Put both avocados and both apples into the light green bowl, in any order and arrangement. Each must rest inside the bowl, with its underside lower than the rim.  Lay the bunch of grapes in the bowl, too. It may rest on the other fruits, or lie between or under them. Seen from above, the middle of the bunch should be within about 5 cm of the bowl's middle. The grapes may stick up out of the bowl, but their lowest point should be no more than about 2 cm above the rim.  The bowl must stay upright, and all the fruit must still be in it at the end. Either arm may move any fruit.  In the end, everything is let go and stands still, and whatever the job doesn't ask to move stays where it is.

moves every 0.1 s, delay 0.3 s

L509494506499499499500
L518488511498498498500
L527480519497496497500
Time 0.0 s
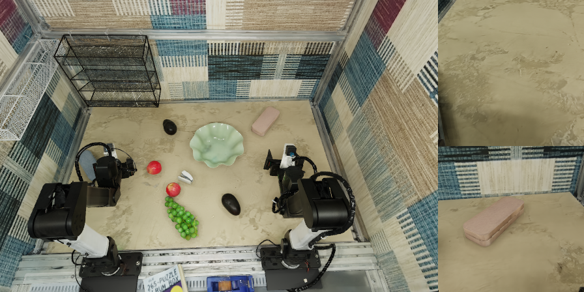C557 R565714380503516599600503496093 L398728376473549583596511525093

L530473523497494496500
L528474521496491495500
L526479518495490495500
L526486515493489495500
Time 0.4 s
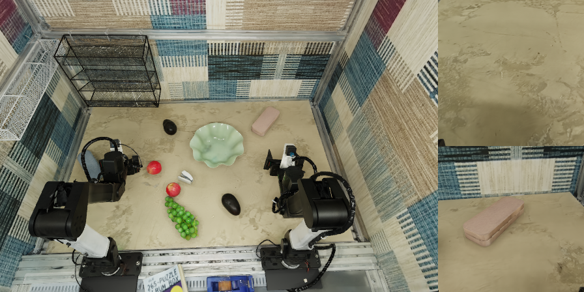C557 R565714380503516599600503496093 L407725382476552582597510523093

L527493515491488496500
L528500515489488496500
L528502514489488496500
L527503514489487496500
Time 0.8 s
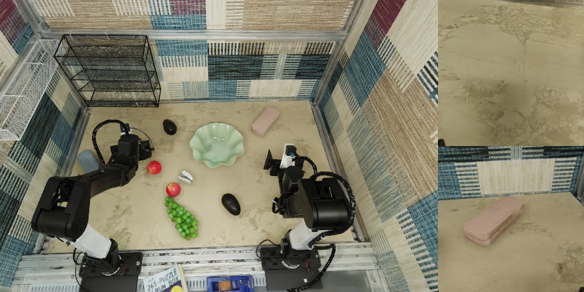C557 R565714380503516599600503496093 L421716392475557578596504528093

L527504514489487496500
L527505514490487497500
L527507512489487497500
L525509510490487498500
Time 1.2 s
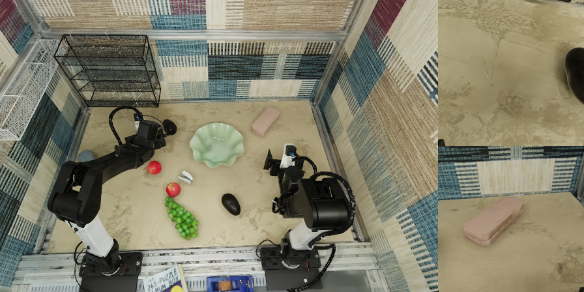C557 R565714380503516599600503496093 L433716401473565572594500534093

L524510510490487498500
L519511507491488500500
L515511504491489501500
L505508498493491502500
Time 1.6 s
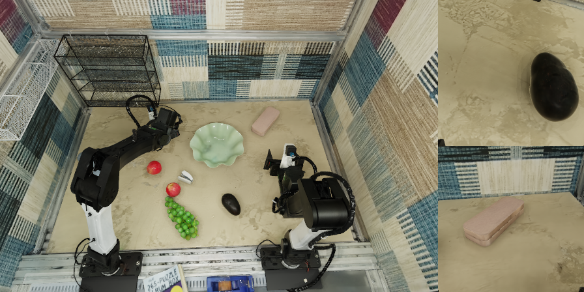C557 R565714380503516599600503496093 L445717408472571565591497542093

L503507497494492502500
L502506497495493503500
L502505499496494503500
L503506498496495503500
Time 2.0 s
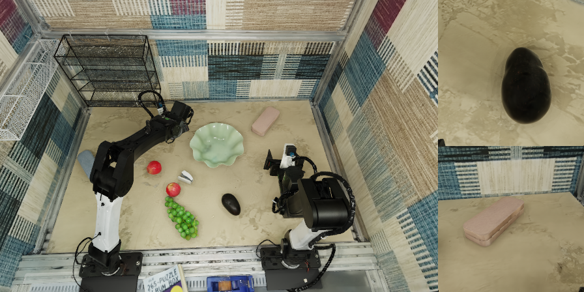C557 R565714380503516599600503496093 L449719411470575559588498547093

L502506498496496504500
L501504499497496504500
L501505499497496504500
L501505498497496504500
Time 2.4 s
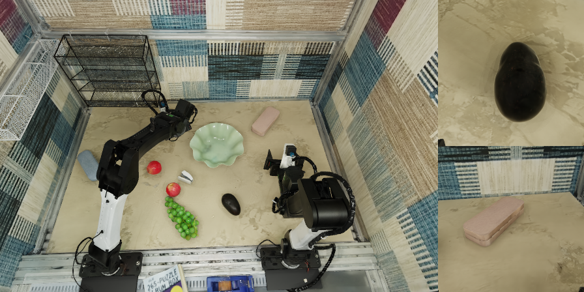C557 R565714380503516599600503496093 L452721412469577556587498550093

L500504498498497504500
L500504497498497504500
L500504498498497504500
L499503498498497504500
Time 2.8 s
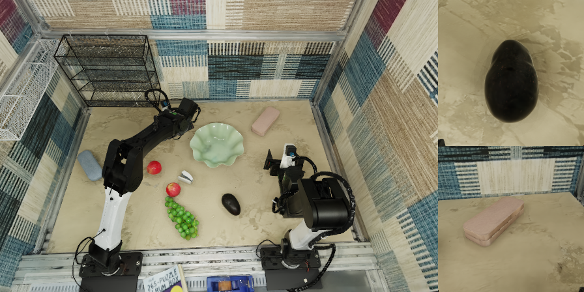C557 R565714380503516599600503496093 L454722414469578555586498551093

L497502497498497504500
L495502495498497504500
L495501496499498504500
L496501496499498504500
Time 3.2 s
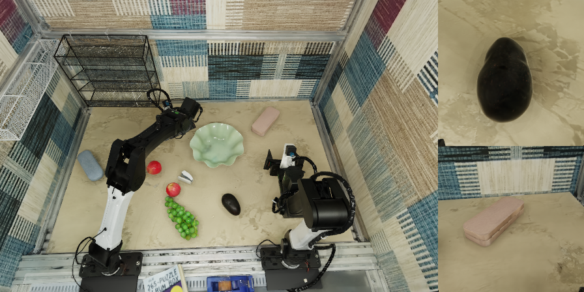C557 R565714380503516599600503496093 L455722414469578554585498552093

L496501497499498504500
L496501497499498504500
L497501498499499503500
L498500498
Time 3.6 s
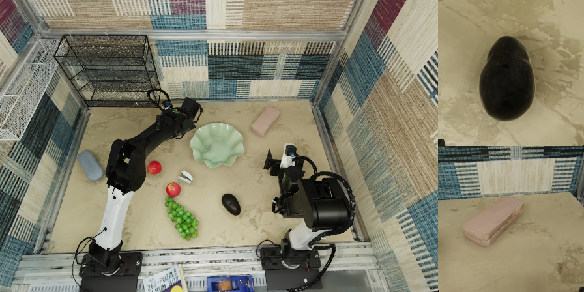C557 R565714380503516599600503496093 L455722414467578553585500553093

hold
hold
hold
hold
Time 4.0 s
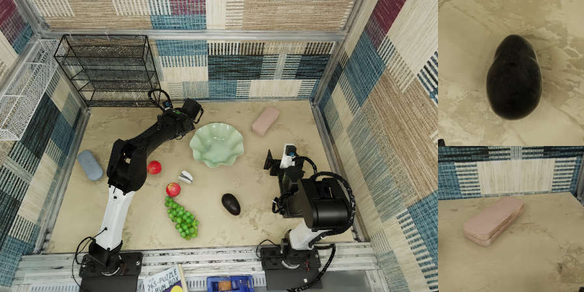C557 R565714380503516599600503496093 L454723413465578552584502554093

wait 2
L495507508500501499500
L490514516500503499500
L486520522501504499500
L484524526501504499500
L483527527500504498500
L486530525500504498500
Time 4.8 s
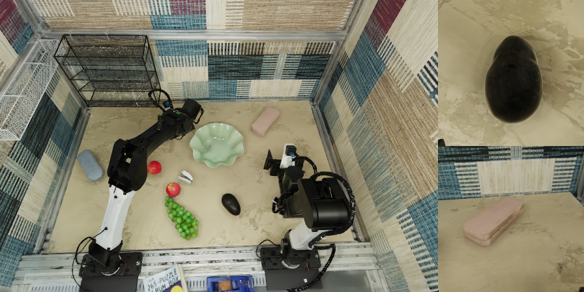C557 R565714380503516599600503496093 L452725416465577553585502553093

L490527523500504497500
L493520524502503497500
L495512523503503496500
L496508521503503496500
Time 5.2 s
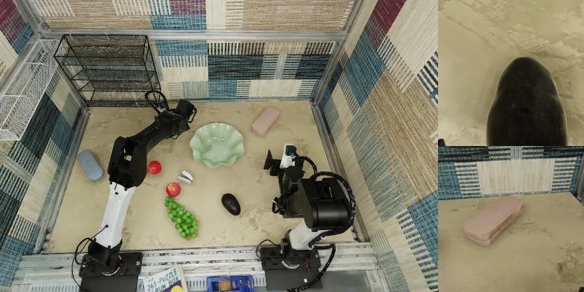C557 R565714380503516599600503496093 L446736421464578551585505553093

L497505517503503496500
L498505515502503497500
L499503512502503497460
L500502510502502497460
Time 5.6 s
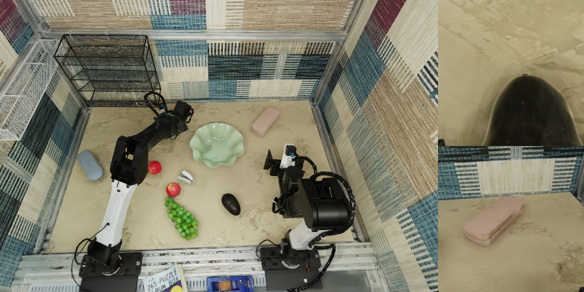C557 R565714380503516599600503496093 L444739425464578552585504553093

L501501507501502497460
L502501506501503497460
L503501505501503498460
L504501503500503498460
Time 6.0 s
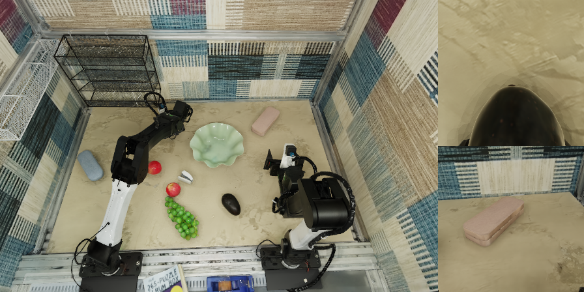C557 R565714380503516599600503496093 L444740426465577553585503552056

R492501490494499498500 L511492500500506499460
R483503481489497496500 L517482497499509500490
R478503474485496494500 L523471493498512500490
R480511471481497493500 L529459490497515501490
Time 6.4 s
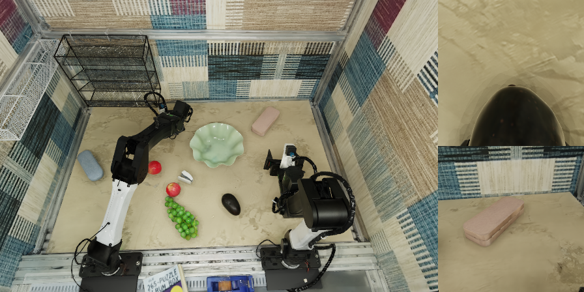C557 R564713379502518598600502497093 L444740426465577553586504551055

R486525471477498492500 L530451490498516500490
R486531470474498491500 L531442490500518500490
R485527469474497490500 L530437489500519500490
R487518475479498492500 L525443491501517500490
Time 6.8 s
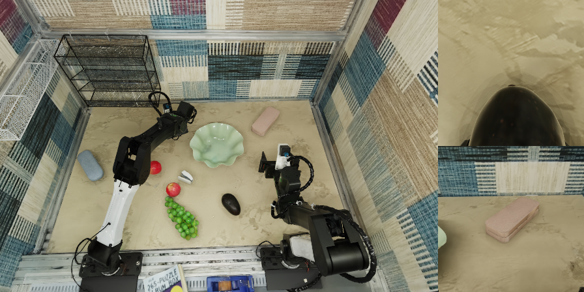C557 R556709373497524597600499504093 L451738423467579552590509542055

R486515472479497492500 L528449490501519501490
R485517467477497491500 L529455487500521502490
R480515462476495491500 L533460484499524503490
R480512460476494491500 L536461483500527503490
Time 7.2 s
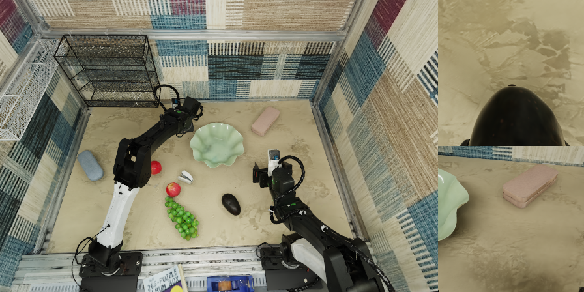C557 R549714365493542591599493511093 L459727421473579555595513528055

R483513459475494491500 L536465483501528503490
R484513458475494491500 L535470483501528504490
R484513457476494492500 L535475486503528504490
R484513457476493492500 L536478488504529504490
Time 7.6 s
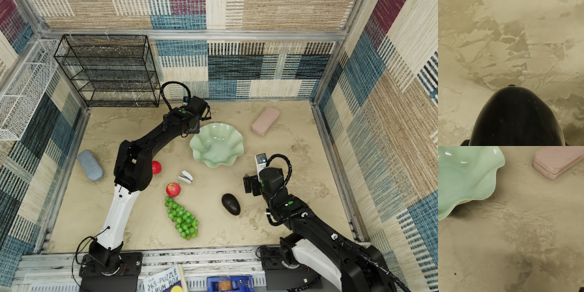C557 R539715355486560579596489525093 L468722415481580557598519506055

R486512458478493493500 L536479488505529503490
R486510460479493494500 L536475490507528502490
R487508464481493495500 L534473492508526501490
R488507468482493496500 L532472494508523500490
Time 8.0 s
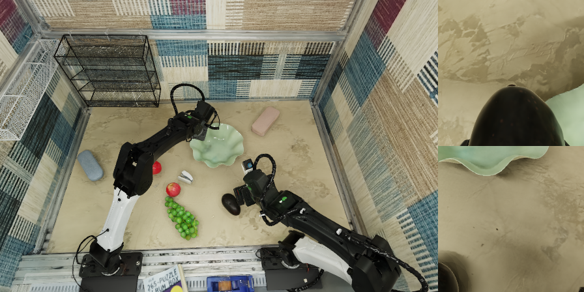C557 R529718342482577561591490540093 L479723409489581558593529477055

R495505477487496497500 L524472499508517498490
R496504479489497498500 L520472500508515497490
R495503481490497498500 L518472499507513497490
R496501484492497498500 L516472499507511496490
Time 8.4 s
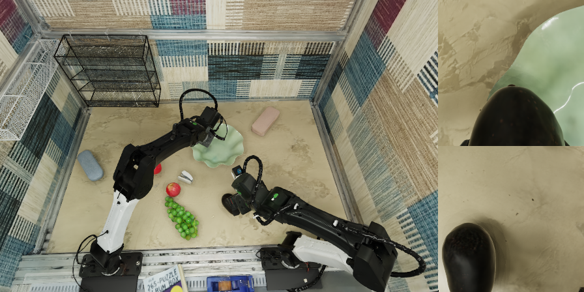C557 R525719335480585549588493548093 L486723406496580560586534461055

R496500486493497499500 L517471499507511495490
R497500486493497499500 L517472499507510495490
R498500487494497498500 L515472500506509495490
R498500488494498498500 L515472500507509495490
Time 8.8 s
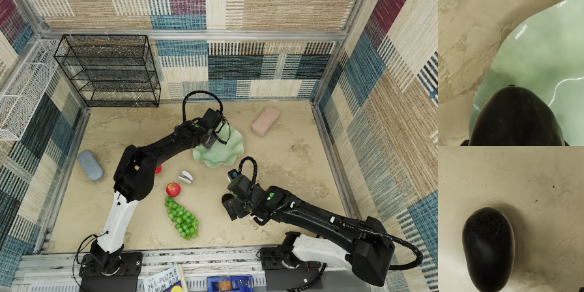C557 R522720331479588543586496551093 L488723405499579561581537455055

R498500488494498498500 L515472499506509495490
R499500490494498498500 L513472500506508494490
R499500490495498498500 L513472500506508494490
R499500490495498498500 L513472500507508494490
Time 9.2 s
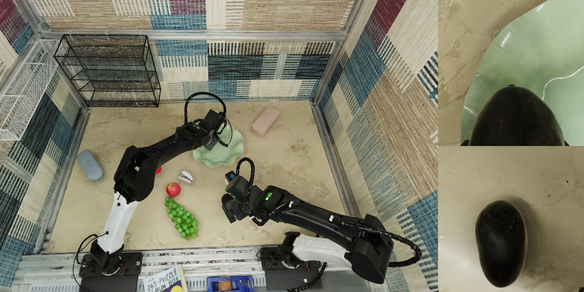C557 R520720328478590538584498554093 L490723404501578562578539450055

R501499491496498498500 L512472500506507494490
R502499493496499498500 L511472501506505493490
R503499494497500498500 L510471502506504493490
R504499495497500498500 L509471503506504493490
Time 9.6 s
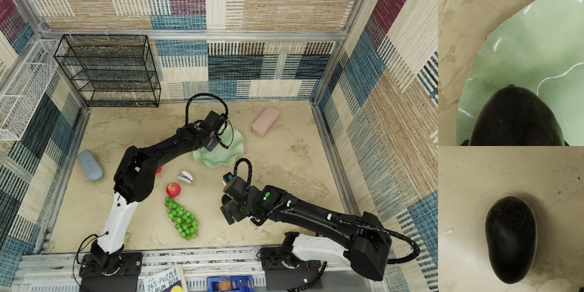C557 R519721327477591535583500556093 L491723404502578562575540447055

R504499495 L509471503506504493490
R504499495 L509471503506504493490
R503499496 L508473502505503493490
R503500497 L506481502504502495490
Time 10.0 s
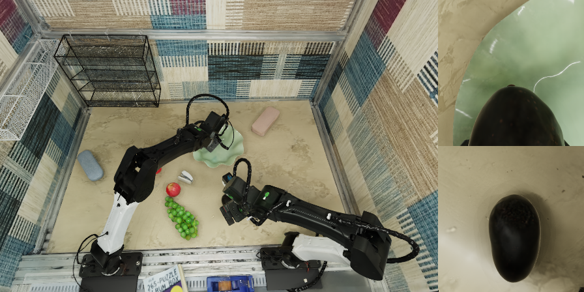C557 R519721326477591534583500556093 L492723404503578563575540447055

R502501498 L503493501502501497490
L501504500
L499509498
L499506499
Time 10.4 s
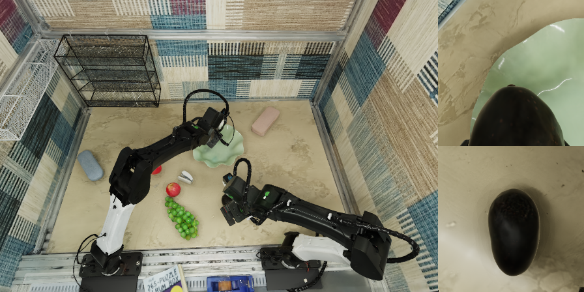C557 R520720325478592533583500556093 L494714405510573567576538447055

L499505500
L499504500
L499503500
L499503500
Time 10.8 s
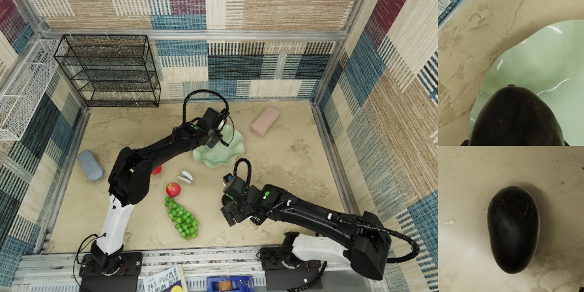C557 R520720325479592532583500556093 L494715404510574567576538447055

L500503500
L500503500
L500503500
L500503500
L500503500
L500503500
L499503500
L499503500
L500503500
L500516503499500501490
L501530506498500502490
L501542507
L500548506
L499542505
L500532505
L501522507
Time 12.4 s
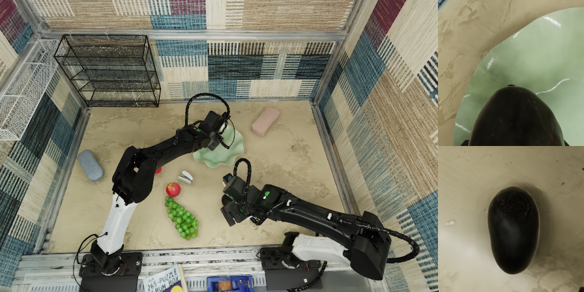C557 R520720325478592533583500556093 L494727404508576564575538445055

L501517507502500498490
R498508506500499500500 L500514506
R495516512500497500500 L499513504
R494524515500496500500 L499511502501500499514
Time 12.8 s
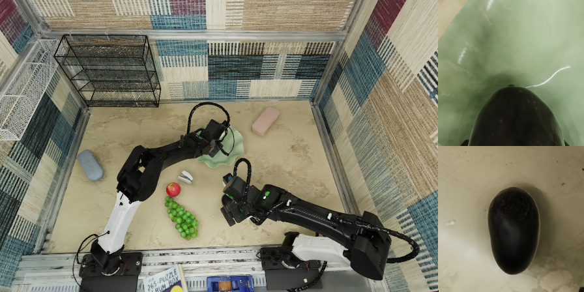C557 R520720325478592533583500556093 L495734405508576564575538446055

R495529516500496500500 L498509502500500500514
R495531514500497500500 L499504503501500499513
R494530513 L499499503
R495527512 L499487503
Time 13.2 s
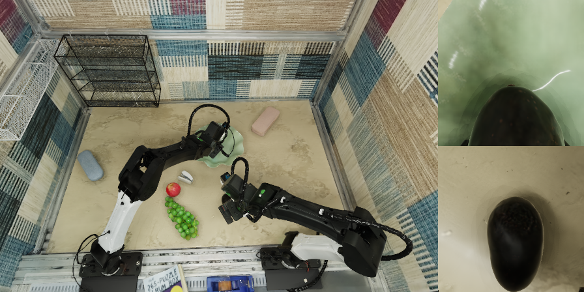C557 R518726329478592531582500557093 L495736405509575565575538446067

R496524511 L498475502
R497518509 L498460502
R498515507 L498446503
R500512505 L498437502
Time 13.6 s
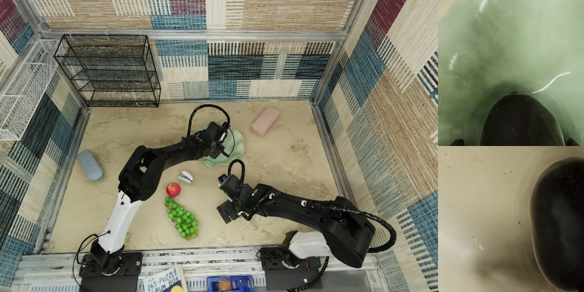C557 R516735332478593531581500558093 L495735405508576565575538446068

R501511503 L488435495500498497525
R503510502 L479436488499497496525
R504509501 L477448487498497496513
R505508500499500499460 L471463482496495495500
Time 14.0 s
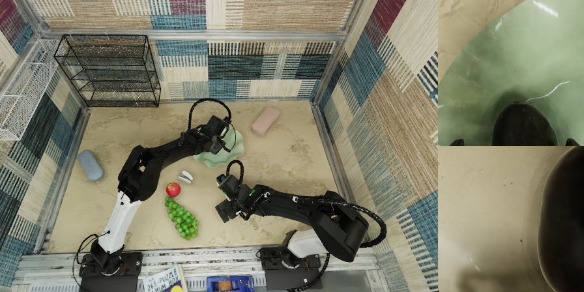C557 R515738334477592532581500559093 L496726406508576565575538446079

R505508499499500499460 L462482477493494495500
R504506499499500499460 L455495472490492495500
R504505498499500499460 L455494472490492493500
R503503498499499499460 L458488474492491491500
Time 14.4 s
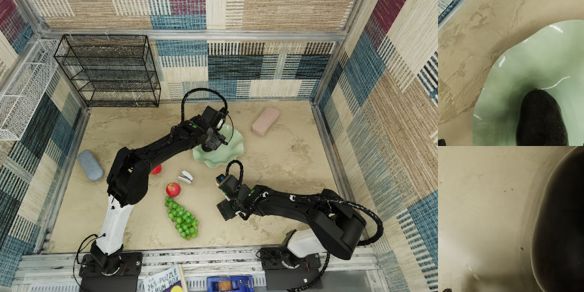C557 R514739335476592532581500559050 L488714400509577563578534447092

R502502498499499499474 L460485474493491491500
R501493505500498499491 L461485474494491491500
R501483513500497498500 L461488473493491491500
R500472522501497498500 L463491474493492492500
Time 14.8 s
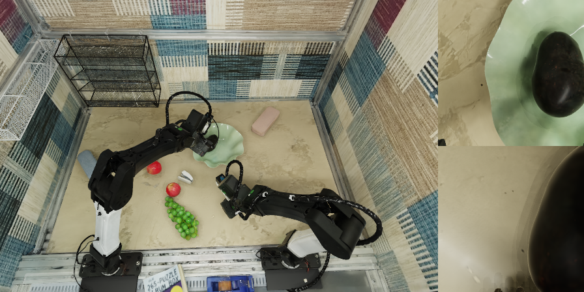C557 R514739335476592532581500559000 L476714392508582557583526451092

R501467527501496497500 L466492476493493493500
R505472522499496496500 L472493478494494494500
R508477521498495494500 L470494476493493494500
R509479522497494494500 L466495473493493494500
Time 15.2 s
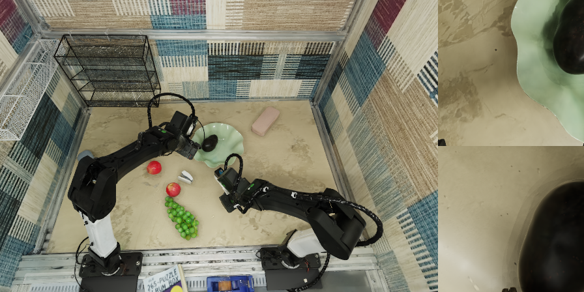C557 R512729343474590536580499560000 L465713386508584553588519456092

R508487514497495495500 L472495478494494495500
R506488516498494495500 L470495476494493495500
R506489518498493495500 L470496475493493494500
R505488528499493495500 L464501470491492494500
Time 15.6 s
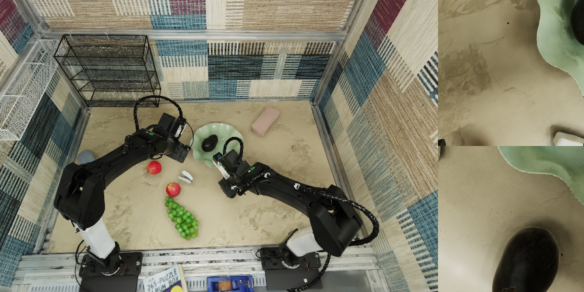C557 R512721352475590537578496562000 L456712380508587549591514461092

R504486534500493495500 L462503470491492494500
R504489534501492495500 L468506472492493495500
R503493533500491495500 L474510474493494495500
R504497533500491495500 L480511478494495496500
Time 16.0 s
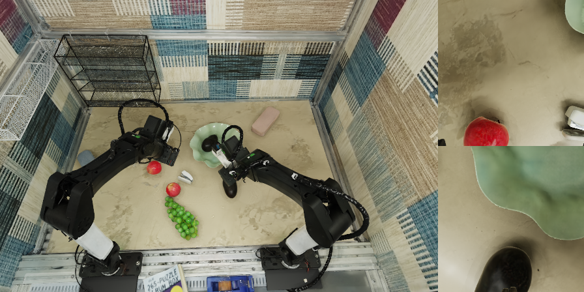C557 R512717361477590537576493565000 L447712375508589546594509466092

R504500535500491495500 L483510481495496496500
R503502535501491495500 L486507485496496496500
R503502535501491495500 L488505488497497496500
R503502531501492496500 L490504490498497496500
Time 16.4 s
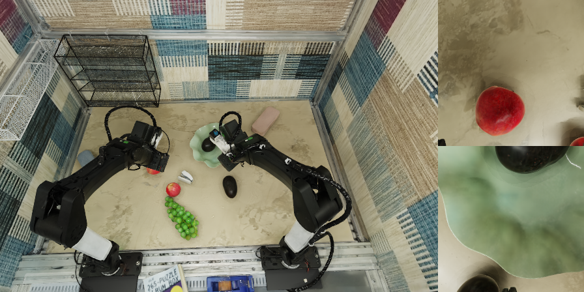C557 R511714374478590538571489569000 L440717369508591540595505470092

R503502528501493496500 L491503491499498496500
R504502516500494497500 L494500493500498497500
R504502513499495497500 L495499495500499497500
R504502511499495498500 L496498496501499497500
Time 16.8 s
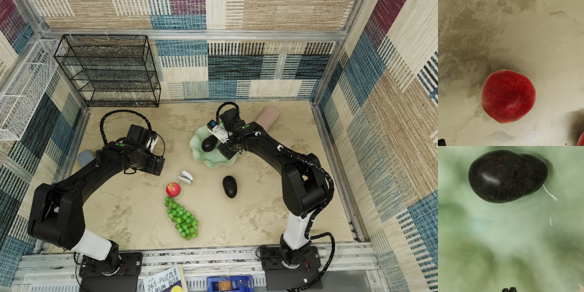C557 R511715386479589539566483574000 L436720366508593537596503473092

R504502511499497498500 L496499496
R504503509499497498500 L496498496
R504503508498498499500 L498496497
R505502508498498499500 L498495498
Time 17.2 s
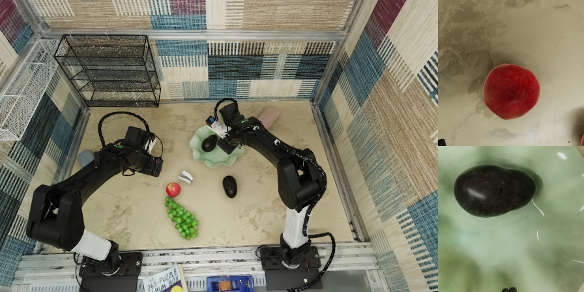C557 R510715390479589540563481576000 L436721365508593537597502474092

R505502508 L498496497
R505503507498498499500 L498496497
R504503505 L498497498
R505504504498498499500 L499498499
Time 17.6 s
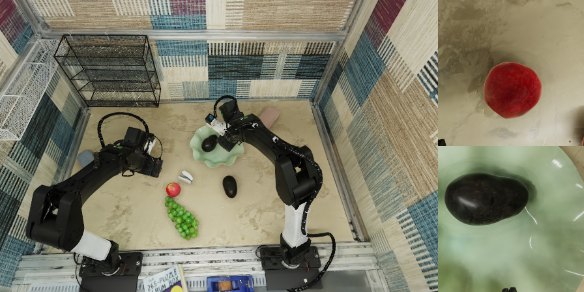C557 R510715393479589540561480576000 L435720365508592537597501474092

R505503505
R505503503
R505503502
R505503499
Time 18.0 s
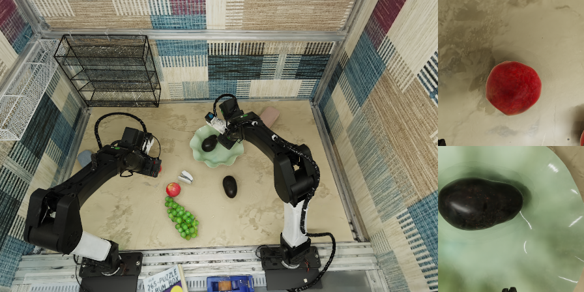C557 R510715395479589540560480577000 L435719365510592538597500475092

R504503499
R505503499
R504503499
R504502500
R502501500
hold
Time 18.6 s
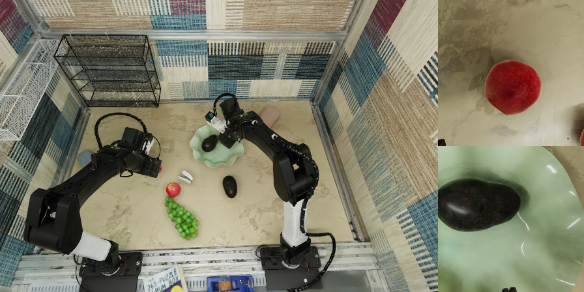C557 R511715396479590539560480578000 L435720364510592538597500475092

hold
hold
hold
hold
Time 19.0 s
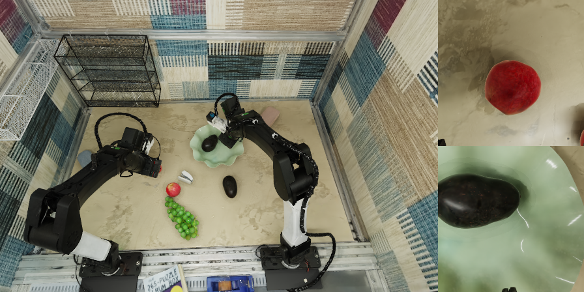C557 R511716396479590538560481578000 L435720364510592538597500475092

R501489496501500499540 L502512507
R503478492501500499540 L503525515
R504467482501502500540 L504535519499499500500
R505458474502504501540 L505542520
R506457475503505502540 L504533516
R505465468504509503528 L505526516501500500500
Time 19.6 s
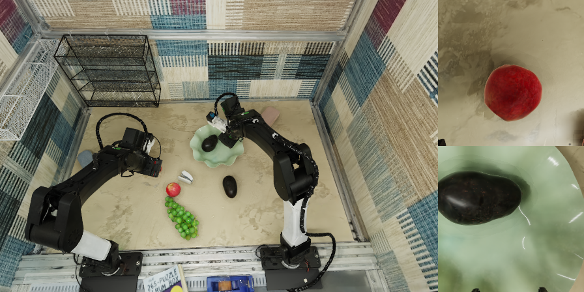C557 R512714394480591536559482578046 L435724367510592537597500475092

R505481461504513503512 L505523516
R506499453502517504505 L504524514
R505505456504519505500 L504524511
R504505463507521507500 L503519508499500500500
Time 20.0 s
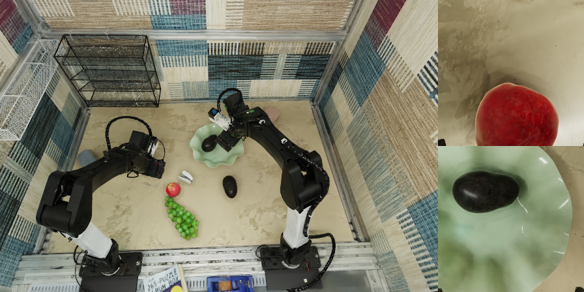C557 R513704386480590539564482574092 L436733370509593536597500475092

R503504468509523509500 L503516507
R502503470510523510500 L502512506499500500460
R502503471511523510500 L502509505500500500460
R502503471511523511500 L502505505501500500460
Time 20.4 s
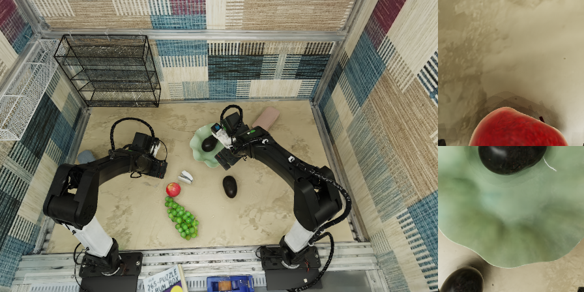C557 R515710368484590541576485563092 L437738372509593536597500475083

R503504470511524511500 L501504504500500500460
R504505471510524511500 L501503503500500500460
R505505473510523511500 L501502504501500500460
R506505477510522511500 L508492505501500500460
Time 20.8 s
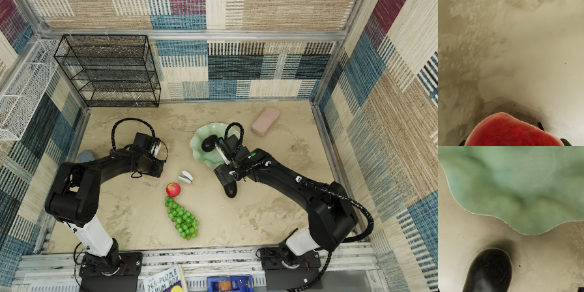C557 R515715355485586548587488548092 L437738373510593537597500475057

R507504480510520510500 L515482507
R506502486509517509500 L524471509
R506500490508515508500 L530462511
R505498494507513506500 L529463508
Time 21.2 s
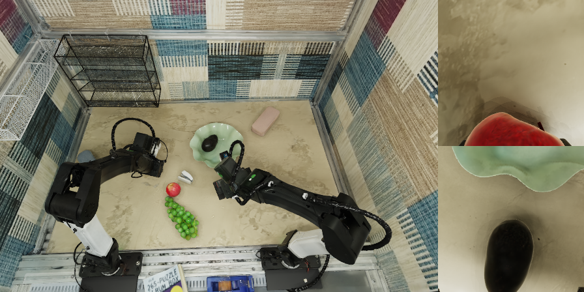C557 R516718345487583554594492534092 L438737373510593537597500474057

R505499493507511505500 L527467504499497501490
R506500492507510505500 L527470502497496501490
R508501494506508504500 L520480500497496501490
R508500496506508504500 L522484501497496502490
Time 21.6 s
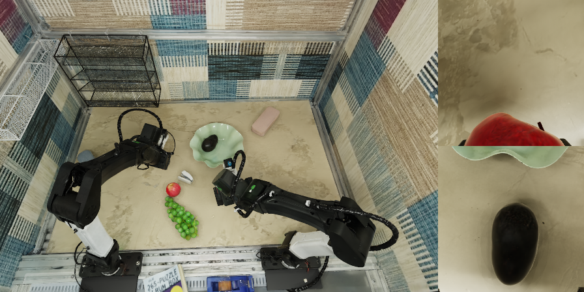C557 R515719342488582556596496527092 L447726377512591539596499472057

R506499497506508503500 L523491500495496503490
R505499495506507503500 L531491503495497503490
R506500495506507503500 L535490506497497502490
R508500498505506502500 L536494506497496502490
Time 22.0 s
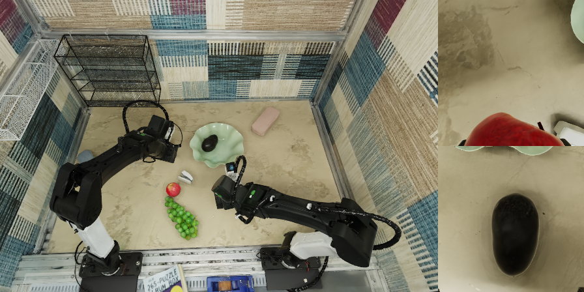C557 R516720339488581558598498522092 L457717379512591540596499472057

R508499500505505501500 L535498505497496503490
R507497502505504501500 L536502505496496503490
R507497502505503500500 L537505505497496503490
R507498501505503500500 L536506506497496503490
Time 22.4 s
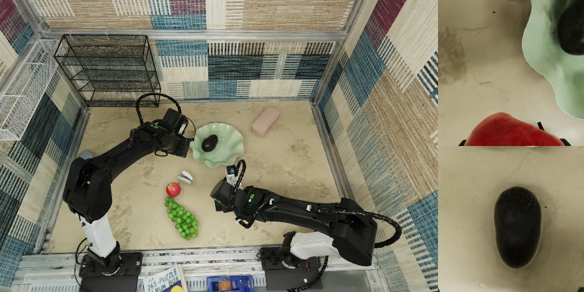C557 R516721338489580559598500519092 L468713382513591540596498472057

R507498501505503500500 L536507506497496503490
R505498501504502500500 L532508505498496503490
R503498502503502501500 L528508504498496503490
R500498502 L516509500498496504490
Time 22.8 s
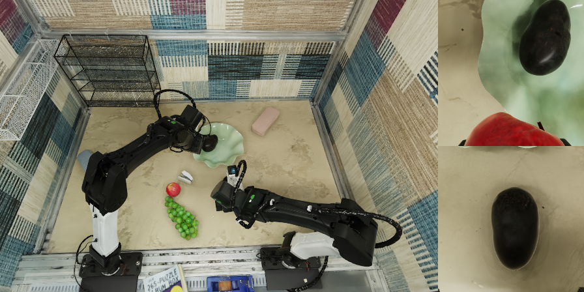C557 R517721337490579560598499518092 L481712385513591539596498472057

L514508501498496503490
L513508501498497503490
L511507502498497503490
L512508500498498503490
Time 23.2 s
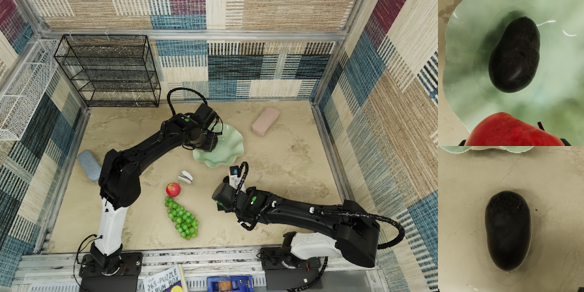C557 R518720338490577563599499516092 L489713387512591539596498473057

L511509499498498504490
L510509499498498503490
L510510499499498503490
L509510499499498503490
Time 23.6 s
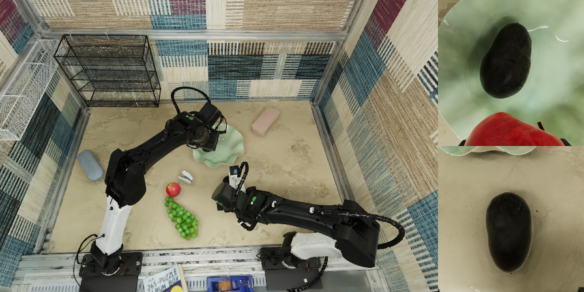C557 R517720338490577563599500516092 L492712388512591538596498473057

L508509500499498503490
L509508500499498503490
L508508500499498503490
L506509499499498503490
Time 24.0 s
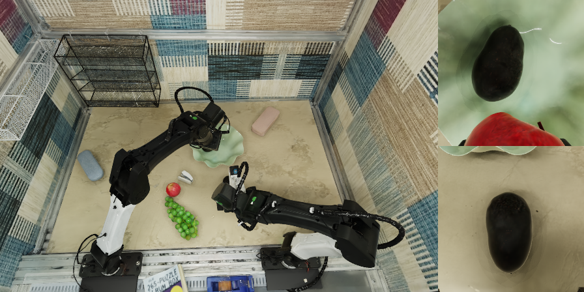C557 R517720338490577563599500516092 L494712388512591538596498473057

L504510498499498503490
L503510498498498503490
L502510498498498503490
L503509498499498503490
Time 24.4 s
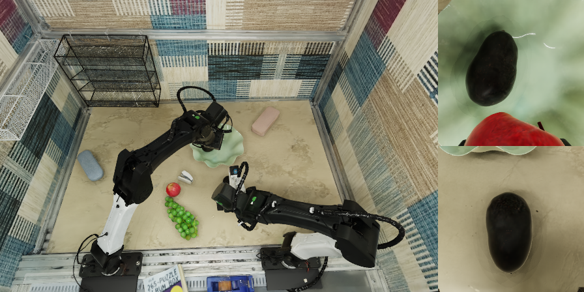C557 R517720338490577563599500516092 L496712389512591538596498473057

L502509498499498503490
L502508498499498503490
L501505499
hold
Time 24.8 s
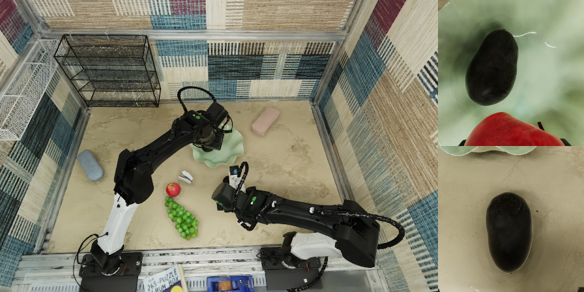C557 R517720338490577563599500516092 L496713388511592538597499474057

hold
hold
hold
hold
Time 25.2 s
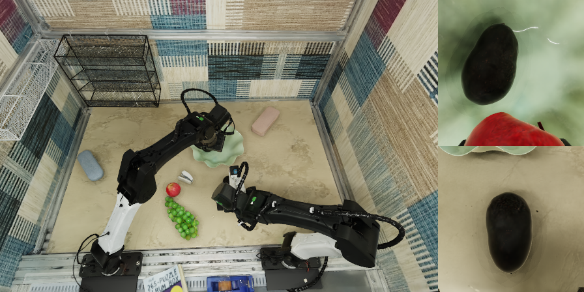C557 R517720338490577563599500516092 L496715388508592537597501476057

hold
L500504500
L500509500
L500515499
L500520499
L500521499
L502518501503501497490
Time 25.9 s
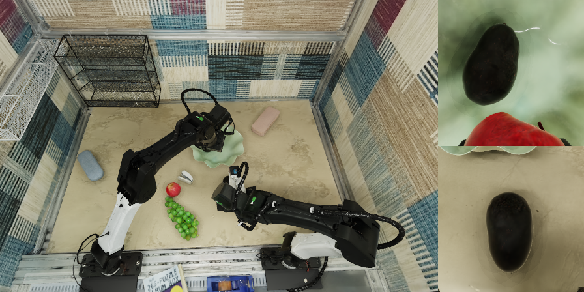C557 R517720338490577563599500516092 L496717388508593537597501476057

L503516503503500497490
L504512504504500496490
L506505506505501495490
L504508504504500496490
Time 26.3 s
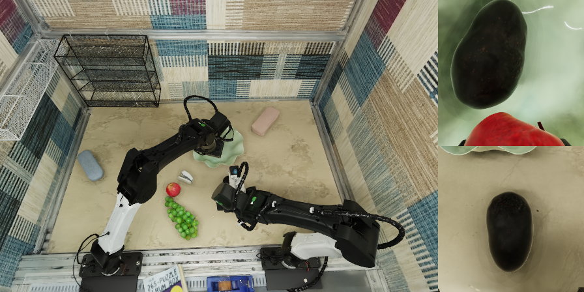C557 R517720338490577563599500516092 L494727386505594534597504476057

L503505503503500497490
L503502503503501497490
L503500503503501497514
L502501502502501498514
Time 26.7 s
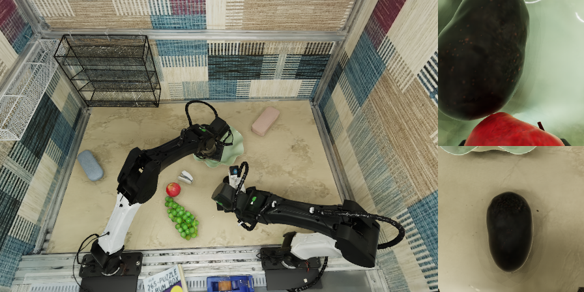C557 R517720338490577563599500516092 L495731387507593536597502476057

L502499501502500498513
L502498502
L499486500
L496474497
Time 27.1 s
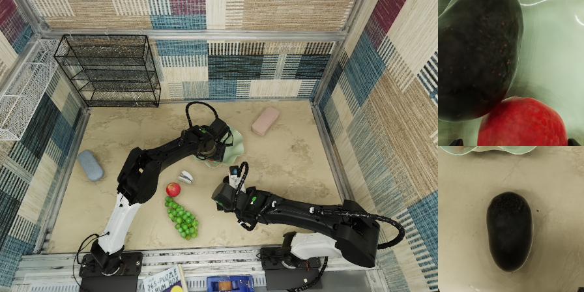C557 R517720338490577563599500516092 L496732387508593537597502476070

L491461493
L487448490
L485437489502500497500
R499508510499499499500 L478440485502500497523
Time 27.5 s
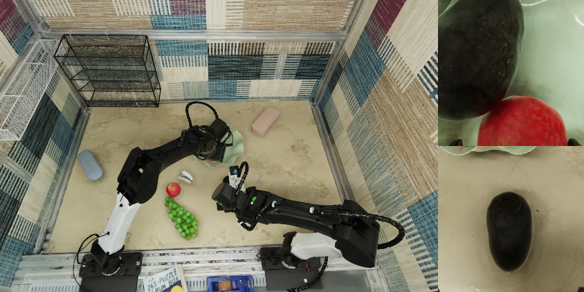C557 R517720338490577563599500516092 L494730386506593535597503476070

R497516520498498499500 L472450480500501498523
R495523527497497500500 L465468472498501499512
R494524529498497501500 L459484468496501501500
R491523527499496502500 L459494466495501501500
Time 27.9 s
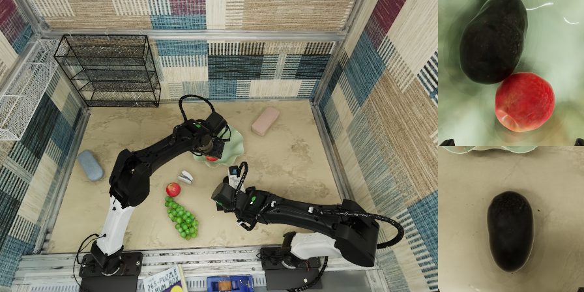C557 R517722340491578562599498517092 L491716383509592538597501476092

R490522526501496503500 L463496466496502500500
R490521524501497503500 L467495468497502498500
R492519522502498503500 L470496468498502497500
R492516521502498504500 L473497468498502497500
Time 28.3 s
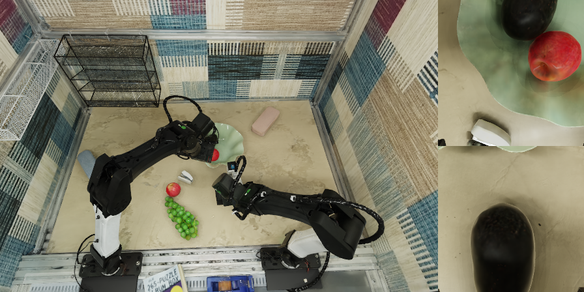C557 R517732348493581558598497517092 L477714371504595532597504477092

R493514520503499504500 L475500468498502497500
R494511517502499503500 L479503468498502497500
R495509515502499503500 L480506468499502497500
R496505512502499503500 L484506471499502497500
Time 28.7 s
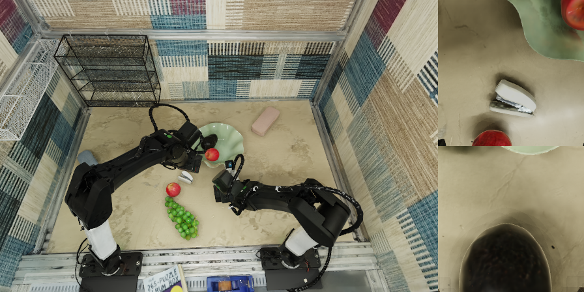C557 R516738353492581557598497518092 L468714361503596529597504478092

R497503511503500503500 L487506473499502496500
R499503507502500502460 L491504478499501496500
R500503506501500501460 L492505480499501496500
R502503504500500500460 L494504482499501497500
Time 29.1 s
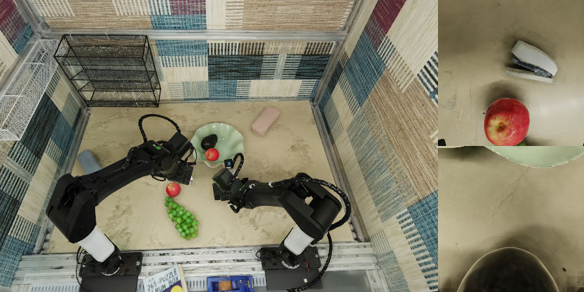C557 R514741356490581558598499519092 L462717352502596527597504477092

R503503503500500500460 L495504483499501497500
R503502502500500500460 L496504484499501497500
R502501501500500500460 L497503485499501496500
R501500500500500500460 L498503487499501496500
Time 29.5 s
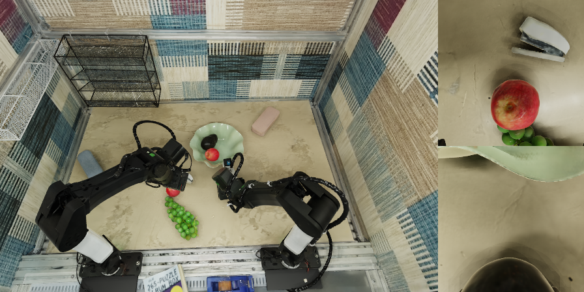C557 R513741357489580559598500519053 L458718347502597526597504477092

R501499499 L499502488500501496500
R501486498 L500502491500501497500
R502473497499499500490 L501502492500501497500
R502458500 L501501494500500497500
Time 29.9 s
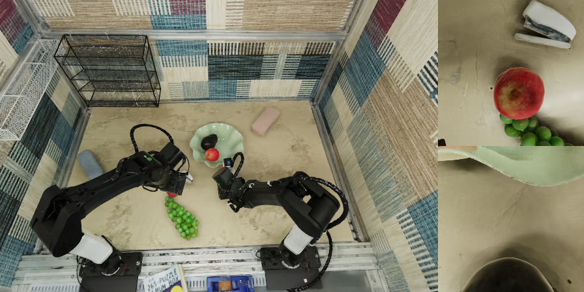C557 R514741357489580559598500519053 L457719344503597525597503477092

R499446507499500501490 L501501494
R499443511 L501501494
R502451516497500499490 L501501494
R505460519494500497490 L501500495
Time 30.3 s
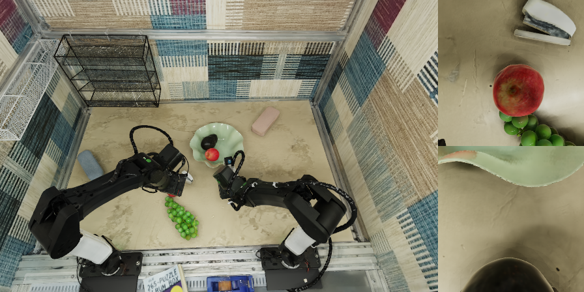C557 R514733357489581558598500519053 L457719344503597525597503477092

R505469518494499497490 L502500498
R502480524494499498490
R501492528493498497490
R500494534493498497490
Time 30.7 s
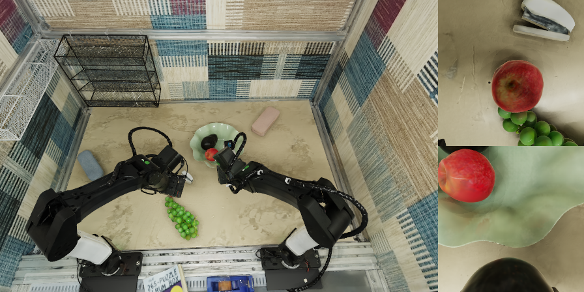C557 R513718365489581558599501517053 L457719343505596526597501477092

R497493539494498498490
R495491540495498500490
R495493537496498500490
R497495530496498500490
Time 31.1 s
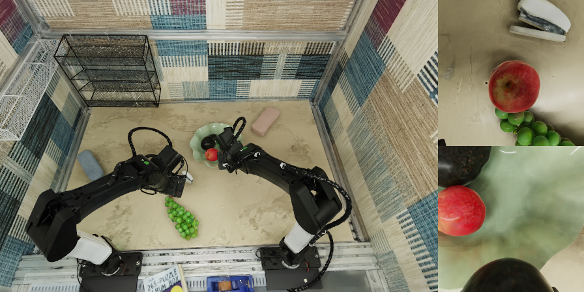C557 R514717376492585552599499516053 L457719343506596526597500477092

R497496525496498500490
R497495515497498500490
R497494514
R498494512
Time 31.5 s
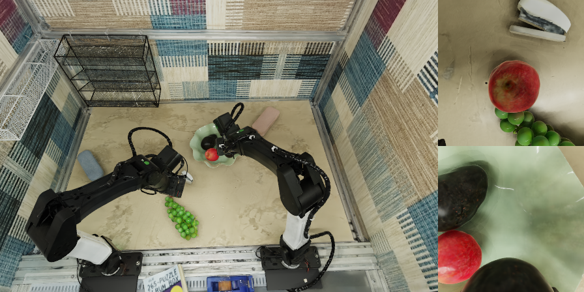C557 R512717389492587548599500517053 L457719343506596526597500477092

R498493512
R499494512499500500490
R500494511
R499493510
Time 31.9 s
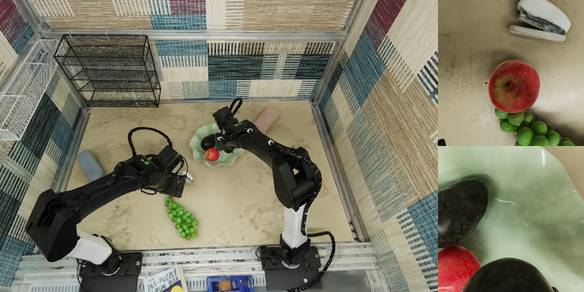C557 R511717393492588547598499518053 L457719343506596526597500477092

R500494509
R499494509499499500490
R499494508
R499493508
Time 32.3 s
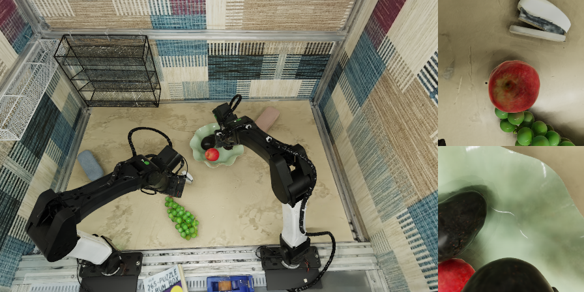C557 R511718396493589546598499517053 L457719343506596526597500477092

R500494507
R499493506
R499493504
R500494502
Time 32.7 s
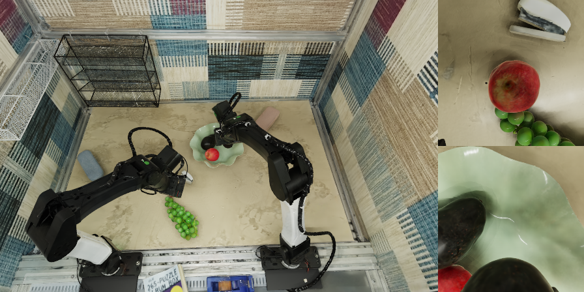C557 R511718397493589545598499518053 L457719343506596526597500477092

R499493502
R499493502
R500493502
R500494502
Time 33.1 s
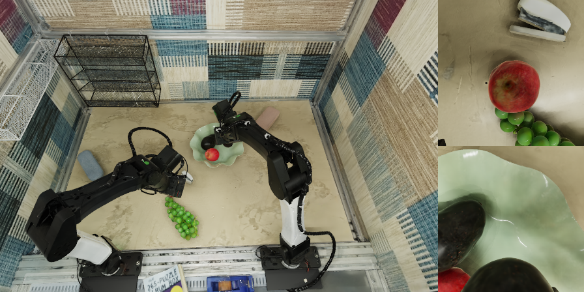C557 R511718398493589545598499518053 L457719343506596526597500477092

R500496502
R500497501
R500498501
hold
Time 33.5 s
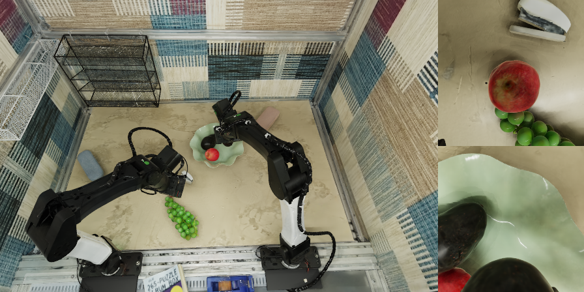C557 R511716398492589545598499518053 L457719343506596526597500477092

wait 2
R500501503502494499490
R499501507505487497490
R498502511508481495490
R498503512511478494490
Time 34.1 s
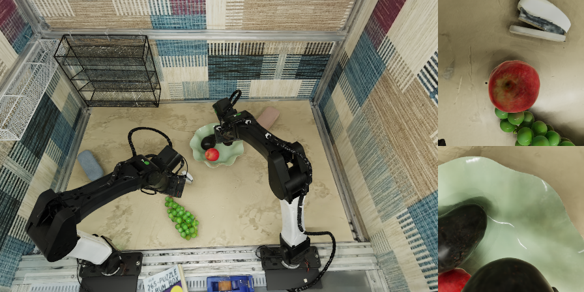C557 R511716399492589545598499521053 L457719343506596526597500477092

R497502513512477493490 L500509504
R496498514514476494490 L501518508
R495502515515479495490 L502526511
R495510514514482496490 L503528514
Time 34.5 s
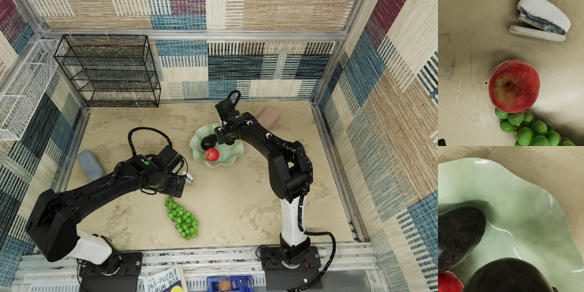C557 R512720401488587548592491539053 L457720343505597525597501477092

R495514510511487498490 L504526516501500499500
R494514509509492500490 L504524518
R494514508507496502490 L504523516502501498500
R495516506505498502490 L503523515502501498500
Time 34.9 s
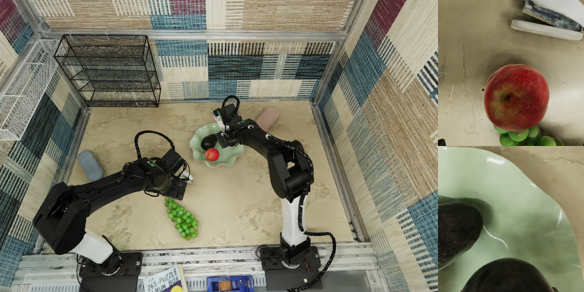C557 R512725403485584552584483552053 L457729344503597523597502477092

R496516504503499502490 L503520513502500498500
R497515503 L503517512502500497500
R498511502502500501514 L503513510502500497500
R499508502502500501514 L502509509
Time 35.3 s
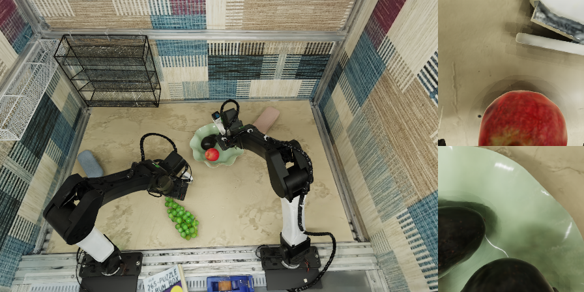C557 R511728405483582555582481554053 L457737347502597522597503477092

R498505502502500501513 L503506508501501498460
R498503502 L502504506501501498460
R501493497 L502501505501501498460
R502482494 L503499504501501498460
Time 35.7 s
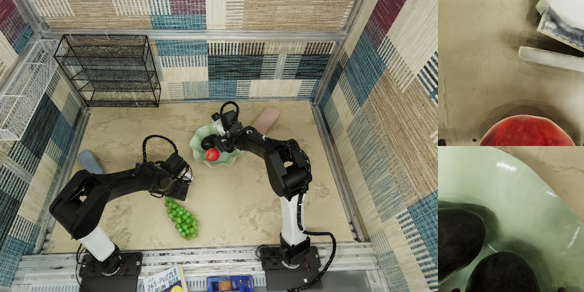C557 R510729406482581556582481554065 L458740348503597523597503478074

R505469489 L503498503501501498460
R507455485 L503497503501502498460
R506444485503500502500 L504497502501502497460
R510442480504500502528 L508484505502503497490
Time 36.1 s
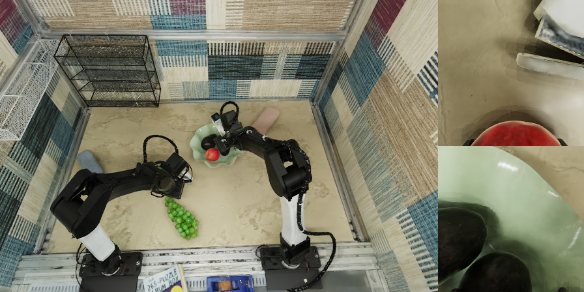C557 R511728403483582554582481554065 L458741349503597524597502478053

R515448474502500501528 L512471508503504496490
R518463471500500500515 L517458513503505496490
R519478469 L522448517504506495490
R519491469497500498500 L523445516504507495490
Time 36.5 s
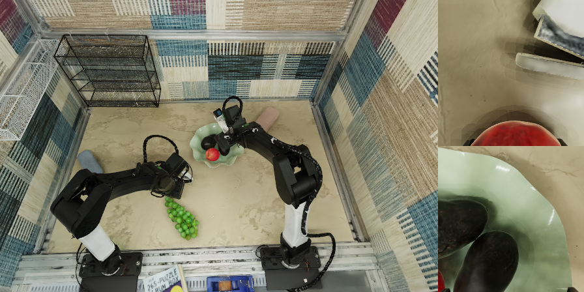C557 R514714400482581556582481554092 L458740349503597523597503477053

R513498476497500498500 L515461508502506497490
R514497475 L516466507502507497490
R517495473499500499500 L520468510502508497490
R517494473 L522469512503508497490
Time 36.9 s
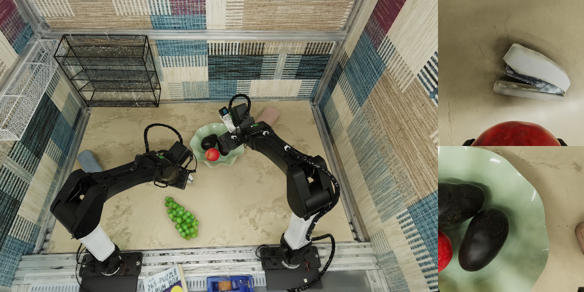C557 R519709392483582555582480554092 L465727356508596528596500473053

R518492472499501500500 L528472518503509496490
R520493469 L529481518502510497490
R524497462498500499500 L534486522502510498490
R525497460498500499500 L538488524504511497490
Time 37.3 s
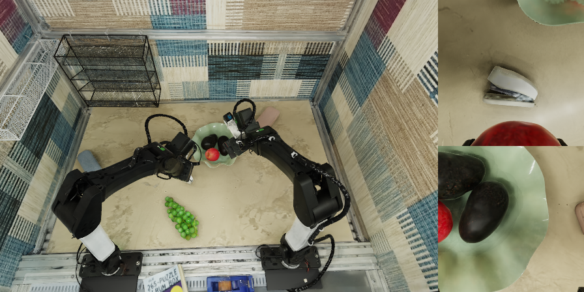C557 R524708385485583554582480554092 L472718360512594531594499467053

R524497461498500498500 L540490526505511496490
R524498461497500498500 L540492527506511496490
R524500460496500498500 L541492529506511495490
R525501460496500498500 L543491531507511495490
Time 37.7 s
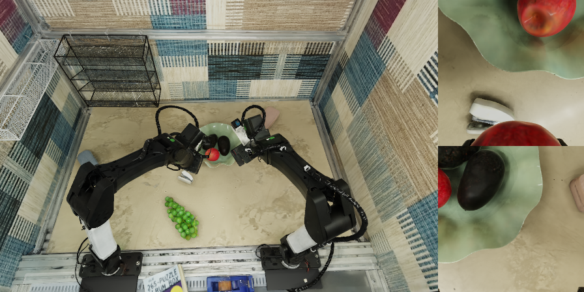C557 R532706374487584553582479553092 L482717368516593532591499459053

R525502459496499498500 L543490531508511494490
R524503458496499498500 L542489530508511494490
R524504458495499498500 L538490527508510494490
R523505459495499498500 L536489525508509494490
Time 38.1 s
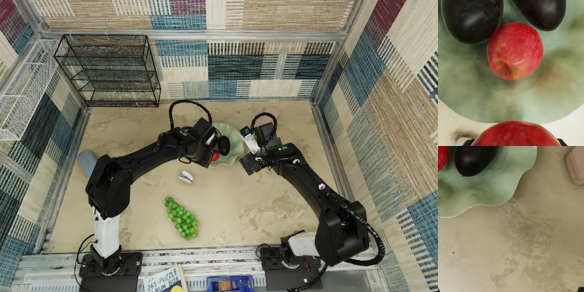C557 R541704364489585551582479553092 L492717376520592534587499451053

R521506462495499498500 L531489521507508495490
R518507465495499498500 L528489520506508495490
R511508475495498499500 L522489515505506495490
R509508478495498499500 L518490512505505495490
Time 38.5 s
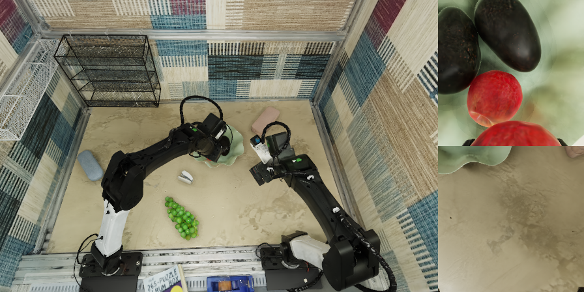C557 R548703355491586550582478552092 L500718382523590537584500446053

R508508480496498499500 L517490511504505496490
R506508482497499500500 L517490511504505496490
R505507482 L518489511504505496490
R505507484497499500500 L514491508504504496490
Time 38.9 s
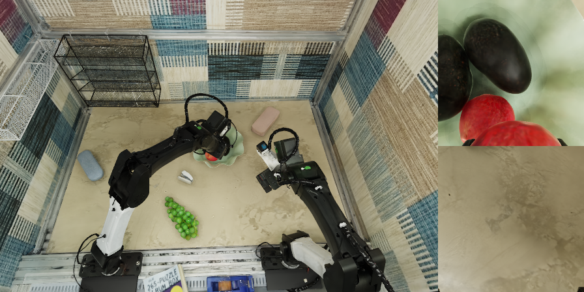C557 R552703349492587548582478553092 L504718385526589538582501443053

R504507486497499500500 L513491507503504496490
R504507486497499500500 L513491507503504496490
R504507486497499500500 L515491509503504496490
R503507488 L513491508503504496490
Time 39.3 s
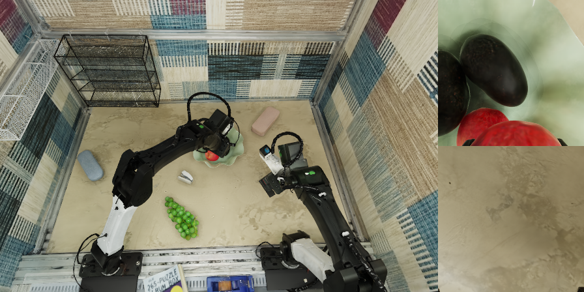C557 R554703346492588548582478554092 L506718387527588539581501442053

R503507488 L511491506503503497490
R503508488 L509491504503503497490
R502507490 L509491504502503497490
R501507491 L508491504502503497490
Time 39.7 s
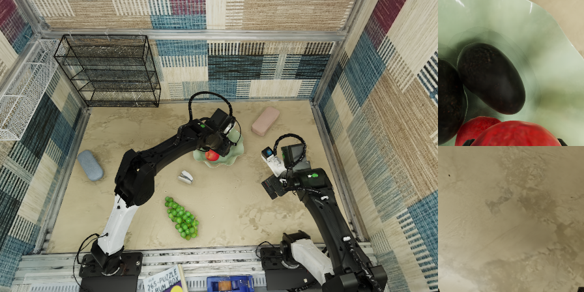C557 R555703344492588547581478554092 L507718388528588539581501441053

R499507493 L508491505502502497490
R499507494 L506493503502502497490
R499507494 L504495502
R499507494 L503498502
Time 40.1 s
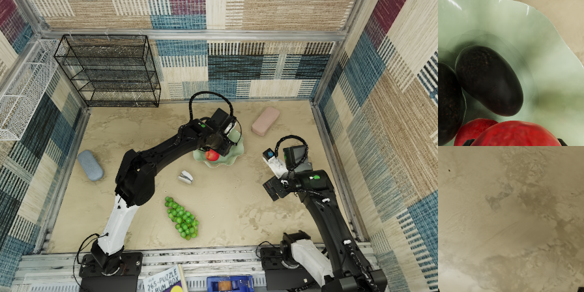C557 R556703343492588547581478554092 L508716388529587540580500440053

R499506495 L502498502
R499503498 L502498502
L501498502
L500499502
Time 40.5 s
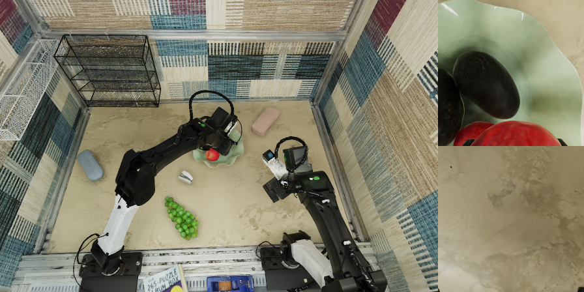C557 R556704342492589546581479555092 L509716388531587539579500439053

hold
hold
hold
hold
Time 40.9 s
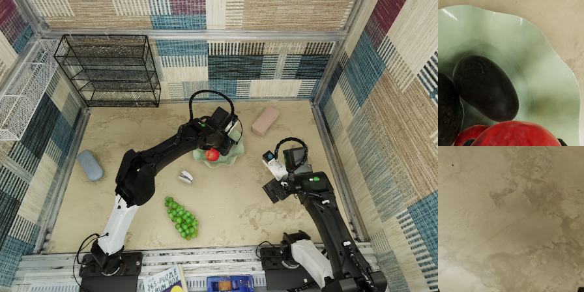C557 R555705342492589545581480555092 L510715389532586540579500439053

hold
hold
hold
hold
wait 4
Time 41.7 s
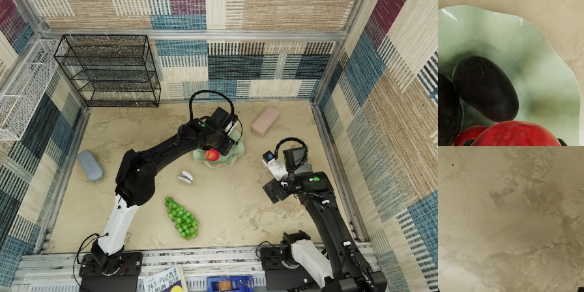C557 R555705342492589545581480555092 L509716389531586540579500439053

R489501497499500500500 L500507499
R479501494498500500500 L499515498
R469502490497500500500 L499521498500500501490
R468501489496503500500 L500518501
R469500489497505500500 L503511504
R469497491497507500500 L503510505502500498490
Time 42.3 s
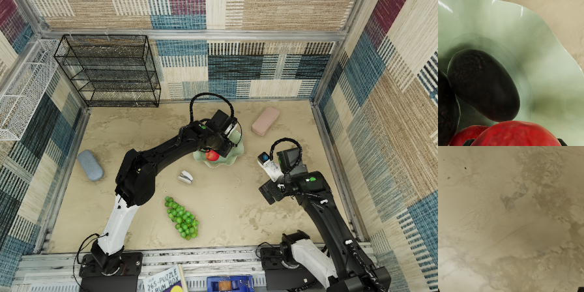C557 R546706339488590542577482561092 L508723387529588538579500439053

R469493493499508501500 L503509504
R468492495500508501500 L503507504
R467493495500508501500 L503507502501500499514
R467493495499507501500 L502508501501500500514
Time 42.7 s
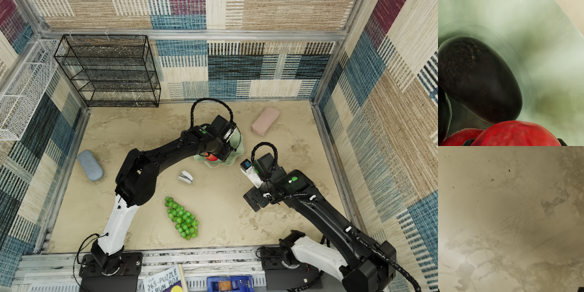C557 R534708334487592536576486564092 L509726388530587539579500439052

R466493495499507502500 L501505501501500500513
R466493495500506502500 L501501503
R465493494500505502500 L497487501
R463493494500505502500 L493475498
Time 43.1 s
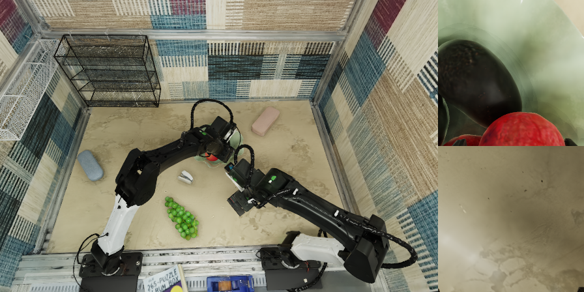C557 R523708330487594533576488564092 L509727388531586540579500439065

R466493496500505502500 L486463496
R469493497500505502500 L479451494
R474493499501504502500 L476443495502500500500
R470493497501503502500 L467447497502499501527
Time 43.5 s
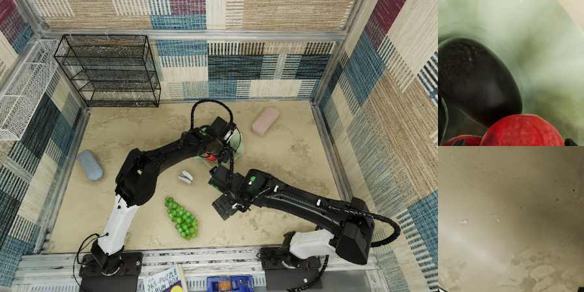C557 R510709326487595529576491564092 L507725387530587538579500439065

R465493495500502502500 L460459497501499503527
R460494494500502502500 L453473497500499505515
R459495493499502502500 L449485496499499506500
R460495493499502502500 L448491495499500506500
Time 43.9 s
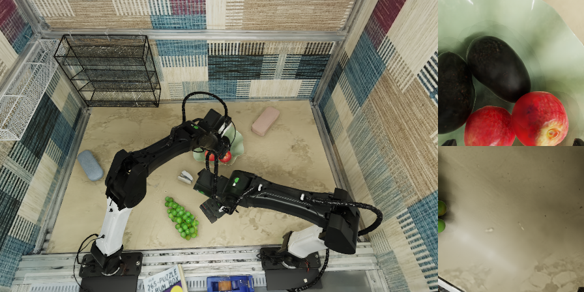C557 R502709323487595527576493564092 L501712387530586541580501439092

R461495492498502503500 L450492496500500506500
R465496492498502502500 L452490497501501505500
R470496492498501502500 L454488499502501505500
R475496493 L454487499502501505500
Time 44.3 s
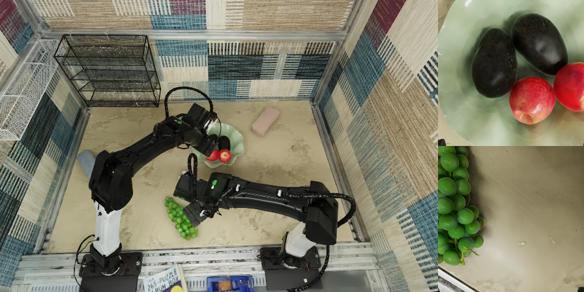C557 R487710320485596524576496565092 L483711387523588541581506442092

R479496494498501501500 L454488500502501505500
R482496495 L454489499502501505500
R485497495 L454490499501501505500
R488497495 L454490499501501505500
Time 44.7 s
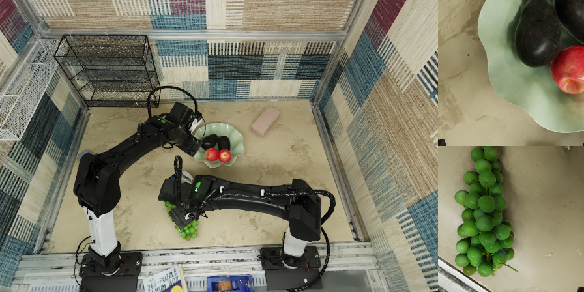C557 R479710318483596522576498565092 L468710387518589542581511443092

R489497496499501499500 L455490498501501505500
R491496497 L454492496501501505500
R492496498 L455492496501501505500
R496497498 L457492496501501504500
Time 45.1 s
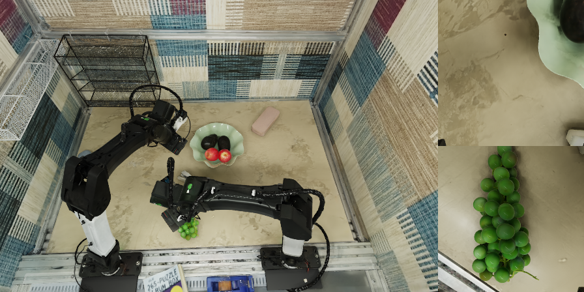C557 R475710316483596521576499565092 L455709389514589544582515444092

R498497498 L459492497501502504500
R499497499 L464492497500502504500
R499496499 L469492497500502503500
R499496499 L482493496500502502500
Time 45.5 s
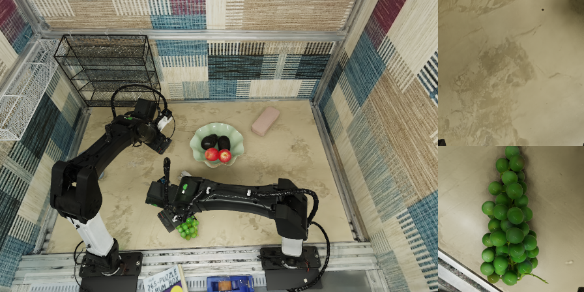C557 R473710316483596520576500564092 L438708389508589544582520446092

R500497500 L485493494
L486494493500502502500
L487494494
L487494494
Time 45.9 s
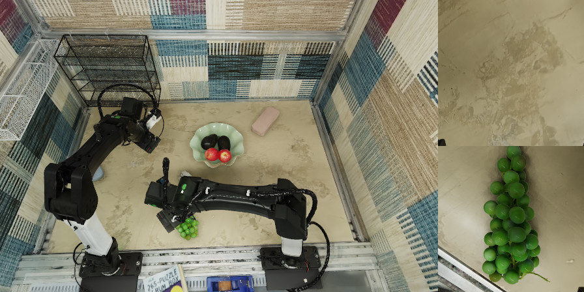C557 R472709315483596520576500564092 L432708390506589545581522445092

L489493495
L490493495
L490493495500500501500
L490494495
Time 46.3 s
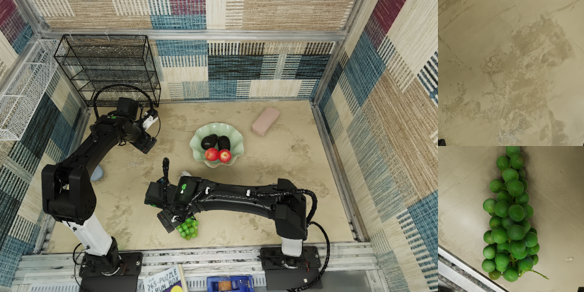C557 R473709315484597520577499564092 L428708389505589545580523445092

L492494494
L492494494
L492494495
L494493495
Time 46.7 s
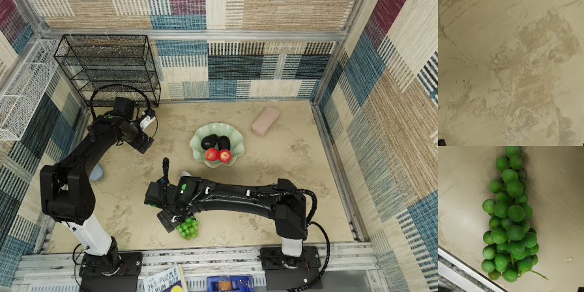C557 R473709315484597521577499564092 L426708389504589545580524445092

L496494495
L498493495
L499493494
L499493494
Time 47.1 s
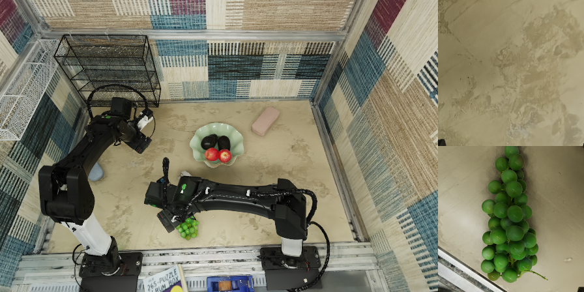C557 R473709316484596521577499564092 L424708390504589545580525445092

L499494494
L499495495
L499498496
L499501497
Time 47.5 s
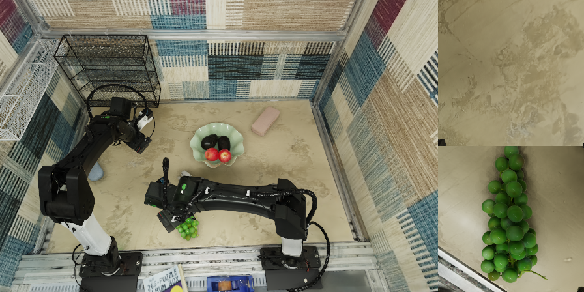C557 R473709316484596521577499564092 L424707389504589546580525445092

L500501499
hold
hold
hold
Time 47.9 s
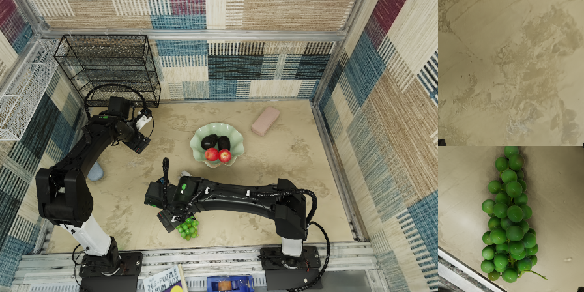C557 R473709316484596521577499564092 L424706388504589545580524445092

hold
R498513501
R497527503
R496540505
R497548506
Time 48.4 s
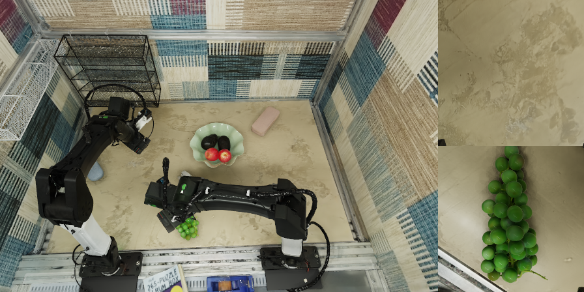C557 R473709316483596521577499564092 L424706388504589545580524445092

R495547508
R493544510
R492537510
R492533508
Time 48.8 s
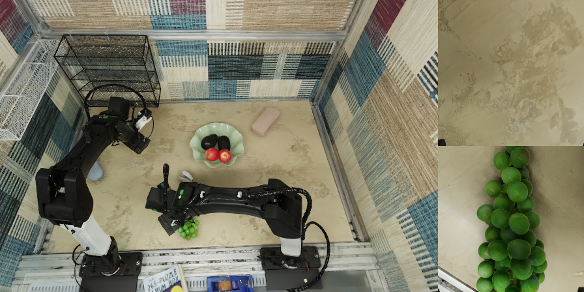C557 R472722317486597521577498564092 L424706388504589545580524445092

R494526506499499502495
R496522505499499502495
R499518503499499501492
R501516501499499500492
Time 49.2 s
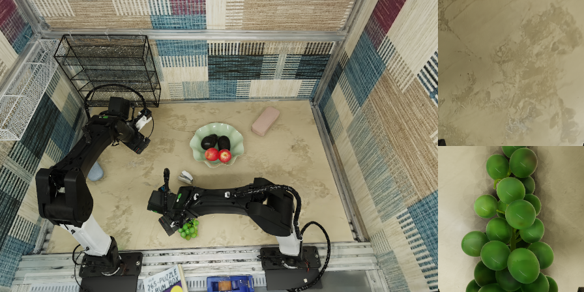C557 R469732319484596521577498564091 L424706388504589545580524445092

R503513499498499500492
R504511499498499499492
R505509499498499499492
R505508498498499499492
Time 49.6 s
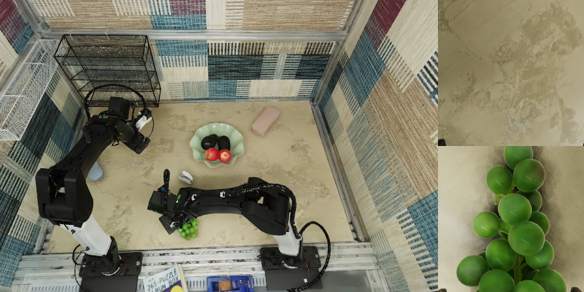C557 R468736321483596522577499564080 L424706388504589545580524445092

R504508497498499499492
R504508497498499499492
R504507497498499499492
R503505496498499499492
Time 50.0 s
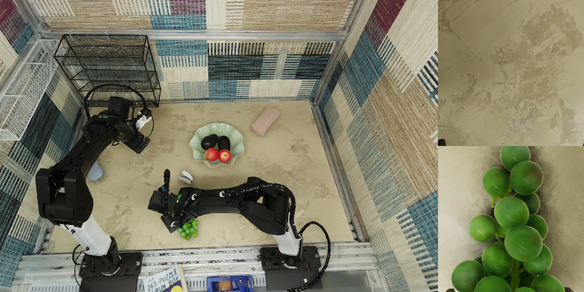C557 R468736321483596522577499564069 L424705388504589545580524445092

R501503496498499500492
R500502497499500500492
R500501498499500500492
R500501498499500500492
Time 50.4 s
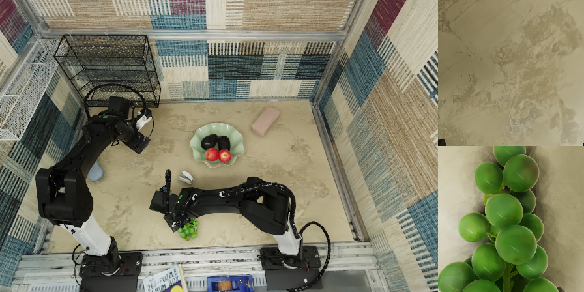C557 R469737321483596522577499564057 L424705388504589545580524445092

R503491506499505500492
R506481514499510500495
R511464525499517501495
R515448536500523501506
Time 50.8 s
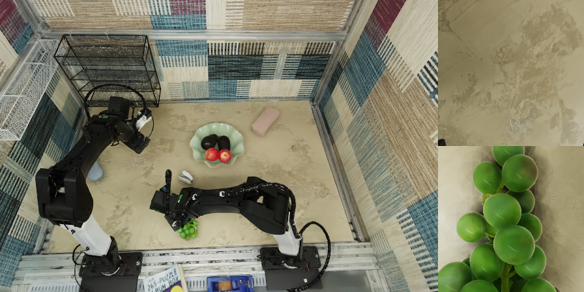C557 R469737321484596522577499564054 L424705388504589545580524445092

R516442542502527502500
R518440541503527503500
R522447538504527502500
R525452537505527501500
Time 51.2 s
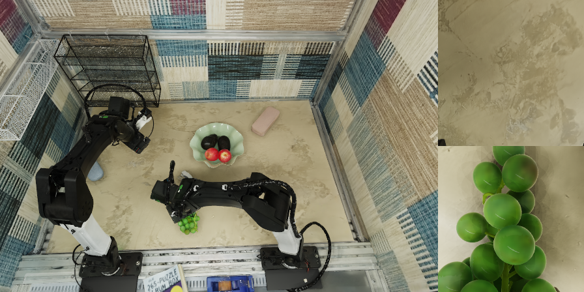C557 R471729331487597521589502546054 L424706388504589545580524445092

R525455539506528501500
R525458542507529502500
R525465544507529502500
R526473545507530502500
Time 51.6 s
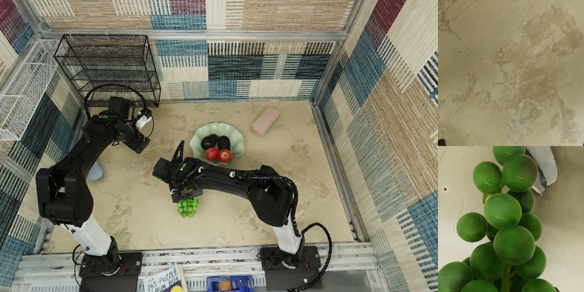C557 R476719342492597524597503523054 L424706388504589545580524445092

R526480545507530501500
R525486544507530501500
R524488544508530501500
R524487545508530502500
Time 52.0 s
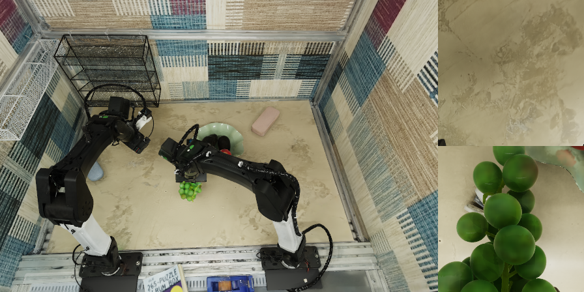C557 R480713354494596528600506498054 L424706388504589545580524445092

R524485546509530503500
R524484547510531503500
R525484546511531503500
R524484545511530503500
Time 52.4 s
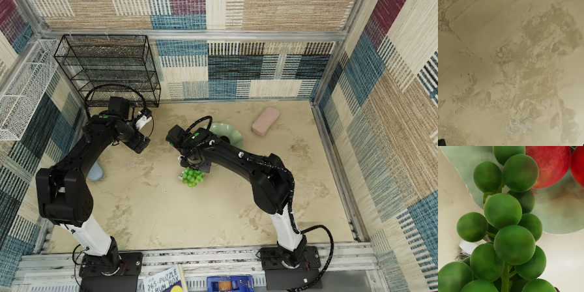C557 R486714369500595533594511468054 L424706388504589545580524445092

R524485543511529503500
R524484543511528503500
R523484538511526502500
R521484534510523501500
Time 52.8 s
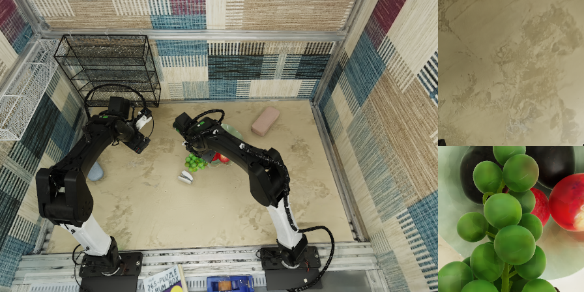C557 R491714380505593536583517447054 L424706388504589545580524445092

R517484523508517500500
R516485519508514500500
R516485517507513499500
R515485516507511499500
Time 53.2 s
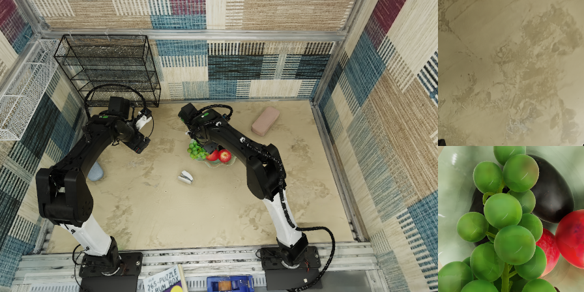C557 R494713390508591540569523432054 L424706388504589545580524445092

R515485517507511499500
R515486515507510498500
R513485515507509498500
R513485515507509498500
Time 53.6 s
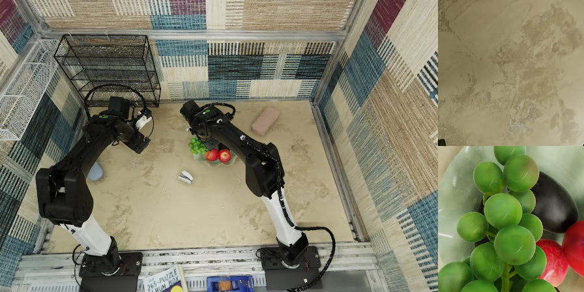C557 R496713393510591540563526427054 L424706388504589545580524445092

R514485514507509498500
R514485512506508497500
R514485512506508497500
R513485513506508498500
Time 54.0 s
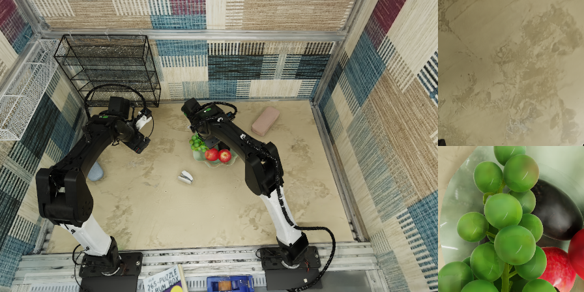C557 R497713396511590542558528424054 L424706388504589545580524445092

R513485510506507497500
R513485508506505497500
R512485507505504496500
R511485506505504497500
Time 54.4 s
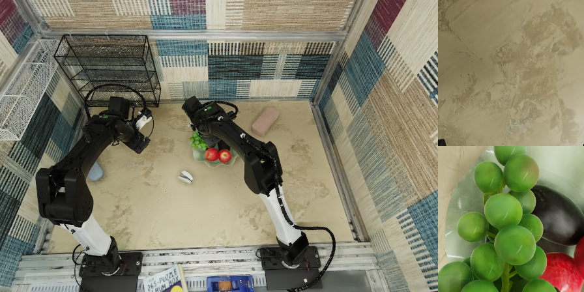C557 R497713398511590542555530422054 L424706388504589545580524445092

R511485506505504497500
R511485506505504497500
R510486506505503497500
R507488504504502498500
R504492502502501499500
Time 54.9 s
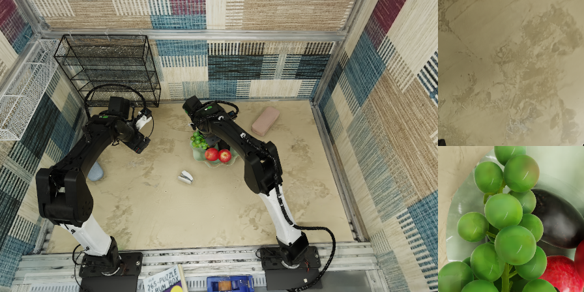C557 R498712398513589543554530421054 L424706388504589545580524445092

R501493500
R500494500
R500497500
R500498499
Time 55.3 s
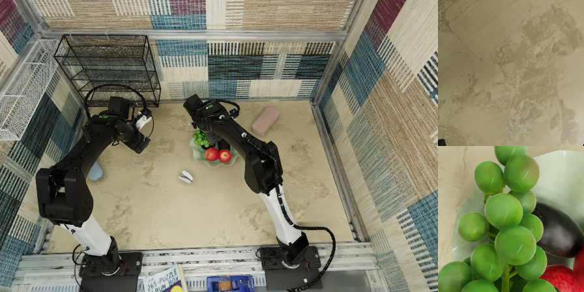C557 R500710400516588545553531421054 L424706388504589545580524445092

R499498499
R499498499
R499498499
R499498500
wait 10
R500504500
R500509500501498501500
R500516501
R500521501501497501500
R498520504501497501500
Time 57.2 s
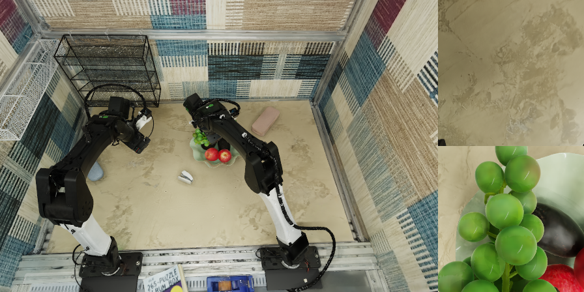C557 R500710400515588546553532421054 L424706388504589545580524445092

R497520504501497501500
R496516504502498501500
R497516503
R498513502
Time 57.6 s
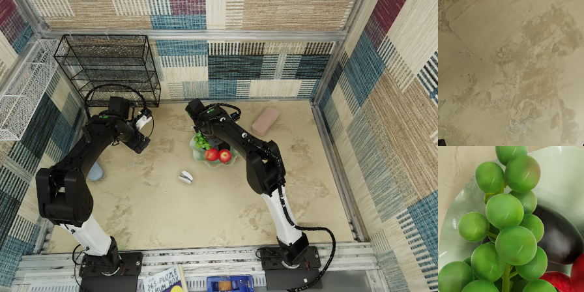C557 R501716399515588545554531422054 L424706388504589545580524445092

R498510502
R498507502501498501532
R499507501501498500532
R500508500500498499519
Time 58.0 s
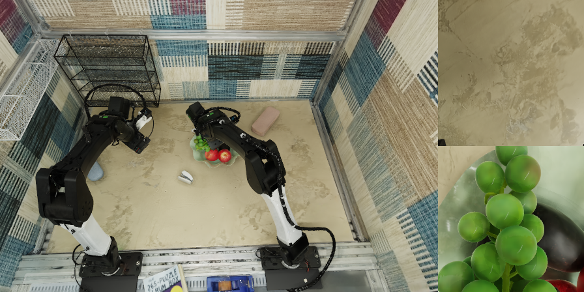C557 R500720400514588546554532422054 L424706388504589545580524445092

R501509499
R503501498498498498500
R504493497498498498500
R509479494498498498500
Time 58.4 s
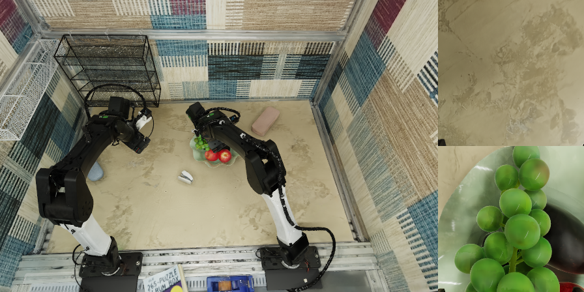C557 R500720401513587547553534423085 L424706388504589545580524445092

R512467493498497498500
R519464488498495498500
R524467485498492498500
R531479480496490497508
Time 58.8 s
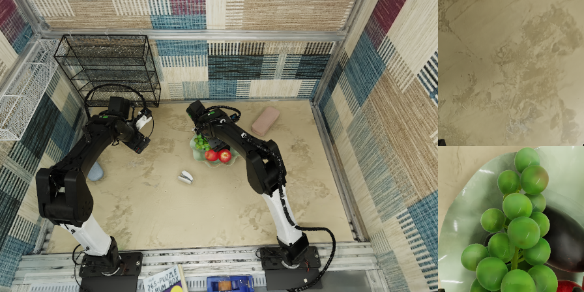C557 R502713400513587548554534423085 L424706388504589545580524445092

R534493477494487496508
R530505479494487496505
R524509484495486497500
R511510492497489499500
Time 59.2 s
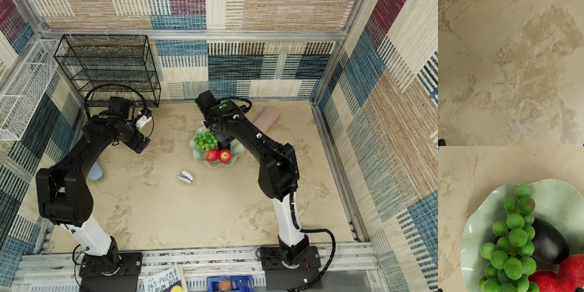C557 R511702396510587549558535426092 L424706388504589545580524445092

R507509494498490500500
R506509495498491500500
R505510495498492499500
R506508496499493499500
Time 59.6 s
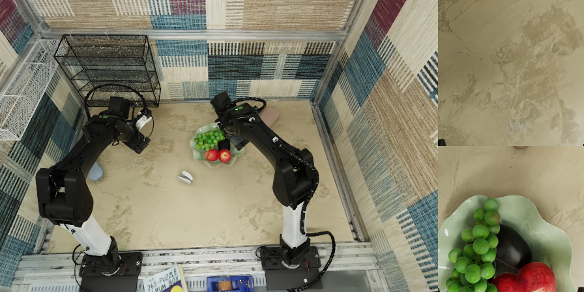C557 R518701392508588547564531430092 L424706388504589545580524445092

R505508496499493499500
R504509496499494499500
R505508497499494500500
R504509497499494500500
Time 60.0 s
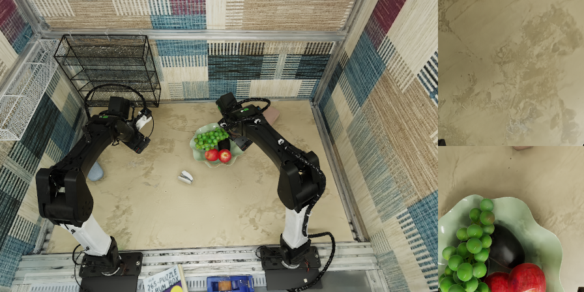C557 R522701390506588546568530433092 L424706388504589545580524445092

R503509497498495500500
R502509497498495500500
R502509497498495500500
R502510497498496499500
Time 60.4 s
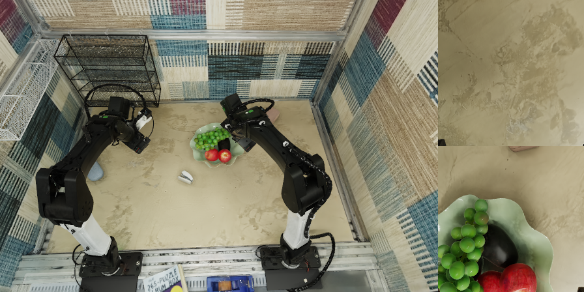C557 R524701389504588547570531435092 L424706388504589545580524445092

R500510498499496499500
R498510499499497499500
R498511499499497499500
R498511500
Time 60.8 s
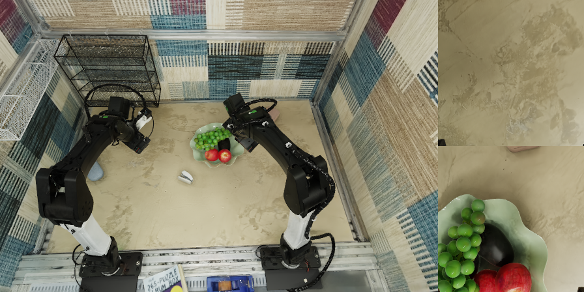C557 R525700388503588546571531437092 L424706388504589545580524445092

R498510500
R498509500
R498505501
R498504501
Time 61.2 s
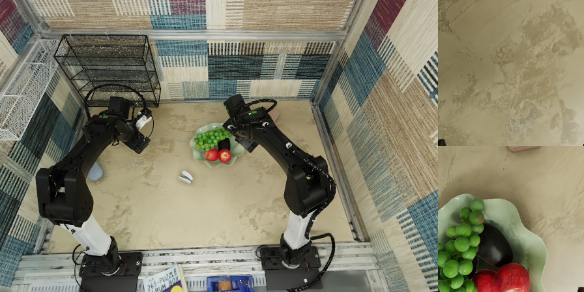C557 R525702388504589546572530437092 L424706388504589545580524445092

R498503500
R499503500
R500503499
R500503499
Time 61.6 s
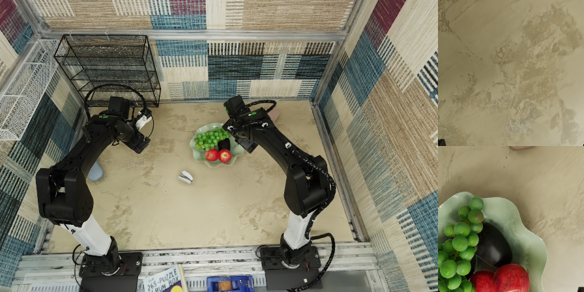C557 R525702388503588547573530438092 L424706388504589545580524445092

R499503499
R499502500
hold
hold
hold
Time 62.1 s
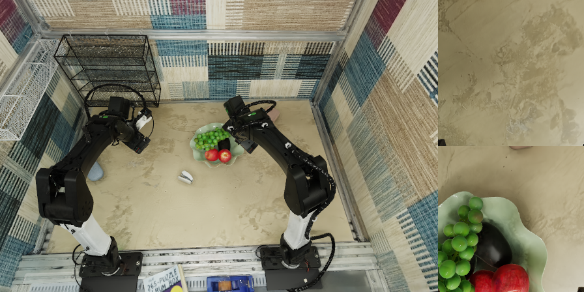C557 R525703388503589546573530438092 L424706388504589545580524445092

hold
hold
hold
hold
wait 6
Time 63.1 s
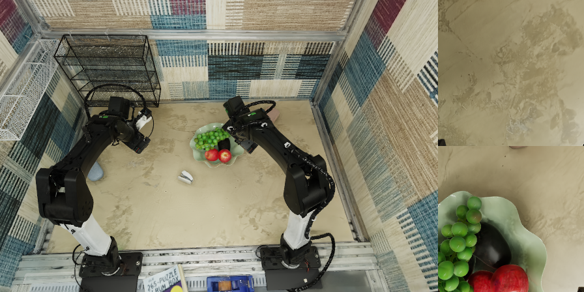C557 R525703388503589546573529438092 L424706388504589545580524445092

done
